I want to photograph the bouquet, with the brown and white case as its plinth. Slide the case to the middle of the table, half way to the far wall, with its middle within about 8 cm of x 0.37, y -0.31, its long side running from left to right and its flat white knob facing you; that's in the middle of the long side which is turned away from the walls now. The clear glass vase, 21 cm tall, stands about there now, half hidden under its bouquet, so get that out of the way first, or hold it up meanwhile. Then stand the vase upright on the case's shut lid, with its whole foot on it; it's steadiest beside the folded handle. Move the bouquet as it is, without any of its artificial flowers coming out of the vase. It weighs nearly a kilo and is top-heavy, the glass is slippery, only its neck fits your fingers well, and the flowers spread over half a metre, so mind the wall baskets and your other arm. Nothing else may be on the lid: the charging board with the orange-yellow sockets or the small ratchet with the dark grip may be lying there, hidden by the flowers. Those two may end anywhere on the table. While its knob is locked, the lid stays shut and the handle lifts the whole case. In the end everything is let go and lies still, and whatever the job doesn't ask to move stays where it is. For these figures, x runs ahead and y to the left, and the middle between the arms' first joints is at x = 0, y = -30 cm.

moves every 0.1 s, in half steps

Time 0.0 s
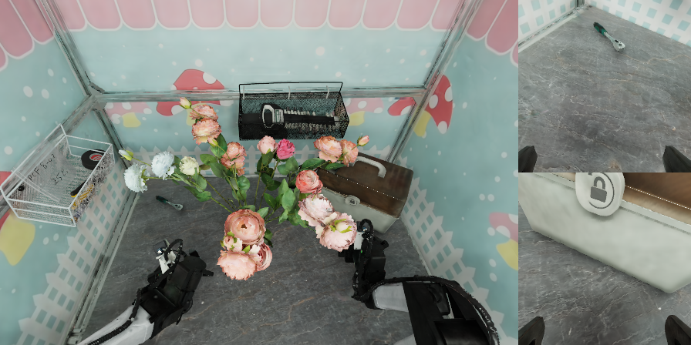C545 R582696367519538591598483487094 L433685342466549580588486545094

R502492504501516503500 L514492508504512500500
R505484510500530507500 L529486518510524499500
R494462525505542510493 L542478523516536500500
R487440541513548513493 L551470528521544501500
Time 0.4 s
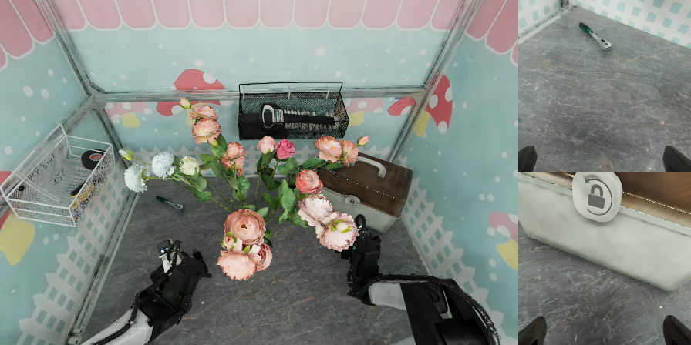C545 R580693370526537589596486478089 L437685343476547585592485535094

R493450531512540512500 L541468525519536500500
R502458524509548512495 L544464527521540501500
R502468520504554512495 L551462528523544500500
R490460531505548510495 L558462528526552499500
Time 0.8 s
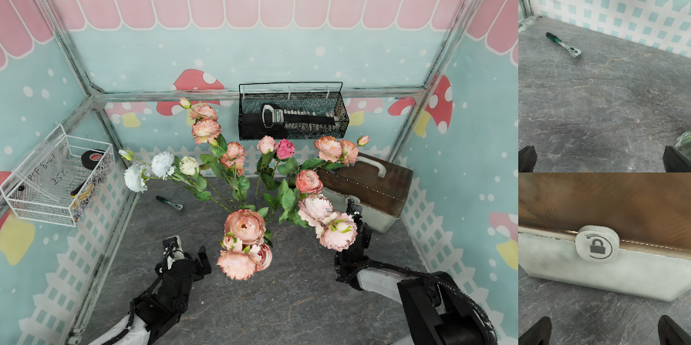C545 R575684377540533586591494460082 L443683347492540591597483516094

R479456534507538511500 L564456530529556499500
R498478515503528507500 L566452526529558499500
R509498501499520502500 L566452522531558500500
R514512492496514500500 L563458515531558500500
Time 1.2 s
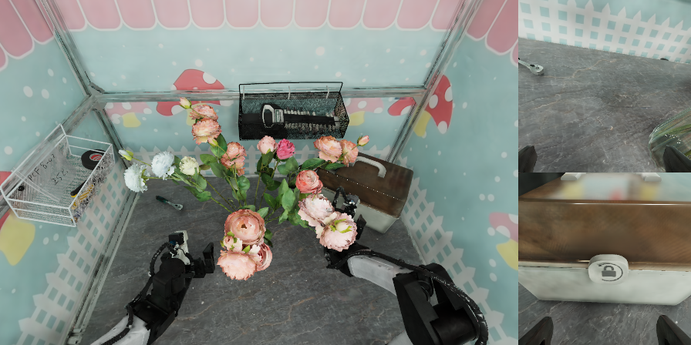C545 R573678380547531583587500450080 L449679351515531594598481491094

R510510495496510500500 L561462507531560500500
R507506497497508498500 L558460500533560499500
R505504499498506499500 L561456493536562499500
L559456484538564500500
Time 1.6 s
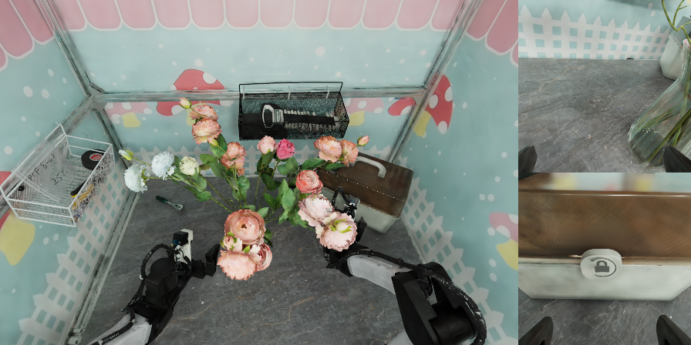C545 R574680379550532580585498448080 L455678352538522590592483465094

L556458478538564500500
R499496502 L547464473536560499500
R498496503 L542470469535558500500
R497500501 L536474468532556501500
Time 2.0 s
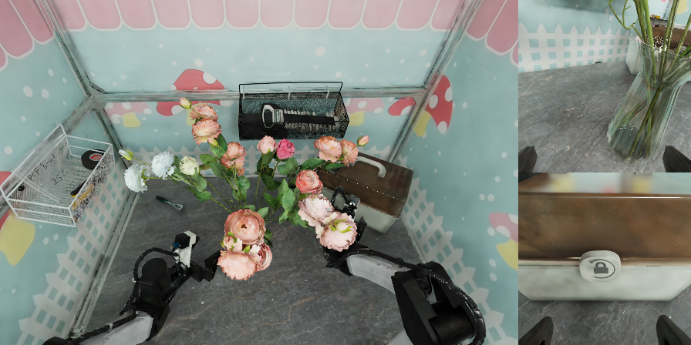C545 R574680380551532580585499447080 L459678350559514579580486442094

L534476467534556502500
L536474464535554500500
L535474462532550501500
L532470463532546501500
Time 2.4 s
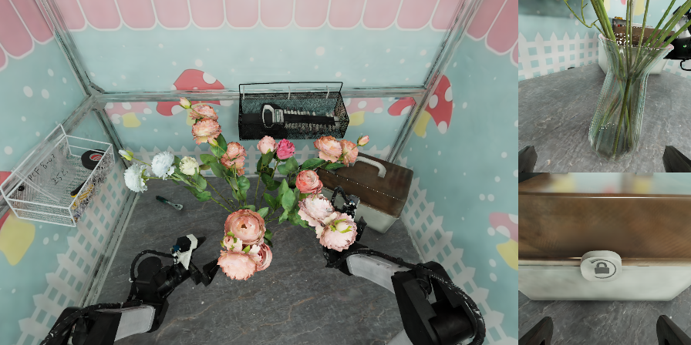C545 R574680380550532580585499447080 L463678347575507565566491425094

L523468470528534501500
L516478482521526501500
L510486492516518500500
L503494502512514500500
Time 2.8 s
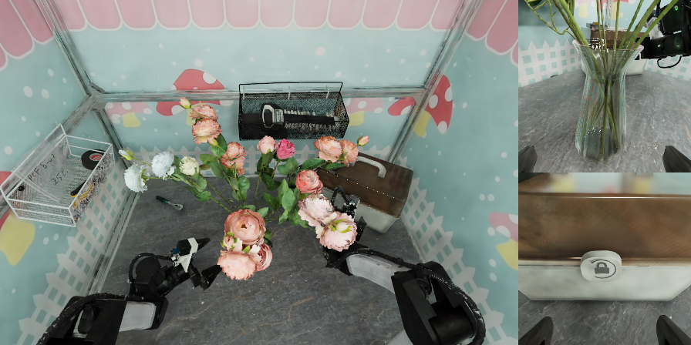C545 R574680380550532580585499447080 L465678344582504557557494418094

L502490504512510500500
L502482504512508500500
L502478501513506501500
L501480503512504500500
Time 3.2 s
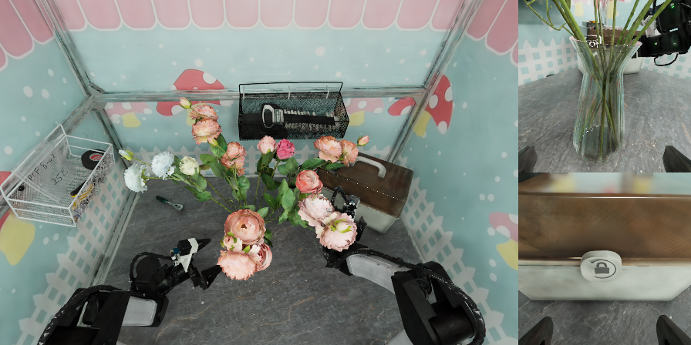C545 R574680380550532580585499447080 L465679344584503555555494417094

L501482503512502500500
L501482503512502500500
L501486503509502501500
L501492503
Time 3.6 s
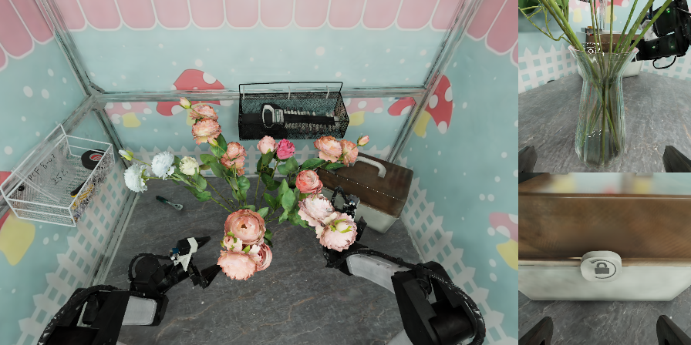C545 R574679380550532580585499447080 L465677345584501554554498416094

hold
hold
hold
hold
R507504511 L513498510
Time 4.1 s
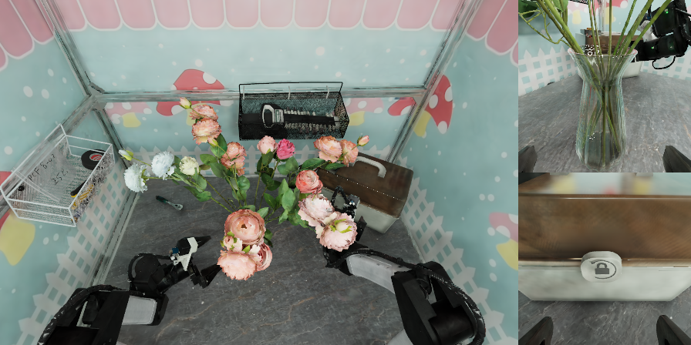C545 R574679380550532580585499447080 L465676345584501554554499416094

R513506524 L525496517
R523508547 L547494534
R530502565 L563498543
R526490558 L549502539493494500500
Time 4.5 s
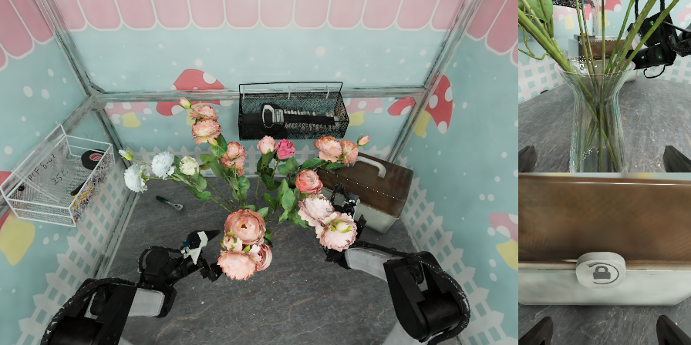C545 R577683385551534579584497446080 L474674348586499550550501414094

R522488556504494500500 L546508544493492500500
R521490555504492500500 L549510546492490502500
R518490548504494500500 L541512541492492502500
R516492543 L540512534492492502500
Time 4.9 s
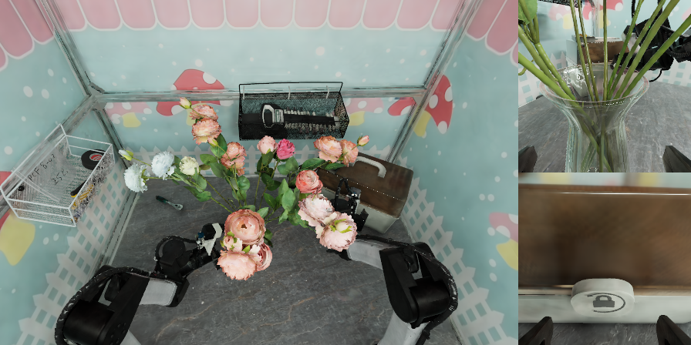C545 R580685391551533580585498447080 L482673354586499551551501414094

R511492535 L534514532493492500500
R511490532 L531516530493492500500
R509488524 L529514525495494501500
R506484518 L524508522495494501500
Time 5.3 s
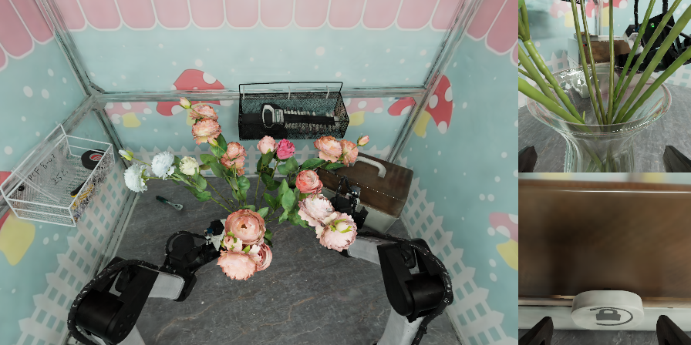C545 R581686394550533580585498448080 L487674358585500552552501415094

R505482515 L523506521495496501500
R506484513 L518510516495496501500
R506484513 L515516514493496503500
R506484513 L516516512492496502500
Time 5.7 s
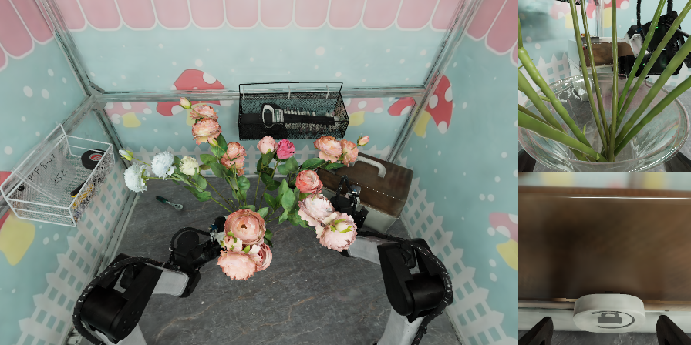C545 R581685395549533581586498448080 L489673360585500552552501415094

R505486510 L518514513495496501500
R503494507 L518512513495496501500
L516514512495496501500
L509510508495496501500
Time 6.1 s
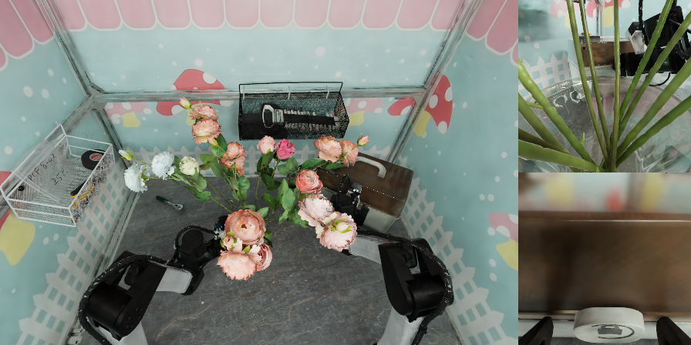C545 R582683396549532581586499448080 L492674362585500553553501415094

L506510506495498501500
L503512502495498501500
L503510502
L503510502
L503510502
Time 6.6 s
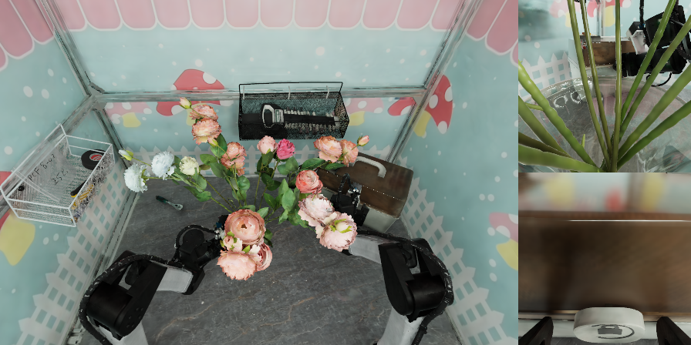C545 R582683396549532581586499448080 L492674362585500553553500415094

L503510502
L503508502
L502504501
hold
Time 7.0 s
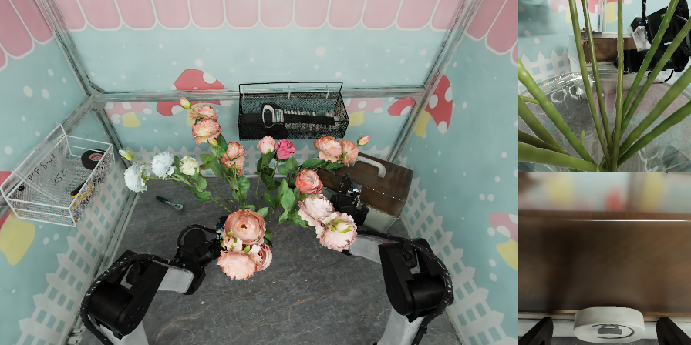C545 R582683396549532581586499449080 L492675362584502554554499416094

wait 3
R504498498 L509496501
R505496496 L515494502
R505496496 L514496504
R505496496500500500490 L507502504498500499491
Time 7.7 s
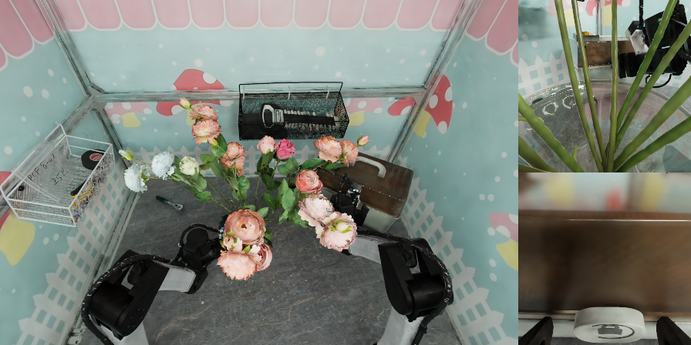C545 R582683396549532581586499448078 L494674363585501553553500415092

R505496496500500500490 L500506504497498501491
R502496497500500500495 L499508502497498501495
R498496496 L499504502
R498496496
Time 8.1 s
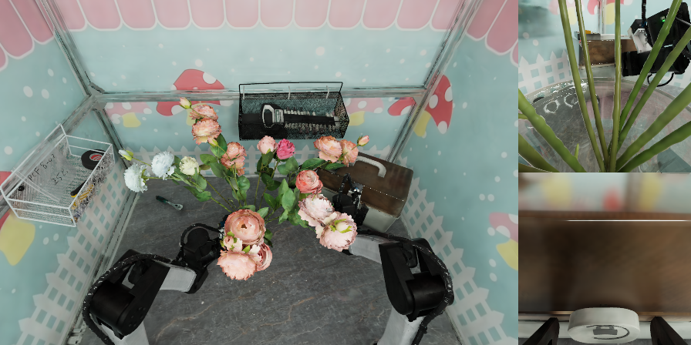C545 R583683396550532581585498448071 L494674363584501554554500416085

R498496496
R498496496499498502460 L500502500500500500460
R498496496499498502460 L500502500500500500460
R499496497500500500460 L500502500500500500460
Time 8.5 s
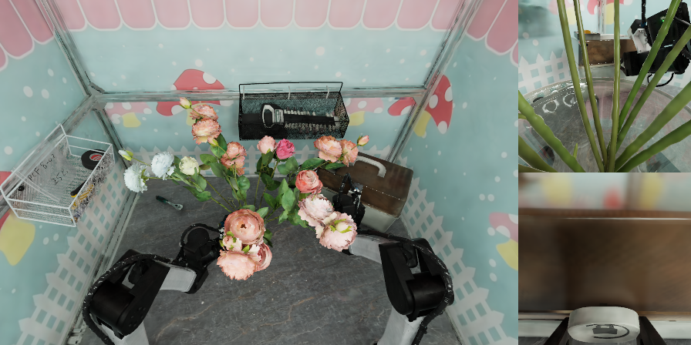C545 R583684396550532581585498448048 L494674363584501554554500416067

R499496497500500500460 L498502499500500500460
R499496497500500500460 L498502499500500500460
R499496497500500500460
R499496497 L500496500
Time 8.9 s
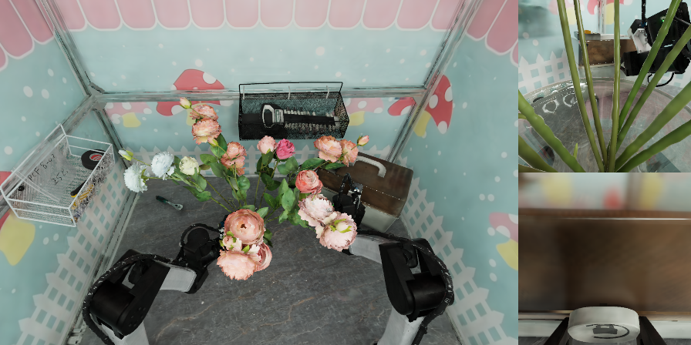C545 R583684396549533581586498448048 L494674363584501554554500416067

R499496497 L500490500501500498490
R498496499 L498484499504500498490
R498496499 L498478499
R498496499 L500476500
R498496499 L500478500
R500496500 L500478500
R500496500 L498478499
L498476499
L498478499
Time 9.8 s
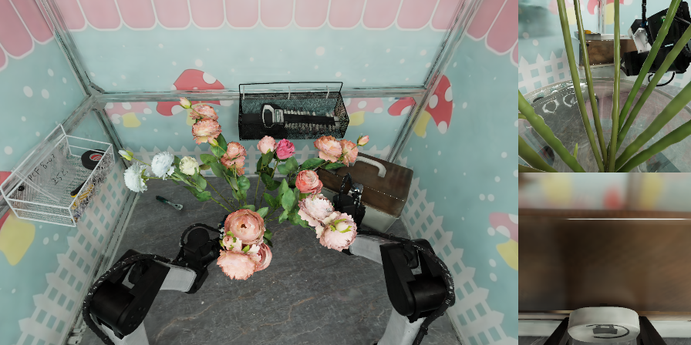C545 R583684395549533581586498448048 L494674363584501554554499416067

L500478500
L498478499507500497490
L498478499507500497490
L500480500507500497490
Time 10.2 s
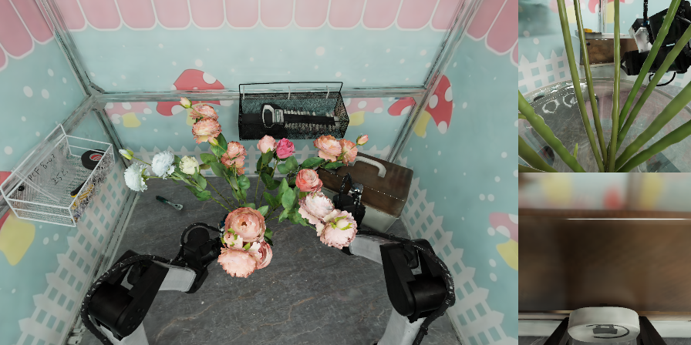C545 R583684395549533581586498448048 L494674363584502554554499416067

L500480500507500497490
R502496501 L500480500507500497490
L500480500508500495490
L501480498508500495490
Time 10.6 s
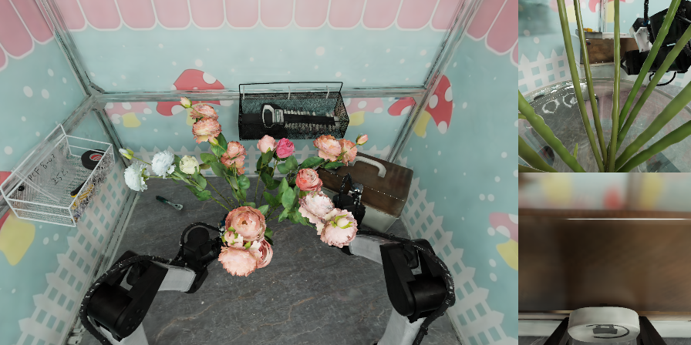C545 R583684395549533581586498448048 L494674363584503554554499416067

L501482498508500495490
L500482500507500497490
L500482500507500497490
L500482500507500497490
L501482498507502497490
L501482498507502497490
L500482500507500497490
L501484498507500497490
L501484498507502497490
L500484500507500497490
L500484500507500497490
L501484498507502497490
L501484498507500497490
L500484500507500497490
L500484500507500497490
L500486500507500497490
L500486500507500497490
L500488500
L500492500
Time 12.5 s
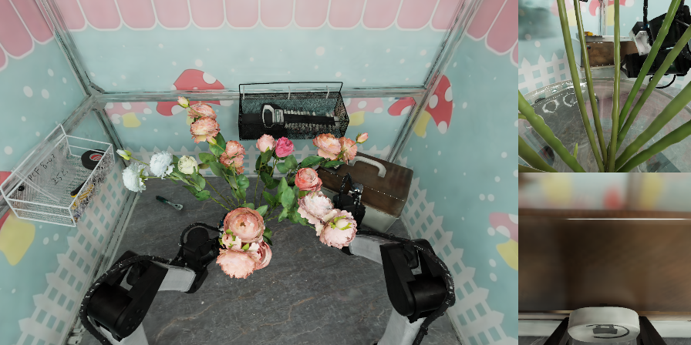C545 R583684395549533581586498448048 L494673363584501555555499416067

L500494500
L500494500
L500496500
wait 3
L500496500
hold
L498508499490502505490
L498518499479502511490
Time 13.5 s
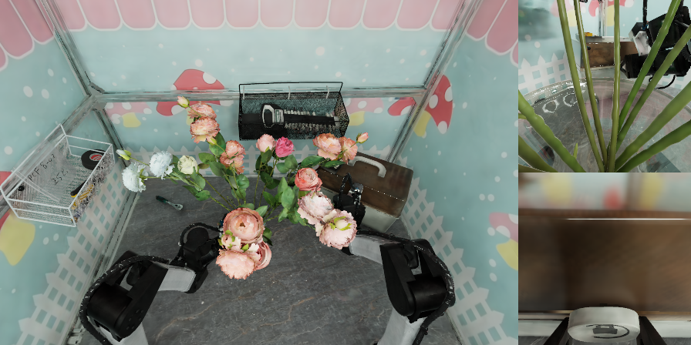C545 R583684395549533581586498448048 L494673363584502554554499416067

L498508496474502512490
L497494498471500513490
L496464500475500510490
L495438504479500508490
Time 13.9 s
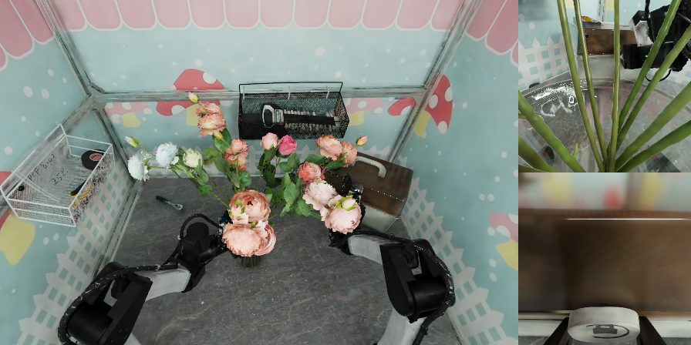C545 R583684395549533581586498448048 L493671361584512553554492416067

L493418508485502505490
L492410509491502504490
L493426508491504504490
L491432506492504502490
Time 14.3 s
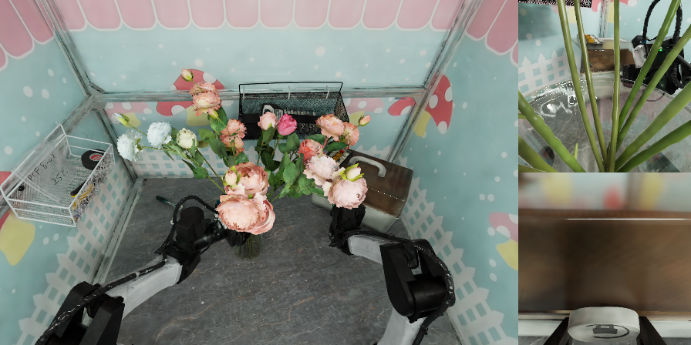C545 R583684395549533581586498448048 L492656363584512553554491417067

L488434509492506502490
L487434511495506501490
L482422517
L479410520501504498490
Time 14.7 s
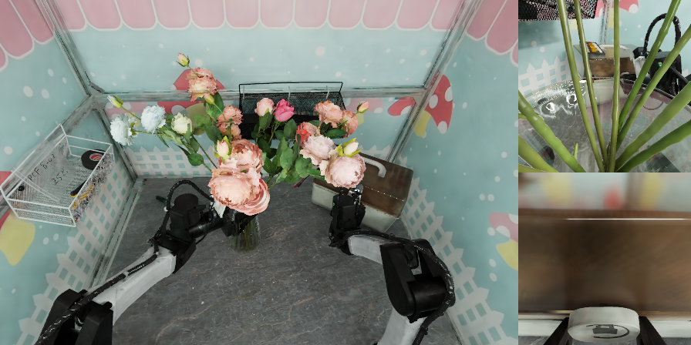C545 R583684395549533581586498448048 L490647366584513553554489417067

L480410518502506497490
L474410519504506498490
L472414523502506497490
L472426523
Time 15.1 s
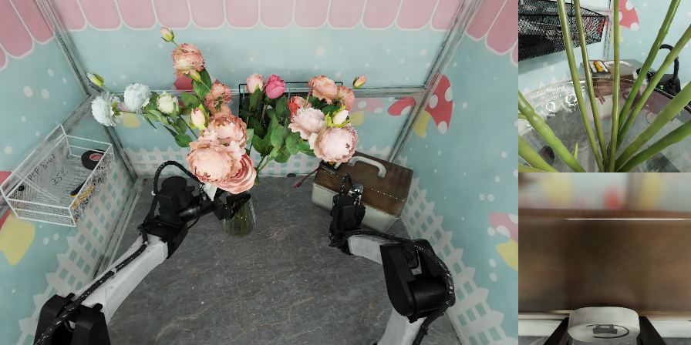C545 R583684395549533581586498448048 L485633370584509554554492416067

L470434531498504499490
L467444539495502501490
L472464542492502502490
R493498496 L469474551489500503490
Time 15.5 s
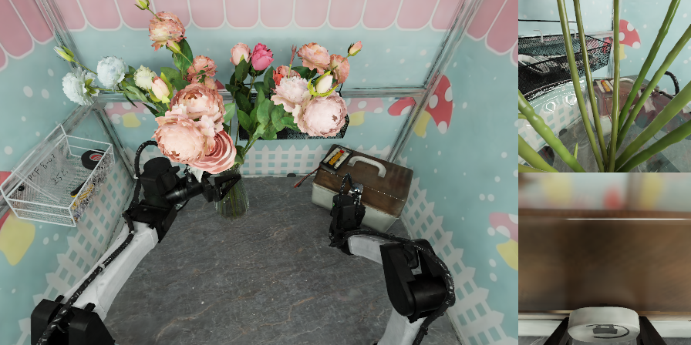C545 R583684395549533581586498448048 L479619375584503554555496416067

R485496491502498501490 L466482556486498503490
R484496488 L470490552485498502490
R468496476502496501490 L467484555487496502490
R450496467503492502490 L465476554490496501490
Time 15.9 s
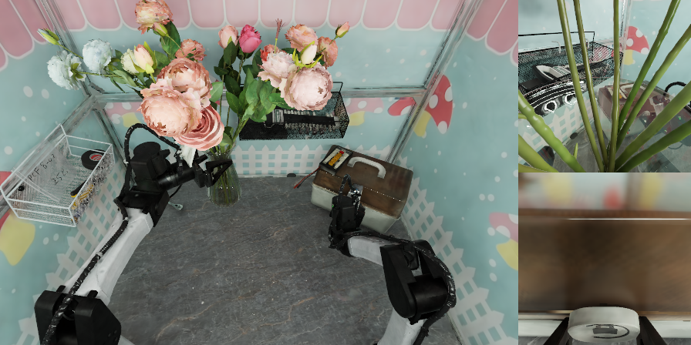C545 R582684394549533581586498448048 L473612382582502557557497418067

R431496456502488501490 L469468551496496502490
R414496452502484501490 L471466548502494501490
R429496466502484501490 L481484535
R425498466500482500490 L492504525495498501490
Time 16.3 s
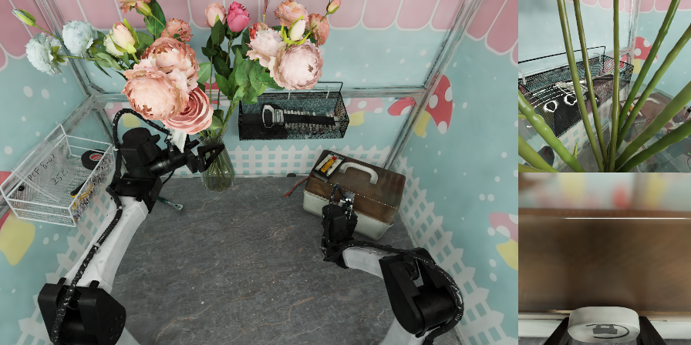C545 R573684387546532583587498452048 L469604387581499559559501419067

R422498462499480502490 L497520520490500501490
R432498466499482502490 L499526521489500503490
R423498460499480502490 L499526521489498503490
R420500458497480501490 L498526522489498503490
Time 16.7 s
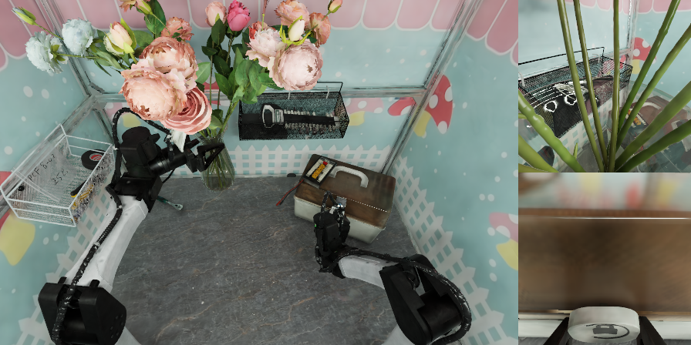C545 R564684381541532585590499457048 L469604387581499559559501419067

R431500463497484501490 L497524520489498503490
R427500458497482501490 L496516514492498502490
R426502453498482499490 L497506505
R442502457498486499490 L496494500
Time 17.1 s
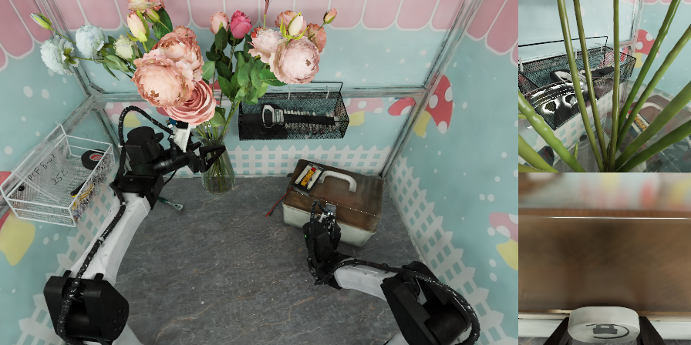C545 R554684374535532588593499464048 L469609390581504559559495419067

R437502454498484499490 L498486496
R434502451497484498490 L499486497507500500490
R445502455497486498490 L500488496
R440502449497486498490 L500492496
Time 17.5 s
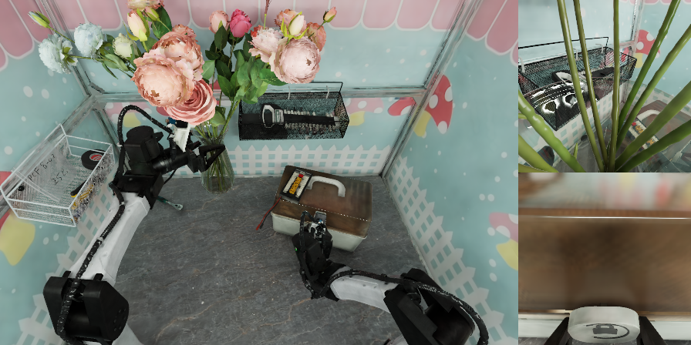C545 R544683368528532591596499471048 L469608390580503559559496420067

R437504445497486498490 L499492497
R451504454497490498490 L499492497
R448504447497488498490 L500492496
R448504443498488496490 L499494497
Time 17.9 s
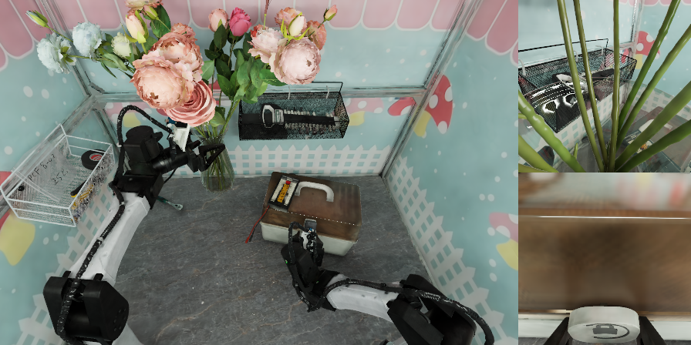C545 R535683361522532592597499478048 L469607390580502559559498420067

R458506449498492496490 L499498497
R454506444498490496490
R452506440498490496490
R463504449498492496490 L499502497
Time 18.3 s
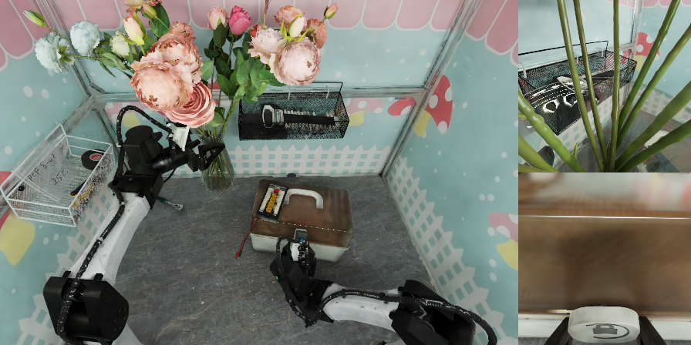C545 R527683353515532594599499484048 L468607390580501559559498420067

R456504445498490496490 L500502496
R455502447498490496490 L501504498
R460502450499492495490 L502504497
R459502456498490496490 L501504498
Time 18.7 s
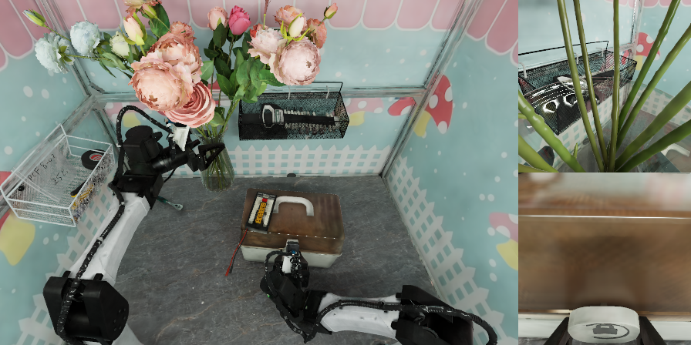C545 R520683345509531595600499491048 L468607390580501559559498420067

R462500463498492496490 L502504497
R465500469498492496490 L501504498
R469500474498494496490 L501502498
R470498480498494496490 L501502498
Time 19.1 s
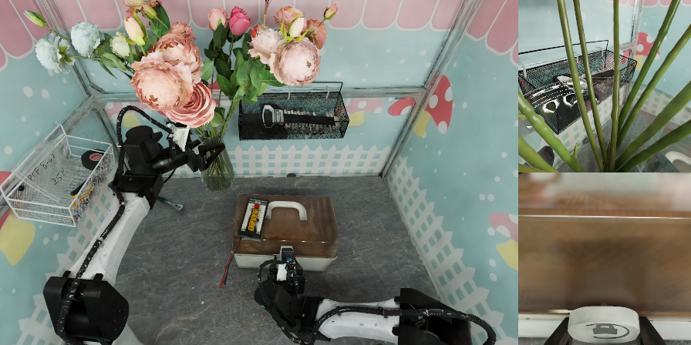C545 R516683341505531595600499496048 L468607390580502559559498420067

R472498485
R472498488499494497490
R472498488
R471498490499494497490
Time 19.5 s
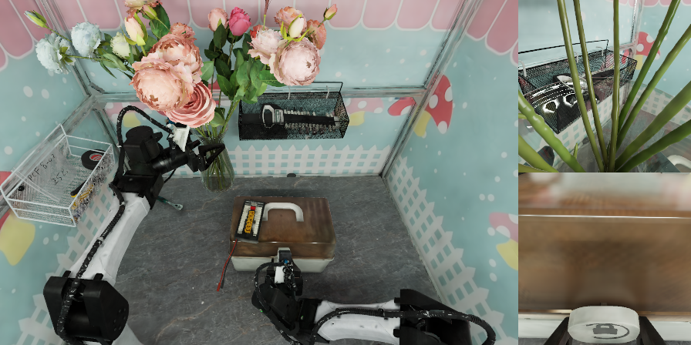C545 R514683339502532595600499498048 L468607390580502559559498420067

R467498489498494499490
R470498491
R475498494
R480500495
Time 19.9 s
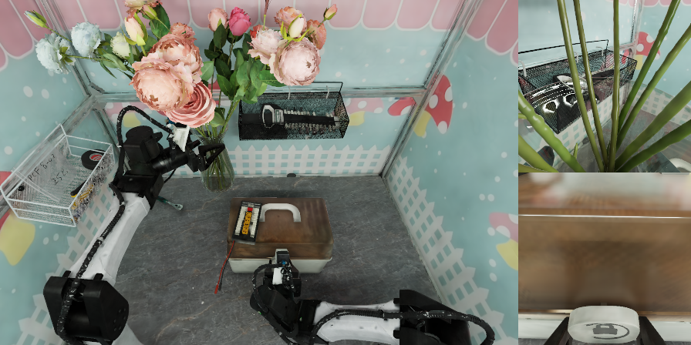C545 R512683339501532595600499500048 L468607390580502559559498420067

R482500496
R482500496
R482500496
R486500496
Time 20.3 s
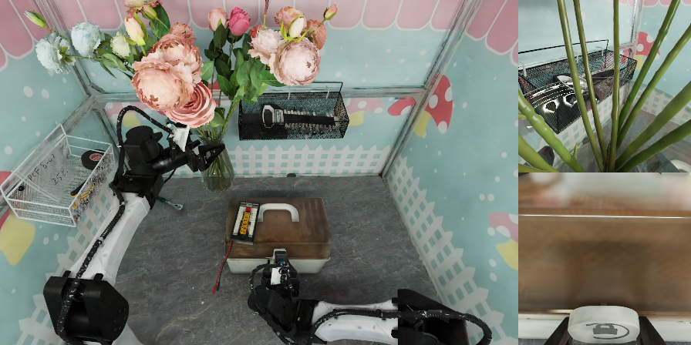C545 R510682338500532595600499500048 L468607390580502559559498420067

R492502498
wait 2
R503502502
R504502500
R504502500
R504502500
R504502500
R502502501
R502502501
R502502501
R504502500
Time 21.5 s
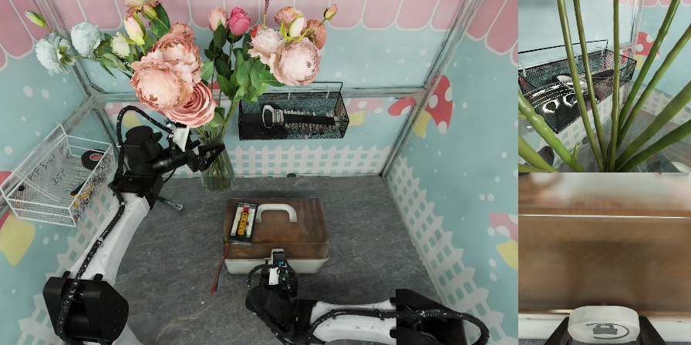C545 R509682338500532595600499501048 L468607389581502559559498420067

R503502499501500498528
R503502499501500498528
R503504499501500498524
R510520499496500495500
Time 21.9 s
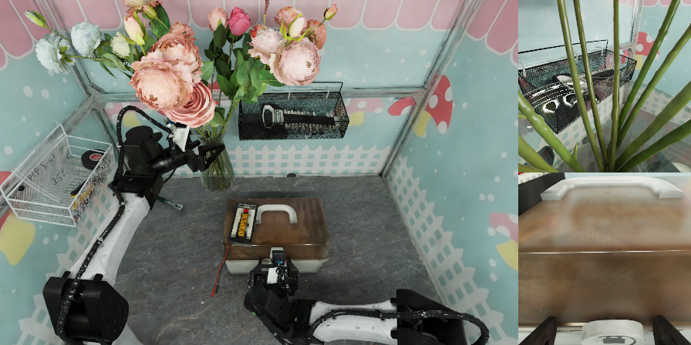C545 R508679338500529596600502500075 L468607389581502559559498420067

R514528497494498491500
R512528496494498491500
R510518476494496491500
R509504459492496493500
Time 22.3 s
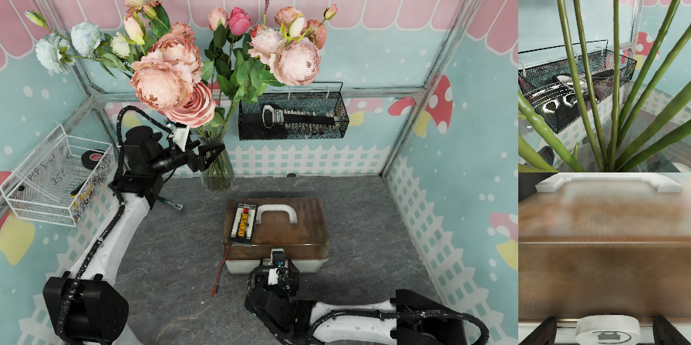C545 R509681337500530595600499500075 L468607389581502559559498420067

R514474450482500487500
R521444447471504482500
R502404471466508491508
R487390483464506497508
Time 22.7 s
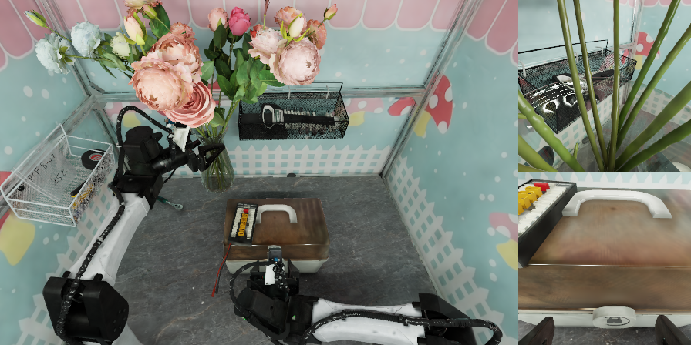C545 R506667332500538592600500500080 L468607389581502559559498420067

R467406496462502498509
R449428504460500497505
R441470513463500492507
R446498516469500490505
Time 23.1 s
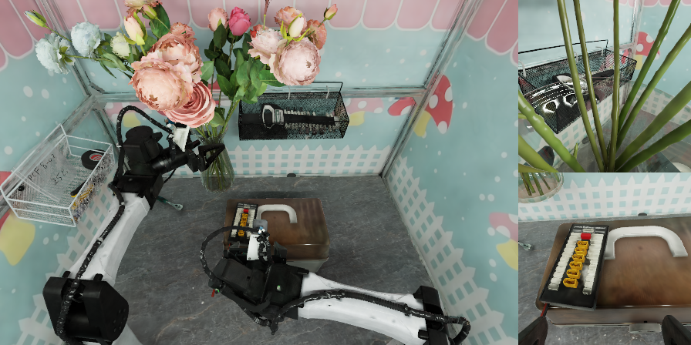C545 R494649335498549587600506499090 L468607389581502559559498420067

R458512514474500489500
R465512511479500492500
R470504510485502498500
R478502510487502502500
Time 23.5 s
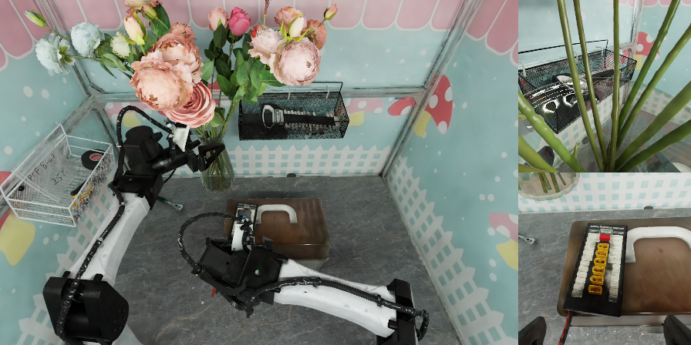C545 R487648338498555584600504499091 L468607389581502559559498420067

R480502509492502502500
R485504510492502502500
R486506508492502502500
R486508508493502503500
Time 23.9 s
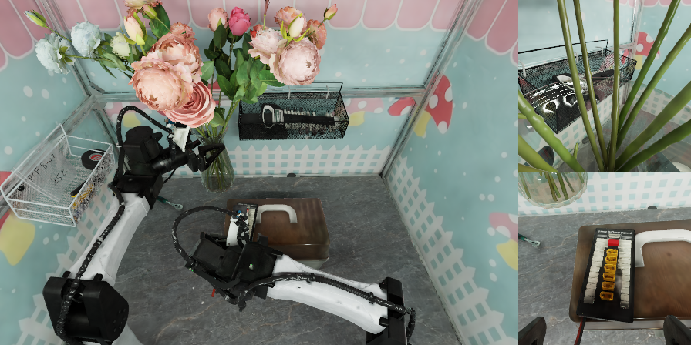C545 R484646339498555584600507498091 L468607389581502559559498420067

R486508508493502503500
R486508508495502501500
R486506508495502501500
R492510505495502501500
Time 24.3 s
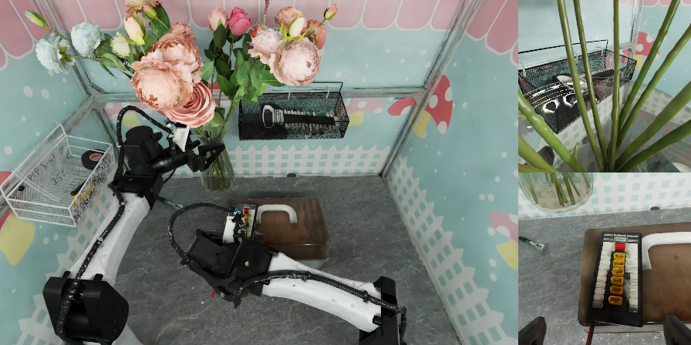C545 R481645340497555584600508498091 L468607389581502559559498420067

R498512503493500500500
R499512502494500499500
R499514502494500499500
R499512502494500499500
R499512502494500499500
R499512502
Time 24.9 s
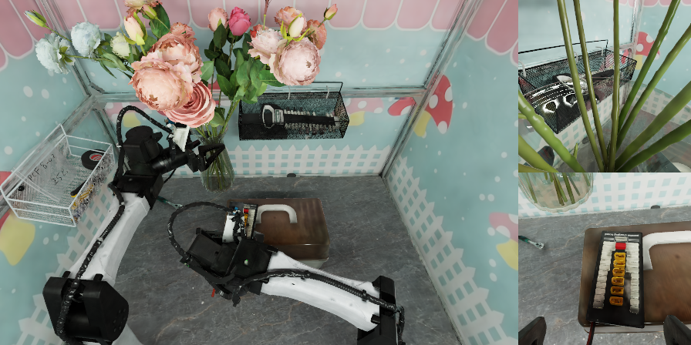C545 R481646341497556583600508498091 L468607389581502559559498420067

R500510500
R498506499
hold
hold
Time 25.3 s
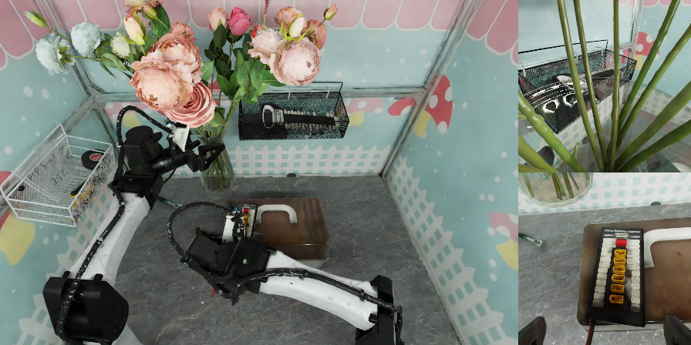C545 R481647341498557582600508498091 L468607389581502559559498420067

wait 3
R505510515501504498500
R507522530499506497500
R512538549497510493500
R512548557498510492500
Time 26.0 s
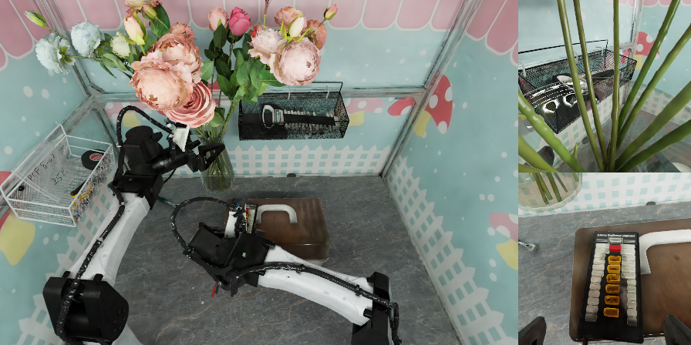C545 R483650346502558582600507493091 L468607389581502559559498420067

R508548549496506491500
R502542539498504492500
R501536529498502492500
R500534523498502492500
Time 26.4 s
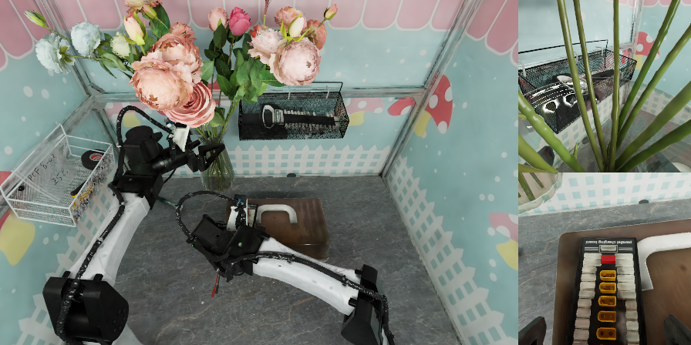C545 R484656353508559581599503488091 L468607389581502559559498420067

R500530519498502492500
R500524516499500495500
R501518514499500495500
R501514514
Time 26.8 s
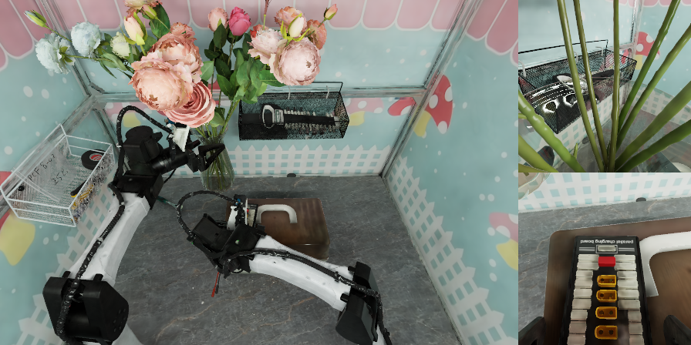C545 R485659355511559580599501486091 L468607389581502559559498420067

R501516514500500496500
R499518513499500495500
R498516511
R499510506
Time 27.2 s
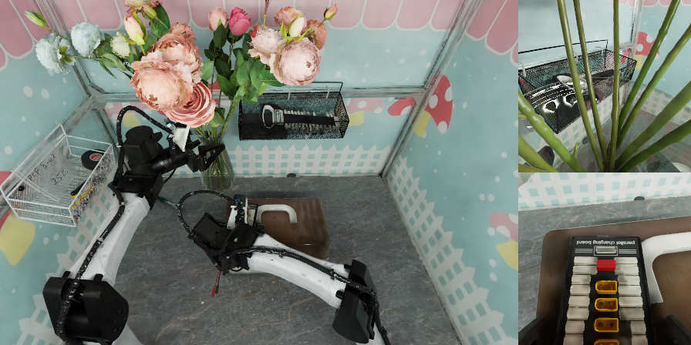C545 R485661357512560579599499485091 L468607389581502559559498420067

R498502503
hold
hold
R499506502499498497493
R499508502501500498493
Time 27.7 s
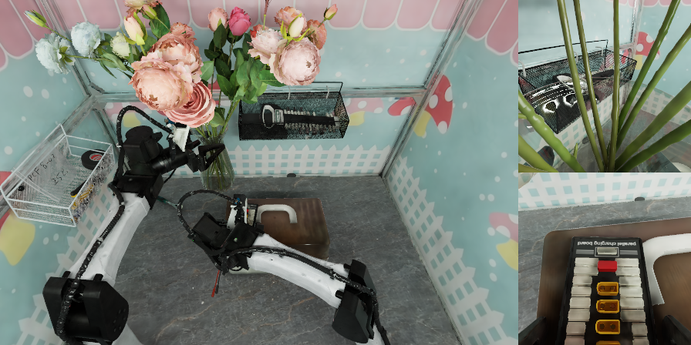C545 R485661357512560579599499486087 L468607389581502559559498420067

R499508502500500500460
R500508500500500500460
R500508500500500500460
R500508500501500498460
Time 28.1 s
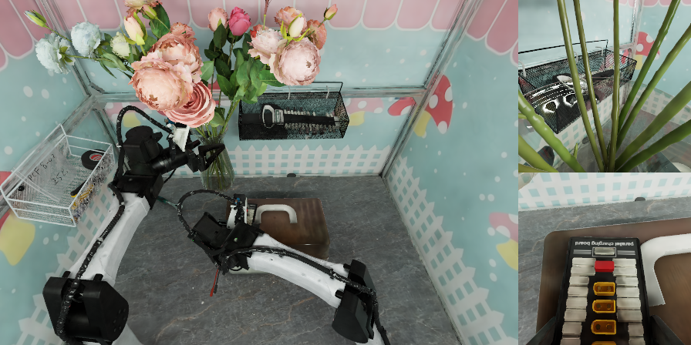C545 R485661357512559579599499486067 L468607389581502559559498420067

R500508500501500498460
R500508500
R501508498
R503508499
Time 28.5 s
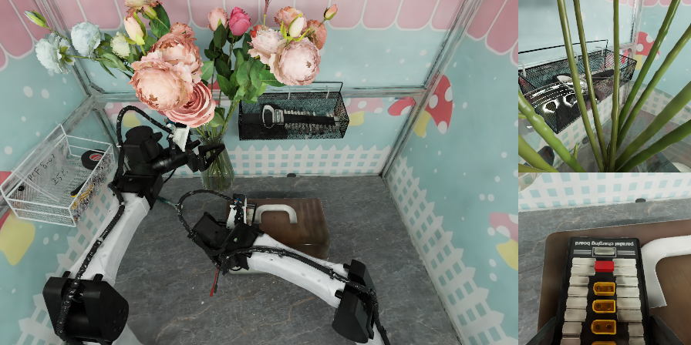C545 R485661357512559580599499486067 L468607389581502559559498420067

R502508497
R502508497
R502508497
R502508497
R502508497
R502508497
R502508497
R502508497
R502508497
R502508497
R514490488492498490490
R524470480488496481490
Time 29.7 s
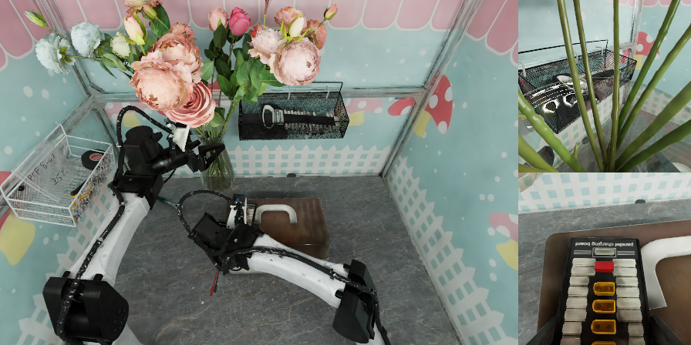C545 R485661357513559580599498486067 L468607389581502559559498420067

R533436485494492494490
R536406494501488505490
R563410501505488510490
R588414505509492512490
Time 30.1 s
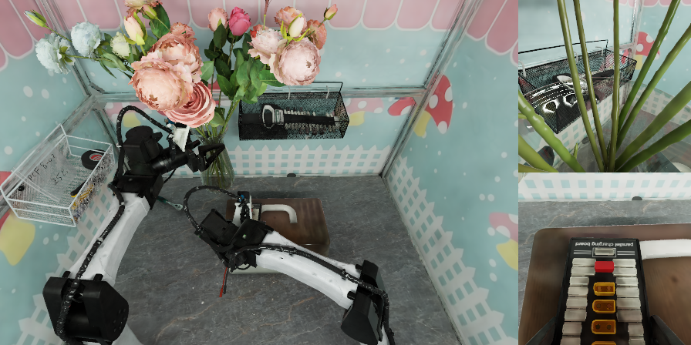C545 R492658356512562577599494490067 L468607389581502559559498420067

R598424508511494513490
R565430509512494514490
R555438510512492514490
R558446509512488512490
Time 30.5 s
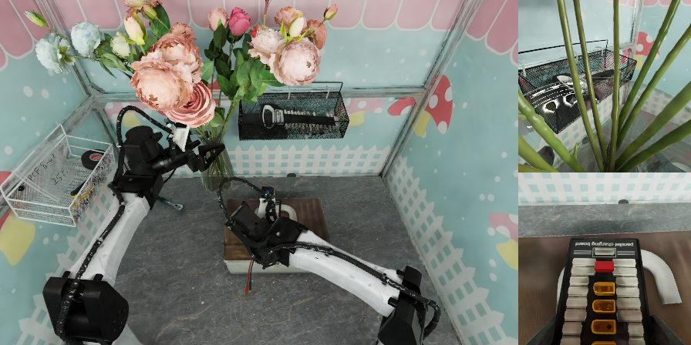C545 R506656356510563577599494491067 L468607389581502559559498420067

R575450508511488509490
R559440510512490512490
R555434510513490513490
R555440510513486513490
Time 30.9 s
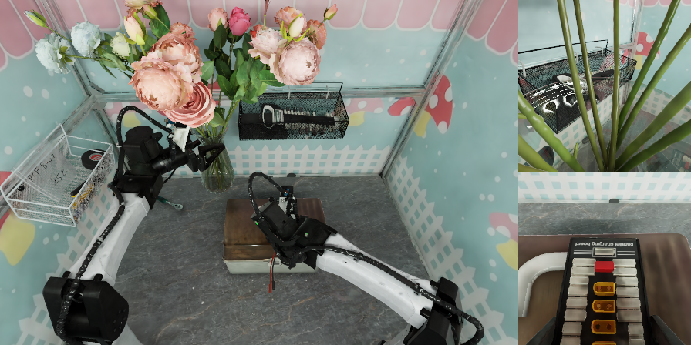C545 R518655357508564577600494494067 L468607389581502559559498420067

R573450507511486509490
R554444507513488510490
R550438510514488511490
R550442510514486511490
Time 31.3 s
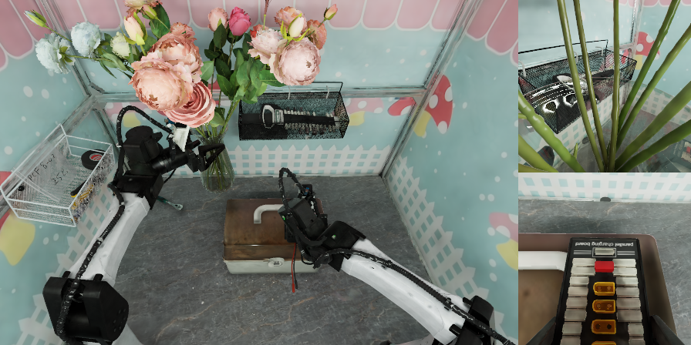C545 R530655357506565576600494497067 L468607389581502559559498420067

R571450510513486510490
R553446509515488509490
R546442509517484510490
R548442510517480510490
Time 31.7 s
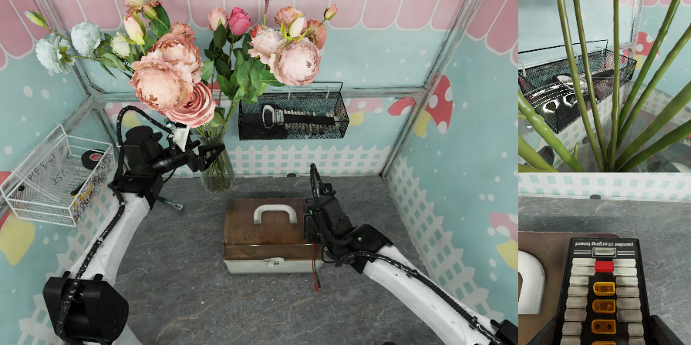C545 R543655357504566575600495499067 L468607389581502559559498420067

R565446512517480510490
R570434519526470511490
R559426526535456512490
R528426527536456510490
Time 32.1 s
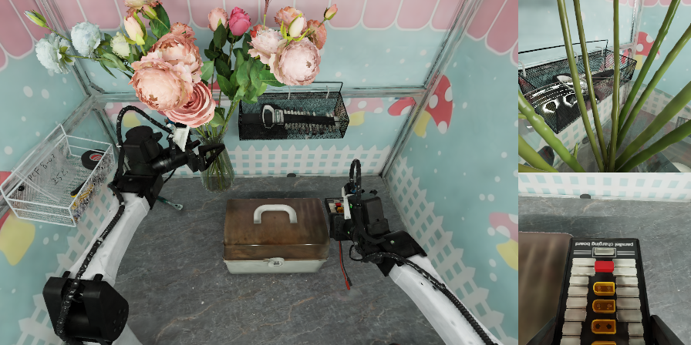C545 R560656359498566575600499503067 L468607389581502559559498420067

R516436535544462505490
R516448543552470503490
R522452541552478503490
R527460540548488501490
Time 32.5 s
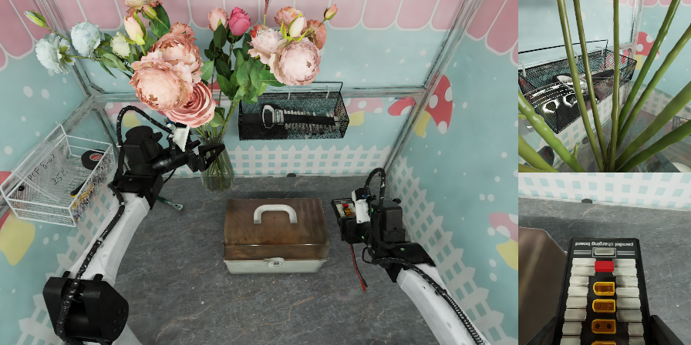C545 R567663362491560579599500511067 L468607389581502559559498420067

R517460538549490500490
R517472534548492499490
R521482531546492498490
R520482536547490496490
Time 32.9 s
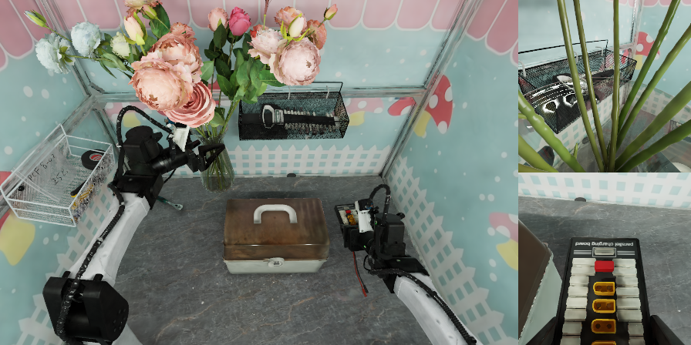C545 R571672363491556582599499511067 L468607389581502559559498420067

R517478538545488495490
R516484540542490493490
R518488539539492493490
R521492539539494493490
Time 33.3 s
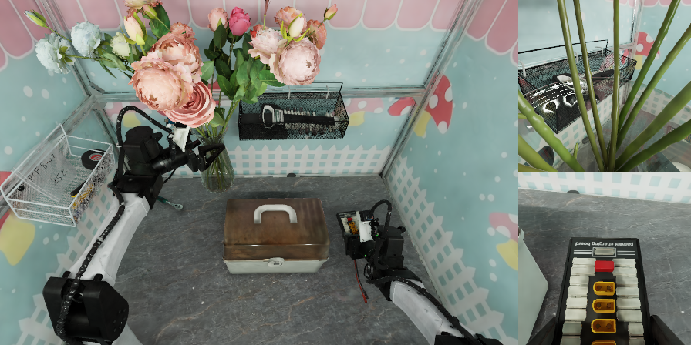C545 R576686363492553585599498511067 L468607389581502559559498420067

R515470537538494495490
R511470535534494495490
R510472534531496495490
R515496530525498497490
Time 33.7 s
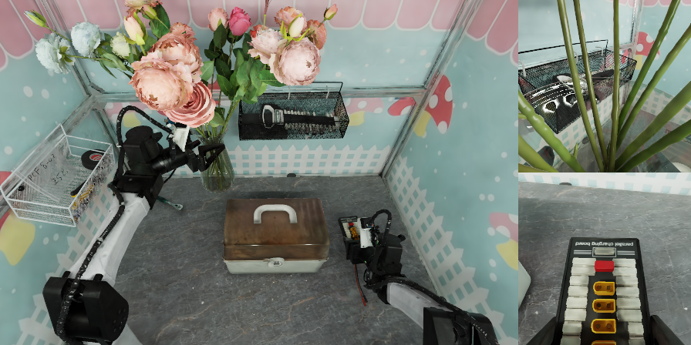C545 R579695364493551585599498510067 L468607389581502559559498420067

R510494525521498496490
R505496522518498497490
R502490524518498497490
R503498523515498498490
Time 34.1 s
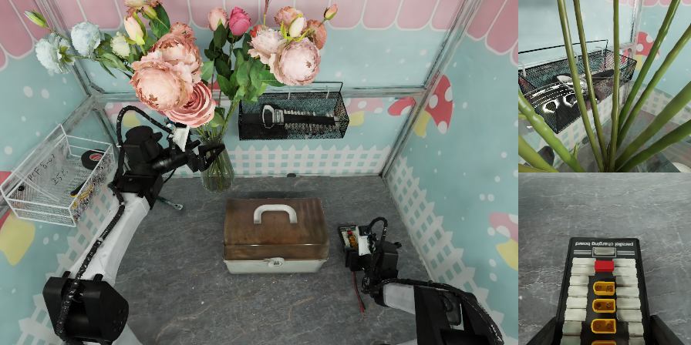C545 R580705362493556583600499509067 L468607389581502559559498420067

R503490523515498498490
R503482523513498498490
R503474523513498498490
R503478523511498497490
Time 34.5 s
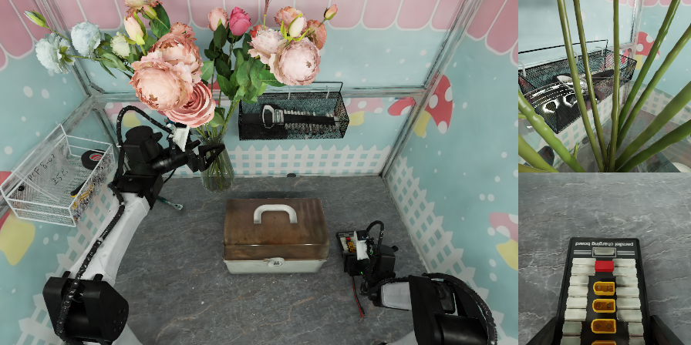C545 R580711360493559580600500509067 L468607389581502559559498420067

R500482519508498498490
R501484517508498498490
R501482517508498498490
R501482517508498498490
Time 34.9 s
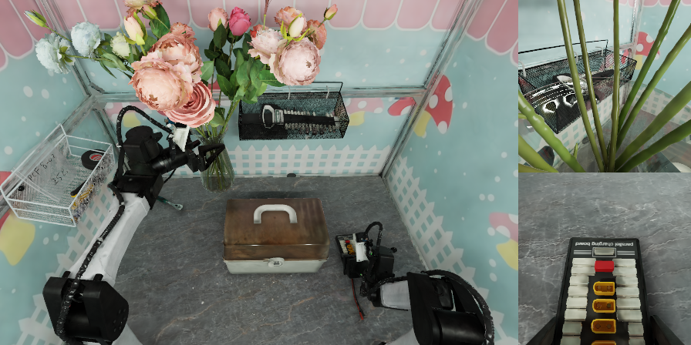C545 R579713358493562578600500509067 L468607389581502559559498420067

R501484517507498500490
R501486517507498500490
R502488515505498499490
R501486514505498499528
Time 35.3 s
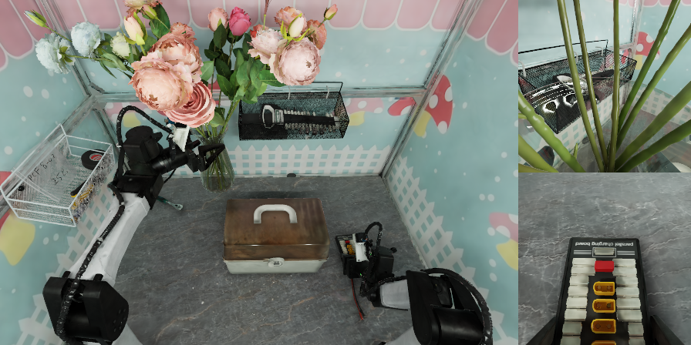C545 R579714359493562578600500509068 L468607389581502559559498420067

R501486514505498499528
R501486514505498499524
R501484514
R502482515507498500500
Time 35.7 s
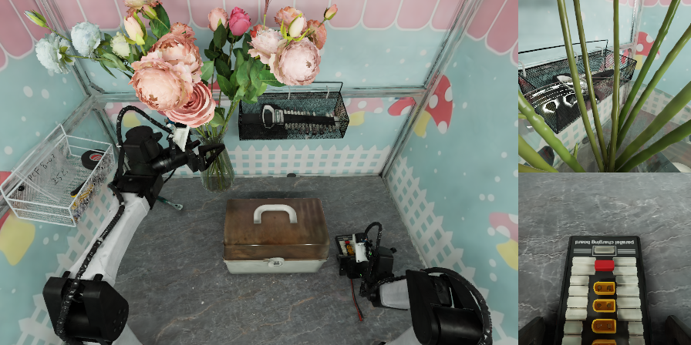C545 R579714358493562578600501509093 L468607389581502559559498420067

R502482515507498500500
R501482514507498500500
R498482515507498500500
R498484515505498499500
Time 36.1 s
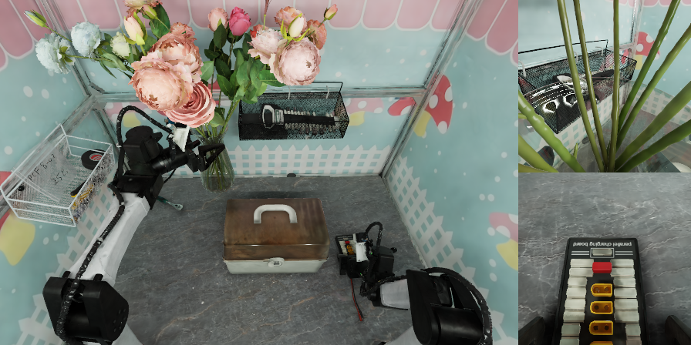C545 R580714359493562578600500509093 L468607389581502559559498420067

R497486512
R498490508
R496494502
R497496501
R497496501
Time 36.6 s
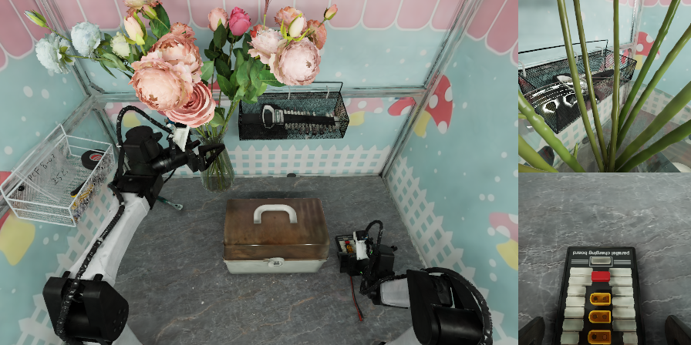C545 R580713360493561579600500509093 L468607389581502559559498420067

hold
hold
hold
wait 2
R501482494507500500500 L512498491
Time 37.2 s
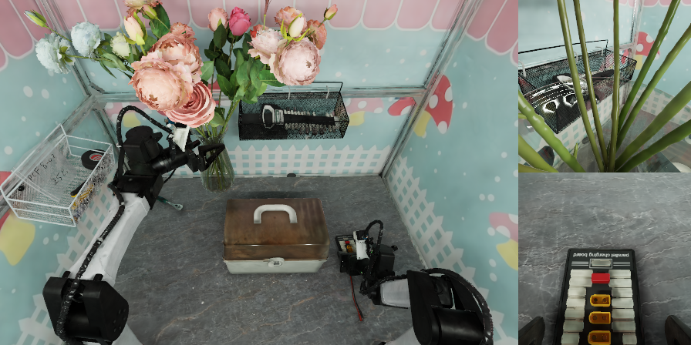C545 R580712361493560580600500509093 L468607389581502559559498420067

R503460488514502499500 L524498484
R500450462513504498500 L544500470500502500490
R497456435504504500500 L563500454500506500490
R495456439496504502500 L566496446503508499490
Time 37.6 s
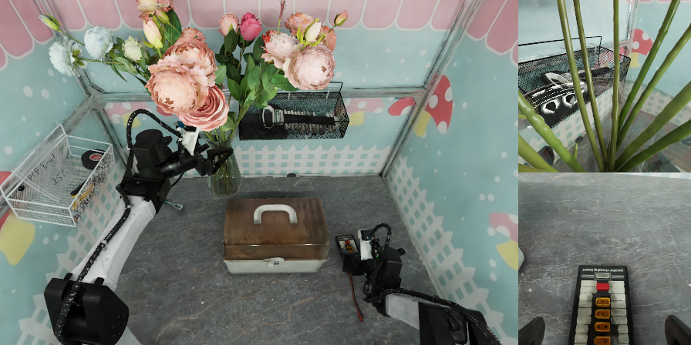C545 R579699357494550586600497509093 L476609386582503557557497418067

R494456452489506503500 L560488448505508499490
R492460463485506502500 L550484453505506499490
R496478472482506503500 L531484468505502499490
R496472472481506505500 L533488469505502499490
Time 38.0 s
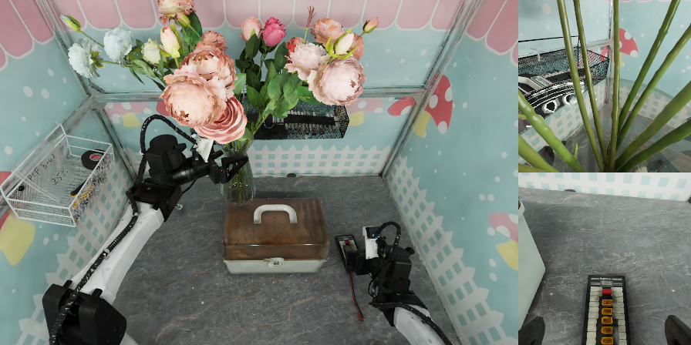C545 R578687353494548587600497509093 L485609379585503552552497415067

R496470467476508504500 L541492464505502499490
R495454466479510504500 L551494458503504499490
R495444466482512503500 L557492453505508499490
R497450463481514505500 L558488451505508499490
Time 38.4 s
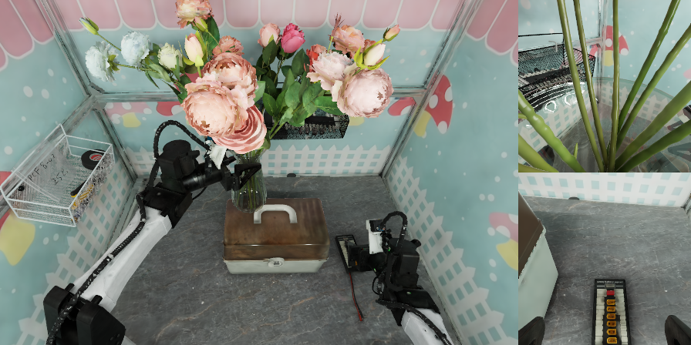C545 R576674350494550586600498508093 L495610373588504548548496413067

R499454464479514504500 L553488451505508499490
R503478472482512503500 L531484468507502497490
R499476471486514501500 L532482466509504496490
R491470469490516501500 L539480463510506495490
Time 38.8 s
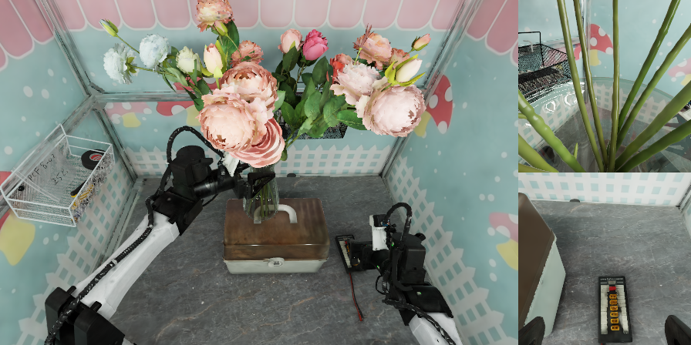C545 R573666346496554584600499506093 L503610366590505543543496410067

R486450468496518500500 L548476456513508494490
R475442471506514501500 L545480457514510492490
R466454472509510501500 L538482460514510492490
R455466475509506501500 L528486466515508490490
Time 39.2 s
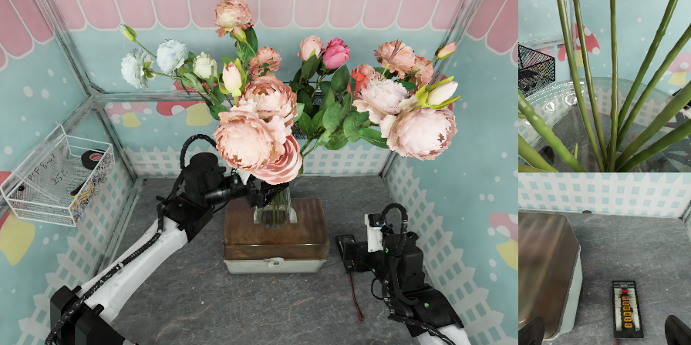C545 R564656341493549587600499509093 L511612360593504537537497407067

R472474485506510501500 L516484477514504492490
R470480484508510502500 L505492484510502495490
R463488480510506503500 L499500490508500495490
R444494473510500503500 L497510489505500499490
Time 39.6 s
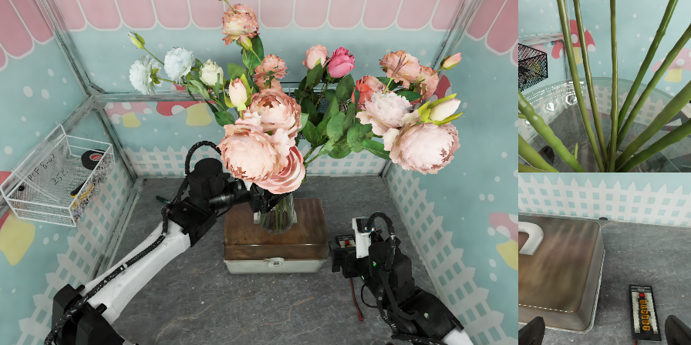C545 R554652337486544589599500515093 L513616358593505536536496407067

R462498482508504502500 L497508489
R465508484506508501500 L498494492507500497490
R463514484506508501500 L498480492509500496490
R455516482506506501500 L496470491511500493490
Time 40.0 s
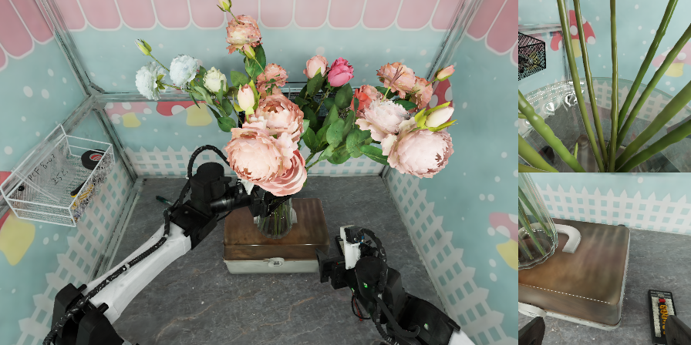C545 R544650331478540589597501523093 L513619358593507536536494407067

R462516486506508501500 L496470491511502493490
R487512499504514500500 L496470491511502493490
R492514502504512500500 L496470491510500495490
R492514502503508499500 L498472492510500495490
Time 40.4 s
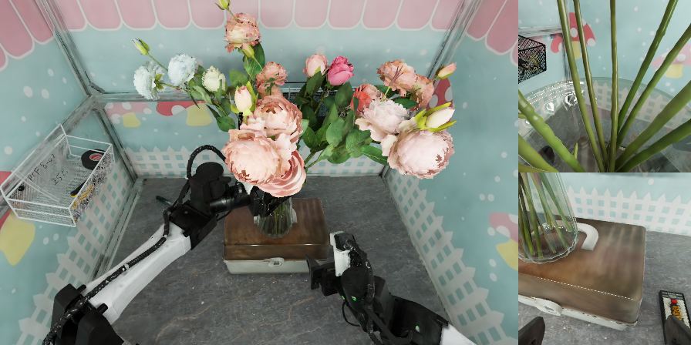C545 R538650329477538589597502525093 L512618358593506536536495407067

R485516498 L498478492508502495490
R485516498502504497500 L500486496507500497490
R487516499502504497500 L503496499
R493516500 L503504502
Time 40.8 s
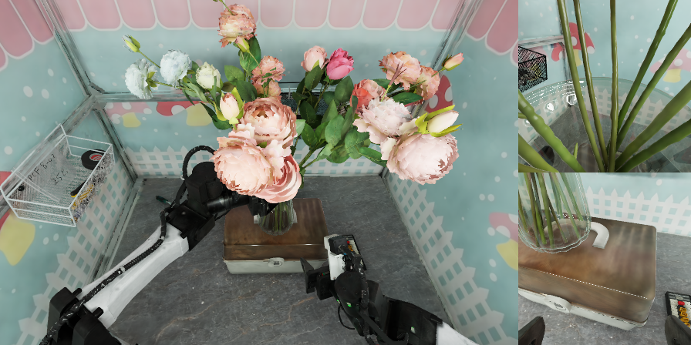C545 R535651327474538589596501528093 L512615357593502536536498407067

R491516499501504498500 L502506504
R491518499 L502506504
R493518500500504496500 L502506504
R498516503500506496500 L500506504
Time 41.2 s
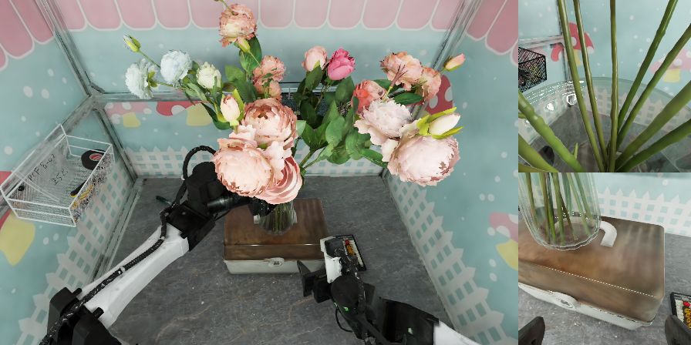C545 R533651326472538588595501530093 L512615357593502535536498407067

R503514507501508498500 L500506504
R505514508501508498500 L501506503
R505512508501508498500 L501506503
R505514508501508498500 L501504503
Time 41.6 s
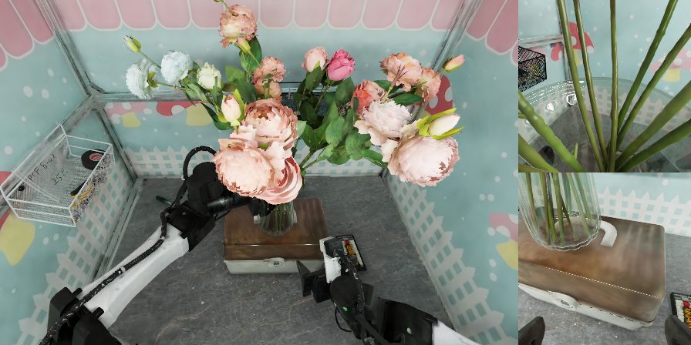C545 R533652326473538588596501529093 L512615357593503536536498407067

R506512506501508498500 L501504503
R504508505
hold
hold
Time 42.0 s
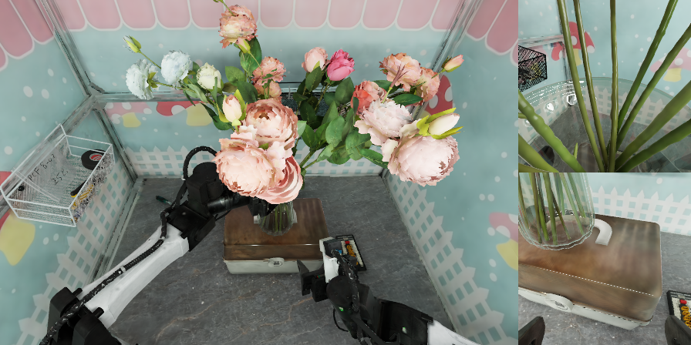C545 R533653327476538589597500526093 L512615357593503536536498407067

hold
hold
hold
L502502501504500498490
L501502498508500495490
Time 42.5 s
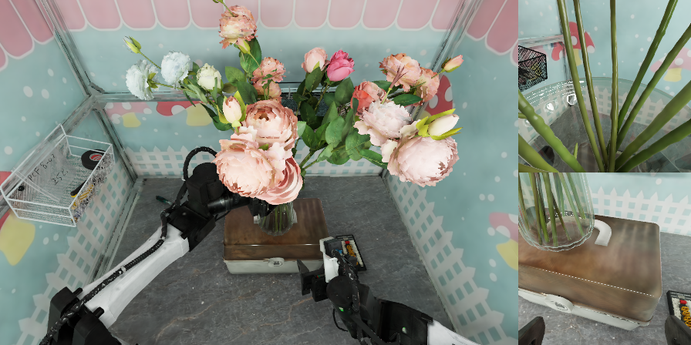C545 R533653327476538590597500526093 L512616357593502536536498407067

L502510497507500497490
L501514494
L500504496
L499500495
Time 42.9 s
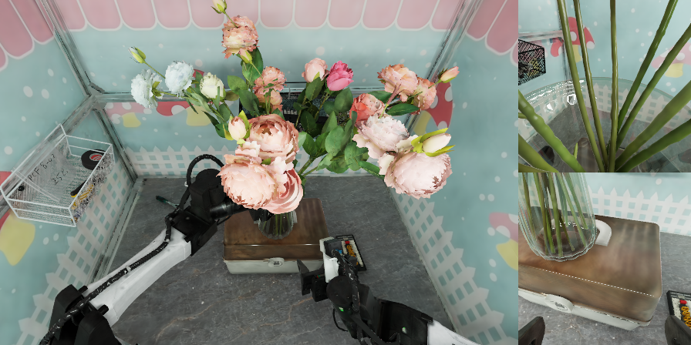C545 R533653327476538590597500526093 L513621357593503536536499407067

L499496495505500496490
L498494496505500496490
L499498495501502498490
L499506495
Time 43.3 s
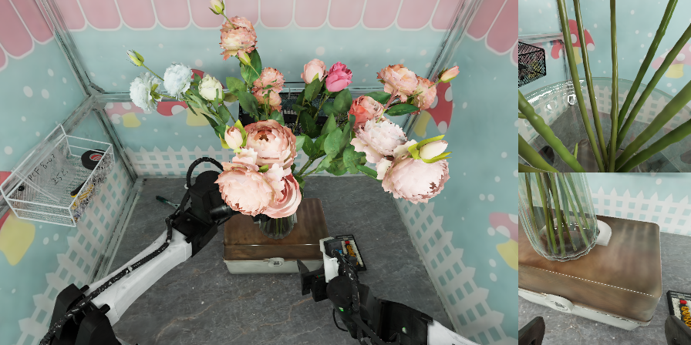C545 R533653327476538590597500526093 L513621357593501536536500407067

L499512495497502501490
L498518496495502501490
L498518496493502503490
L498518496492500505490
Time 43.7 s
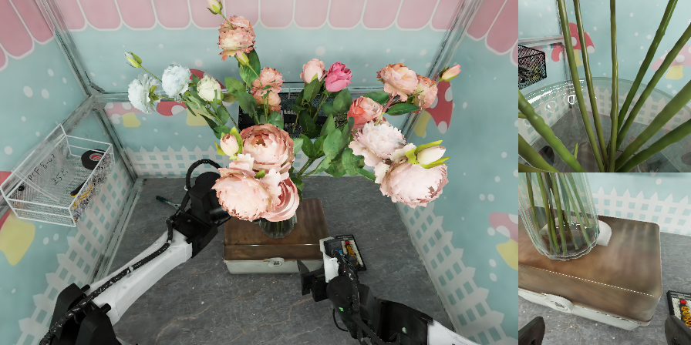C545 R533653327476538590597500526093 L513621357593499536536501407067

L498518496492500505490
L498518496492500505490
L498518496492500505490
L498518496492500505490
L498518496492500505490
L498518496492500505490
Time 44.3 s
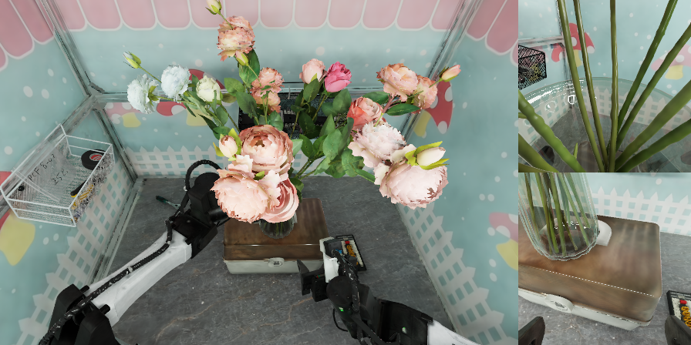C545 R533653327476538590597500526093 L513621357593499536536501407067

L499518497492500505490
L500518500492502505490
L502516501492502505490
L502516501492502505490
L502516501493502503490
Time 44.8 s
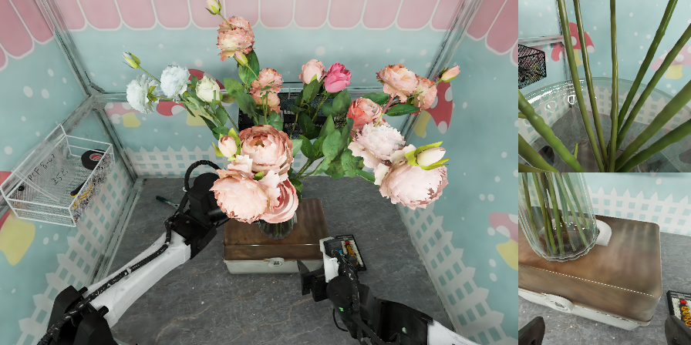C545 R533653327476538590597500526093 L512621356593500536536501407067

L502516501493502503490
L502514501493500503490
L503514502493502503490
L502514501493502503490
L502514501495500504490
L504514500495502504490
L504514500495502504490
L502514501
L502512501
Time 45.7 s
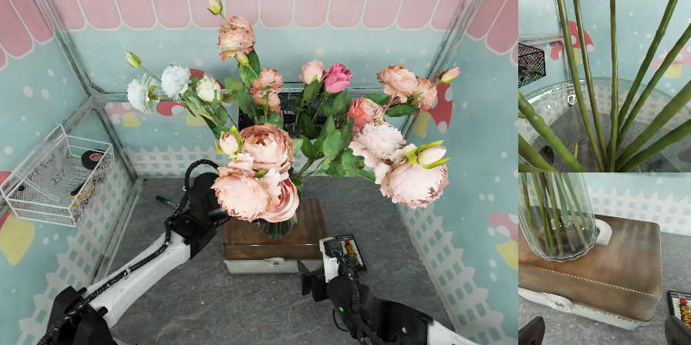C545 R533653327476538589597500526093 L512621356593500536536500407067

L503512502
L503512502
L503512502
L502512504
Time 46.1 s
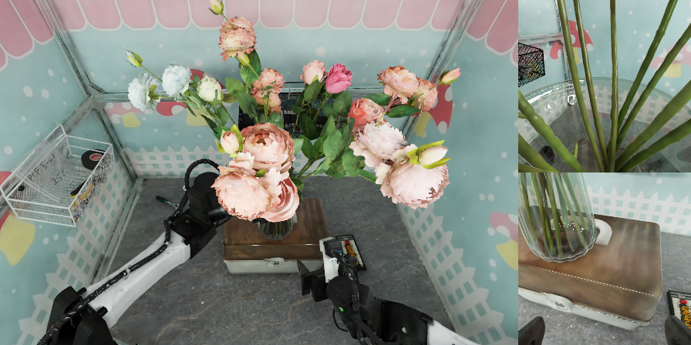C545 R533653327476538589597500526093 L512621356594501535535500406067

L501510503
L501510503
L503510502
L503510502
L503510502
L501510503
L501510503
L502510501
L504510500
L502510501497500501527
L501508503497500501527
L501508503497500501524
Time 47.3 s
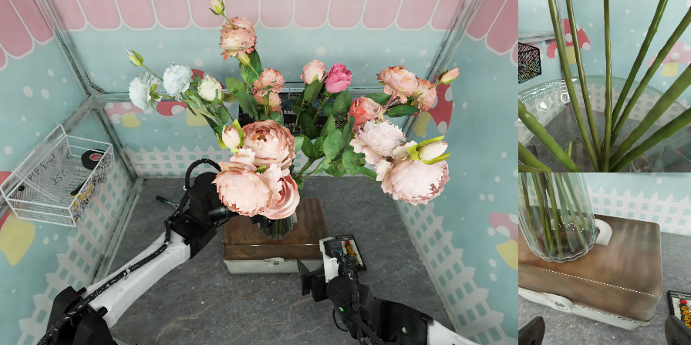C545 R533653327476538589597500526093 L513621355594502533533499406092

L500506507
L499504509
L499504509
L498500508
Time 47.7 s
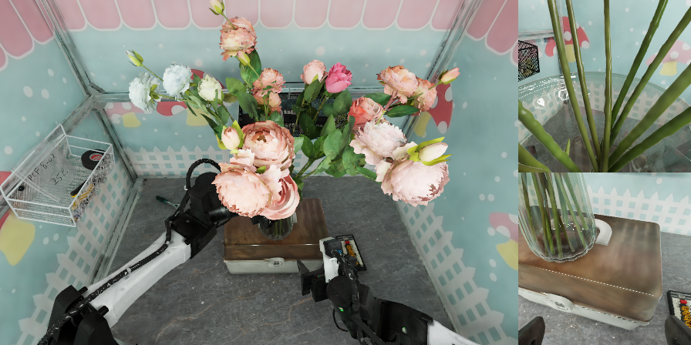C545 R533653327476538589597500526093 L513622355594502533533499406093

L481502489500502500500
L464502466500510500500
L439500458500508500500
L417482452504504498500
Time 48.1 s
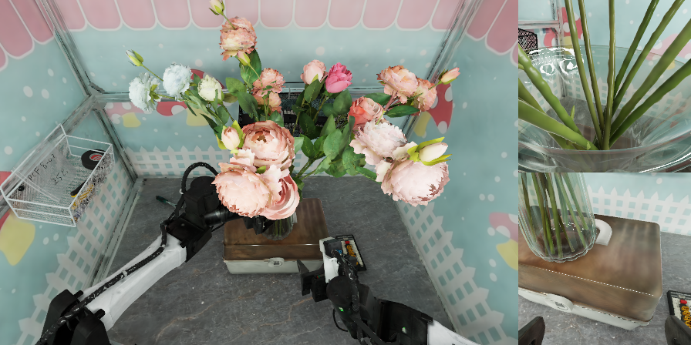C545 R533653327476538589597500526093 L508626354594505532533496406093

L422468455508502495500
L425478461508498495500
L433496471504494498500
L437510480503490499500
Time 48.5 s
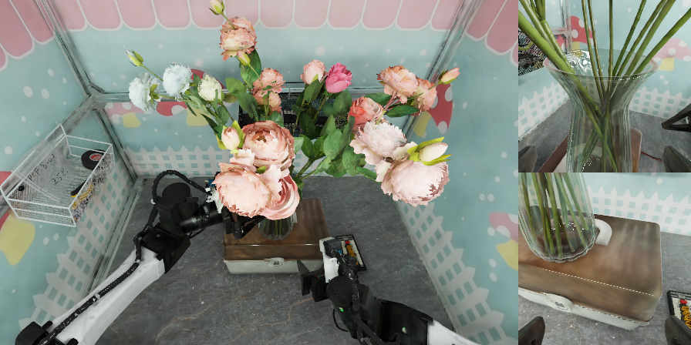C545 R533653327476538589597500526093 L495624350593502537537498407093

L448504482504490498500
L461496483505494499500
L467494485505494499500
L470494488505494499500
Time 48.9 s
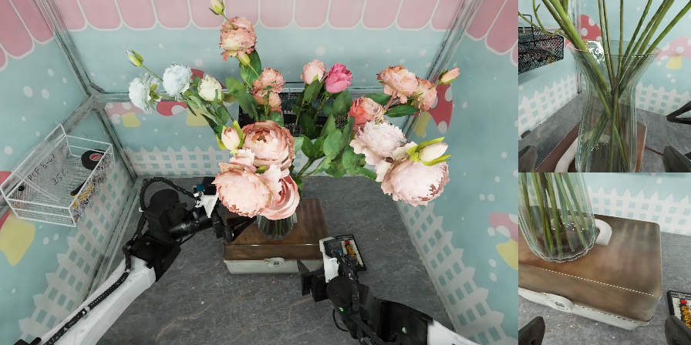C545 R533653327476538589597500526093 L489626349591502541541498409093

L472498488505494499500
L474496489505496499500
L476494490505496499500
L476492490505494499500
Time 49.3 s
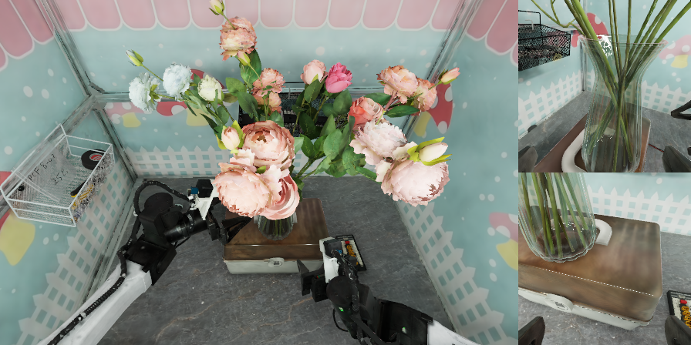C545 R533653327476538589597500526093 L486627350590503544545497410093

L478492486505496499500
L482492487505496499500
L487492490
L492492490
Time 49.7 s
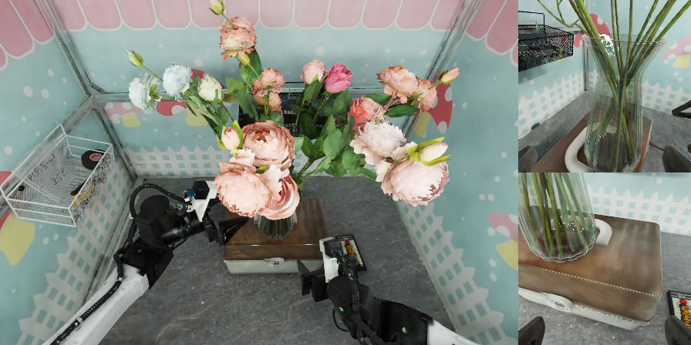C545 R533653327476538589597500526093 L484627349589503546546497411093

L492492493
L492490493
L494492491
L492490493
L496492495
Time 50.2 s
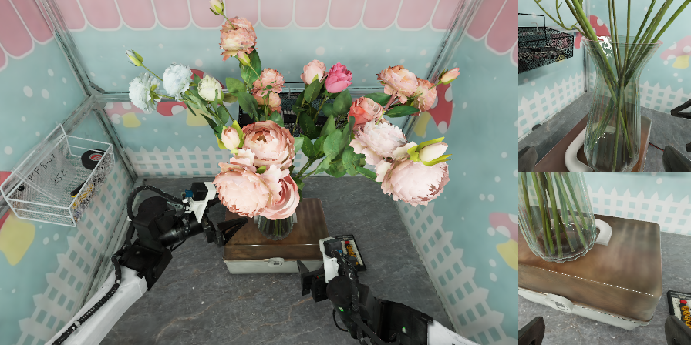C545 R533653327476538589597500526093 L483626348589502546546498411093

L498496499
hold
hold
hold
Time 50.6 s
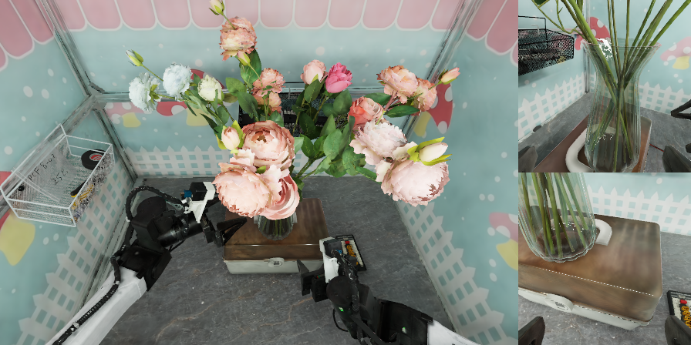C545 R533653327476538589597500526093 L483626348589501546546499411093

hold
hold
hold
hold
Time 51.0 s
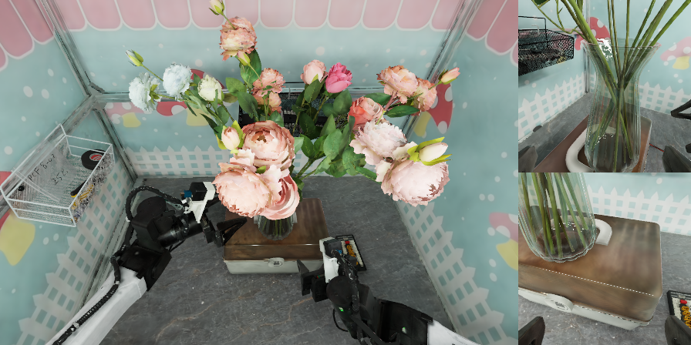C545 R533653327476538589597500526093 L483626348589501546546499411093

hold
hold
hold
hold
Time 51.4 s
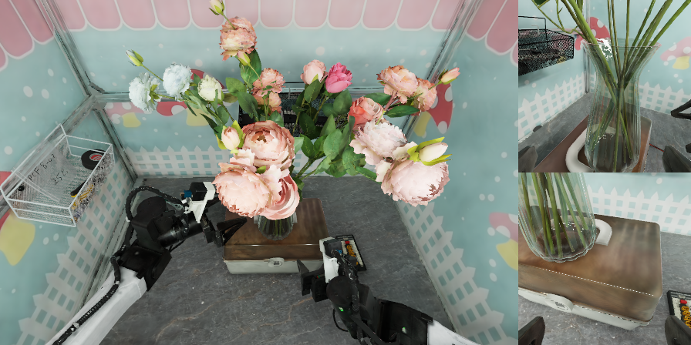C545 R533653327476538589597500526093 L483626348589501546546499411093

done
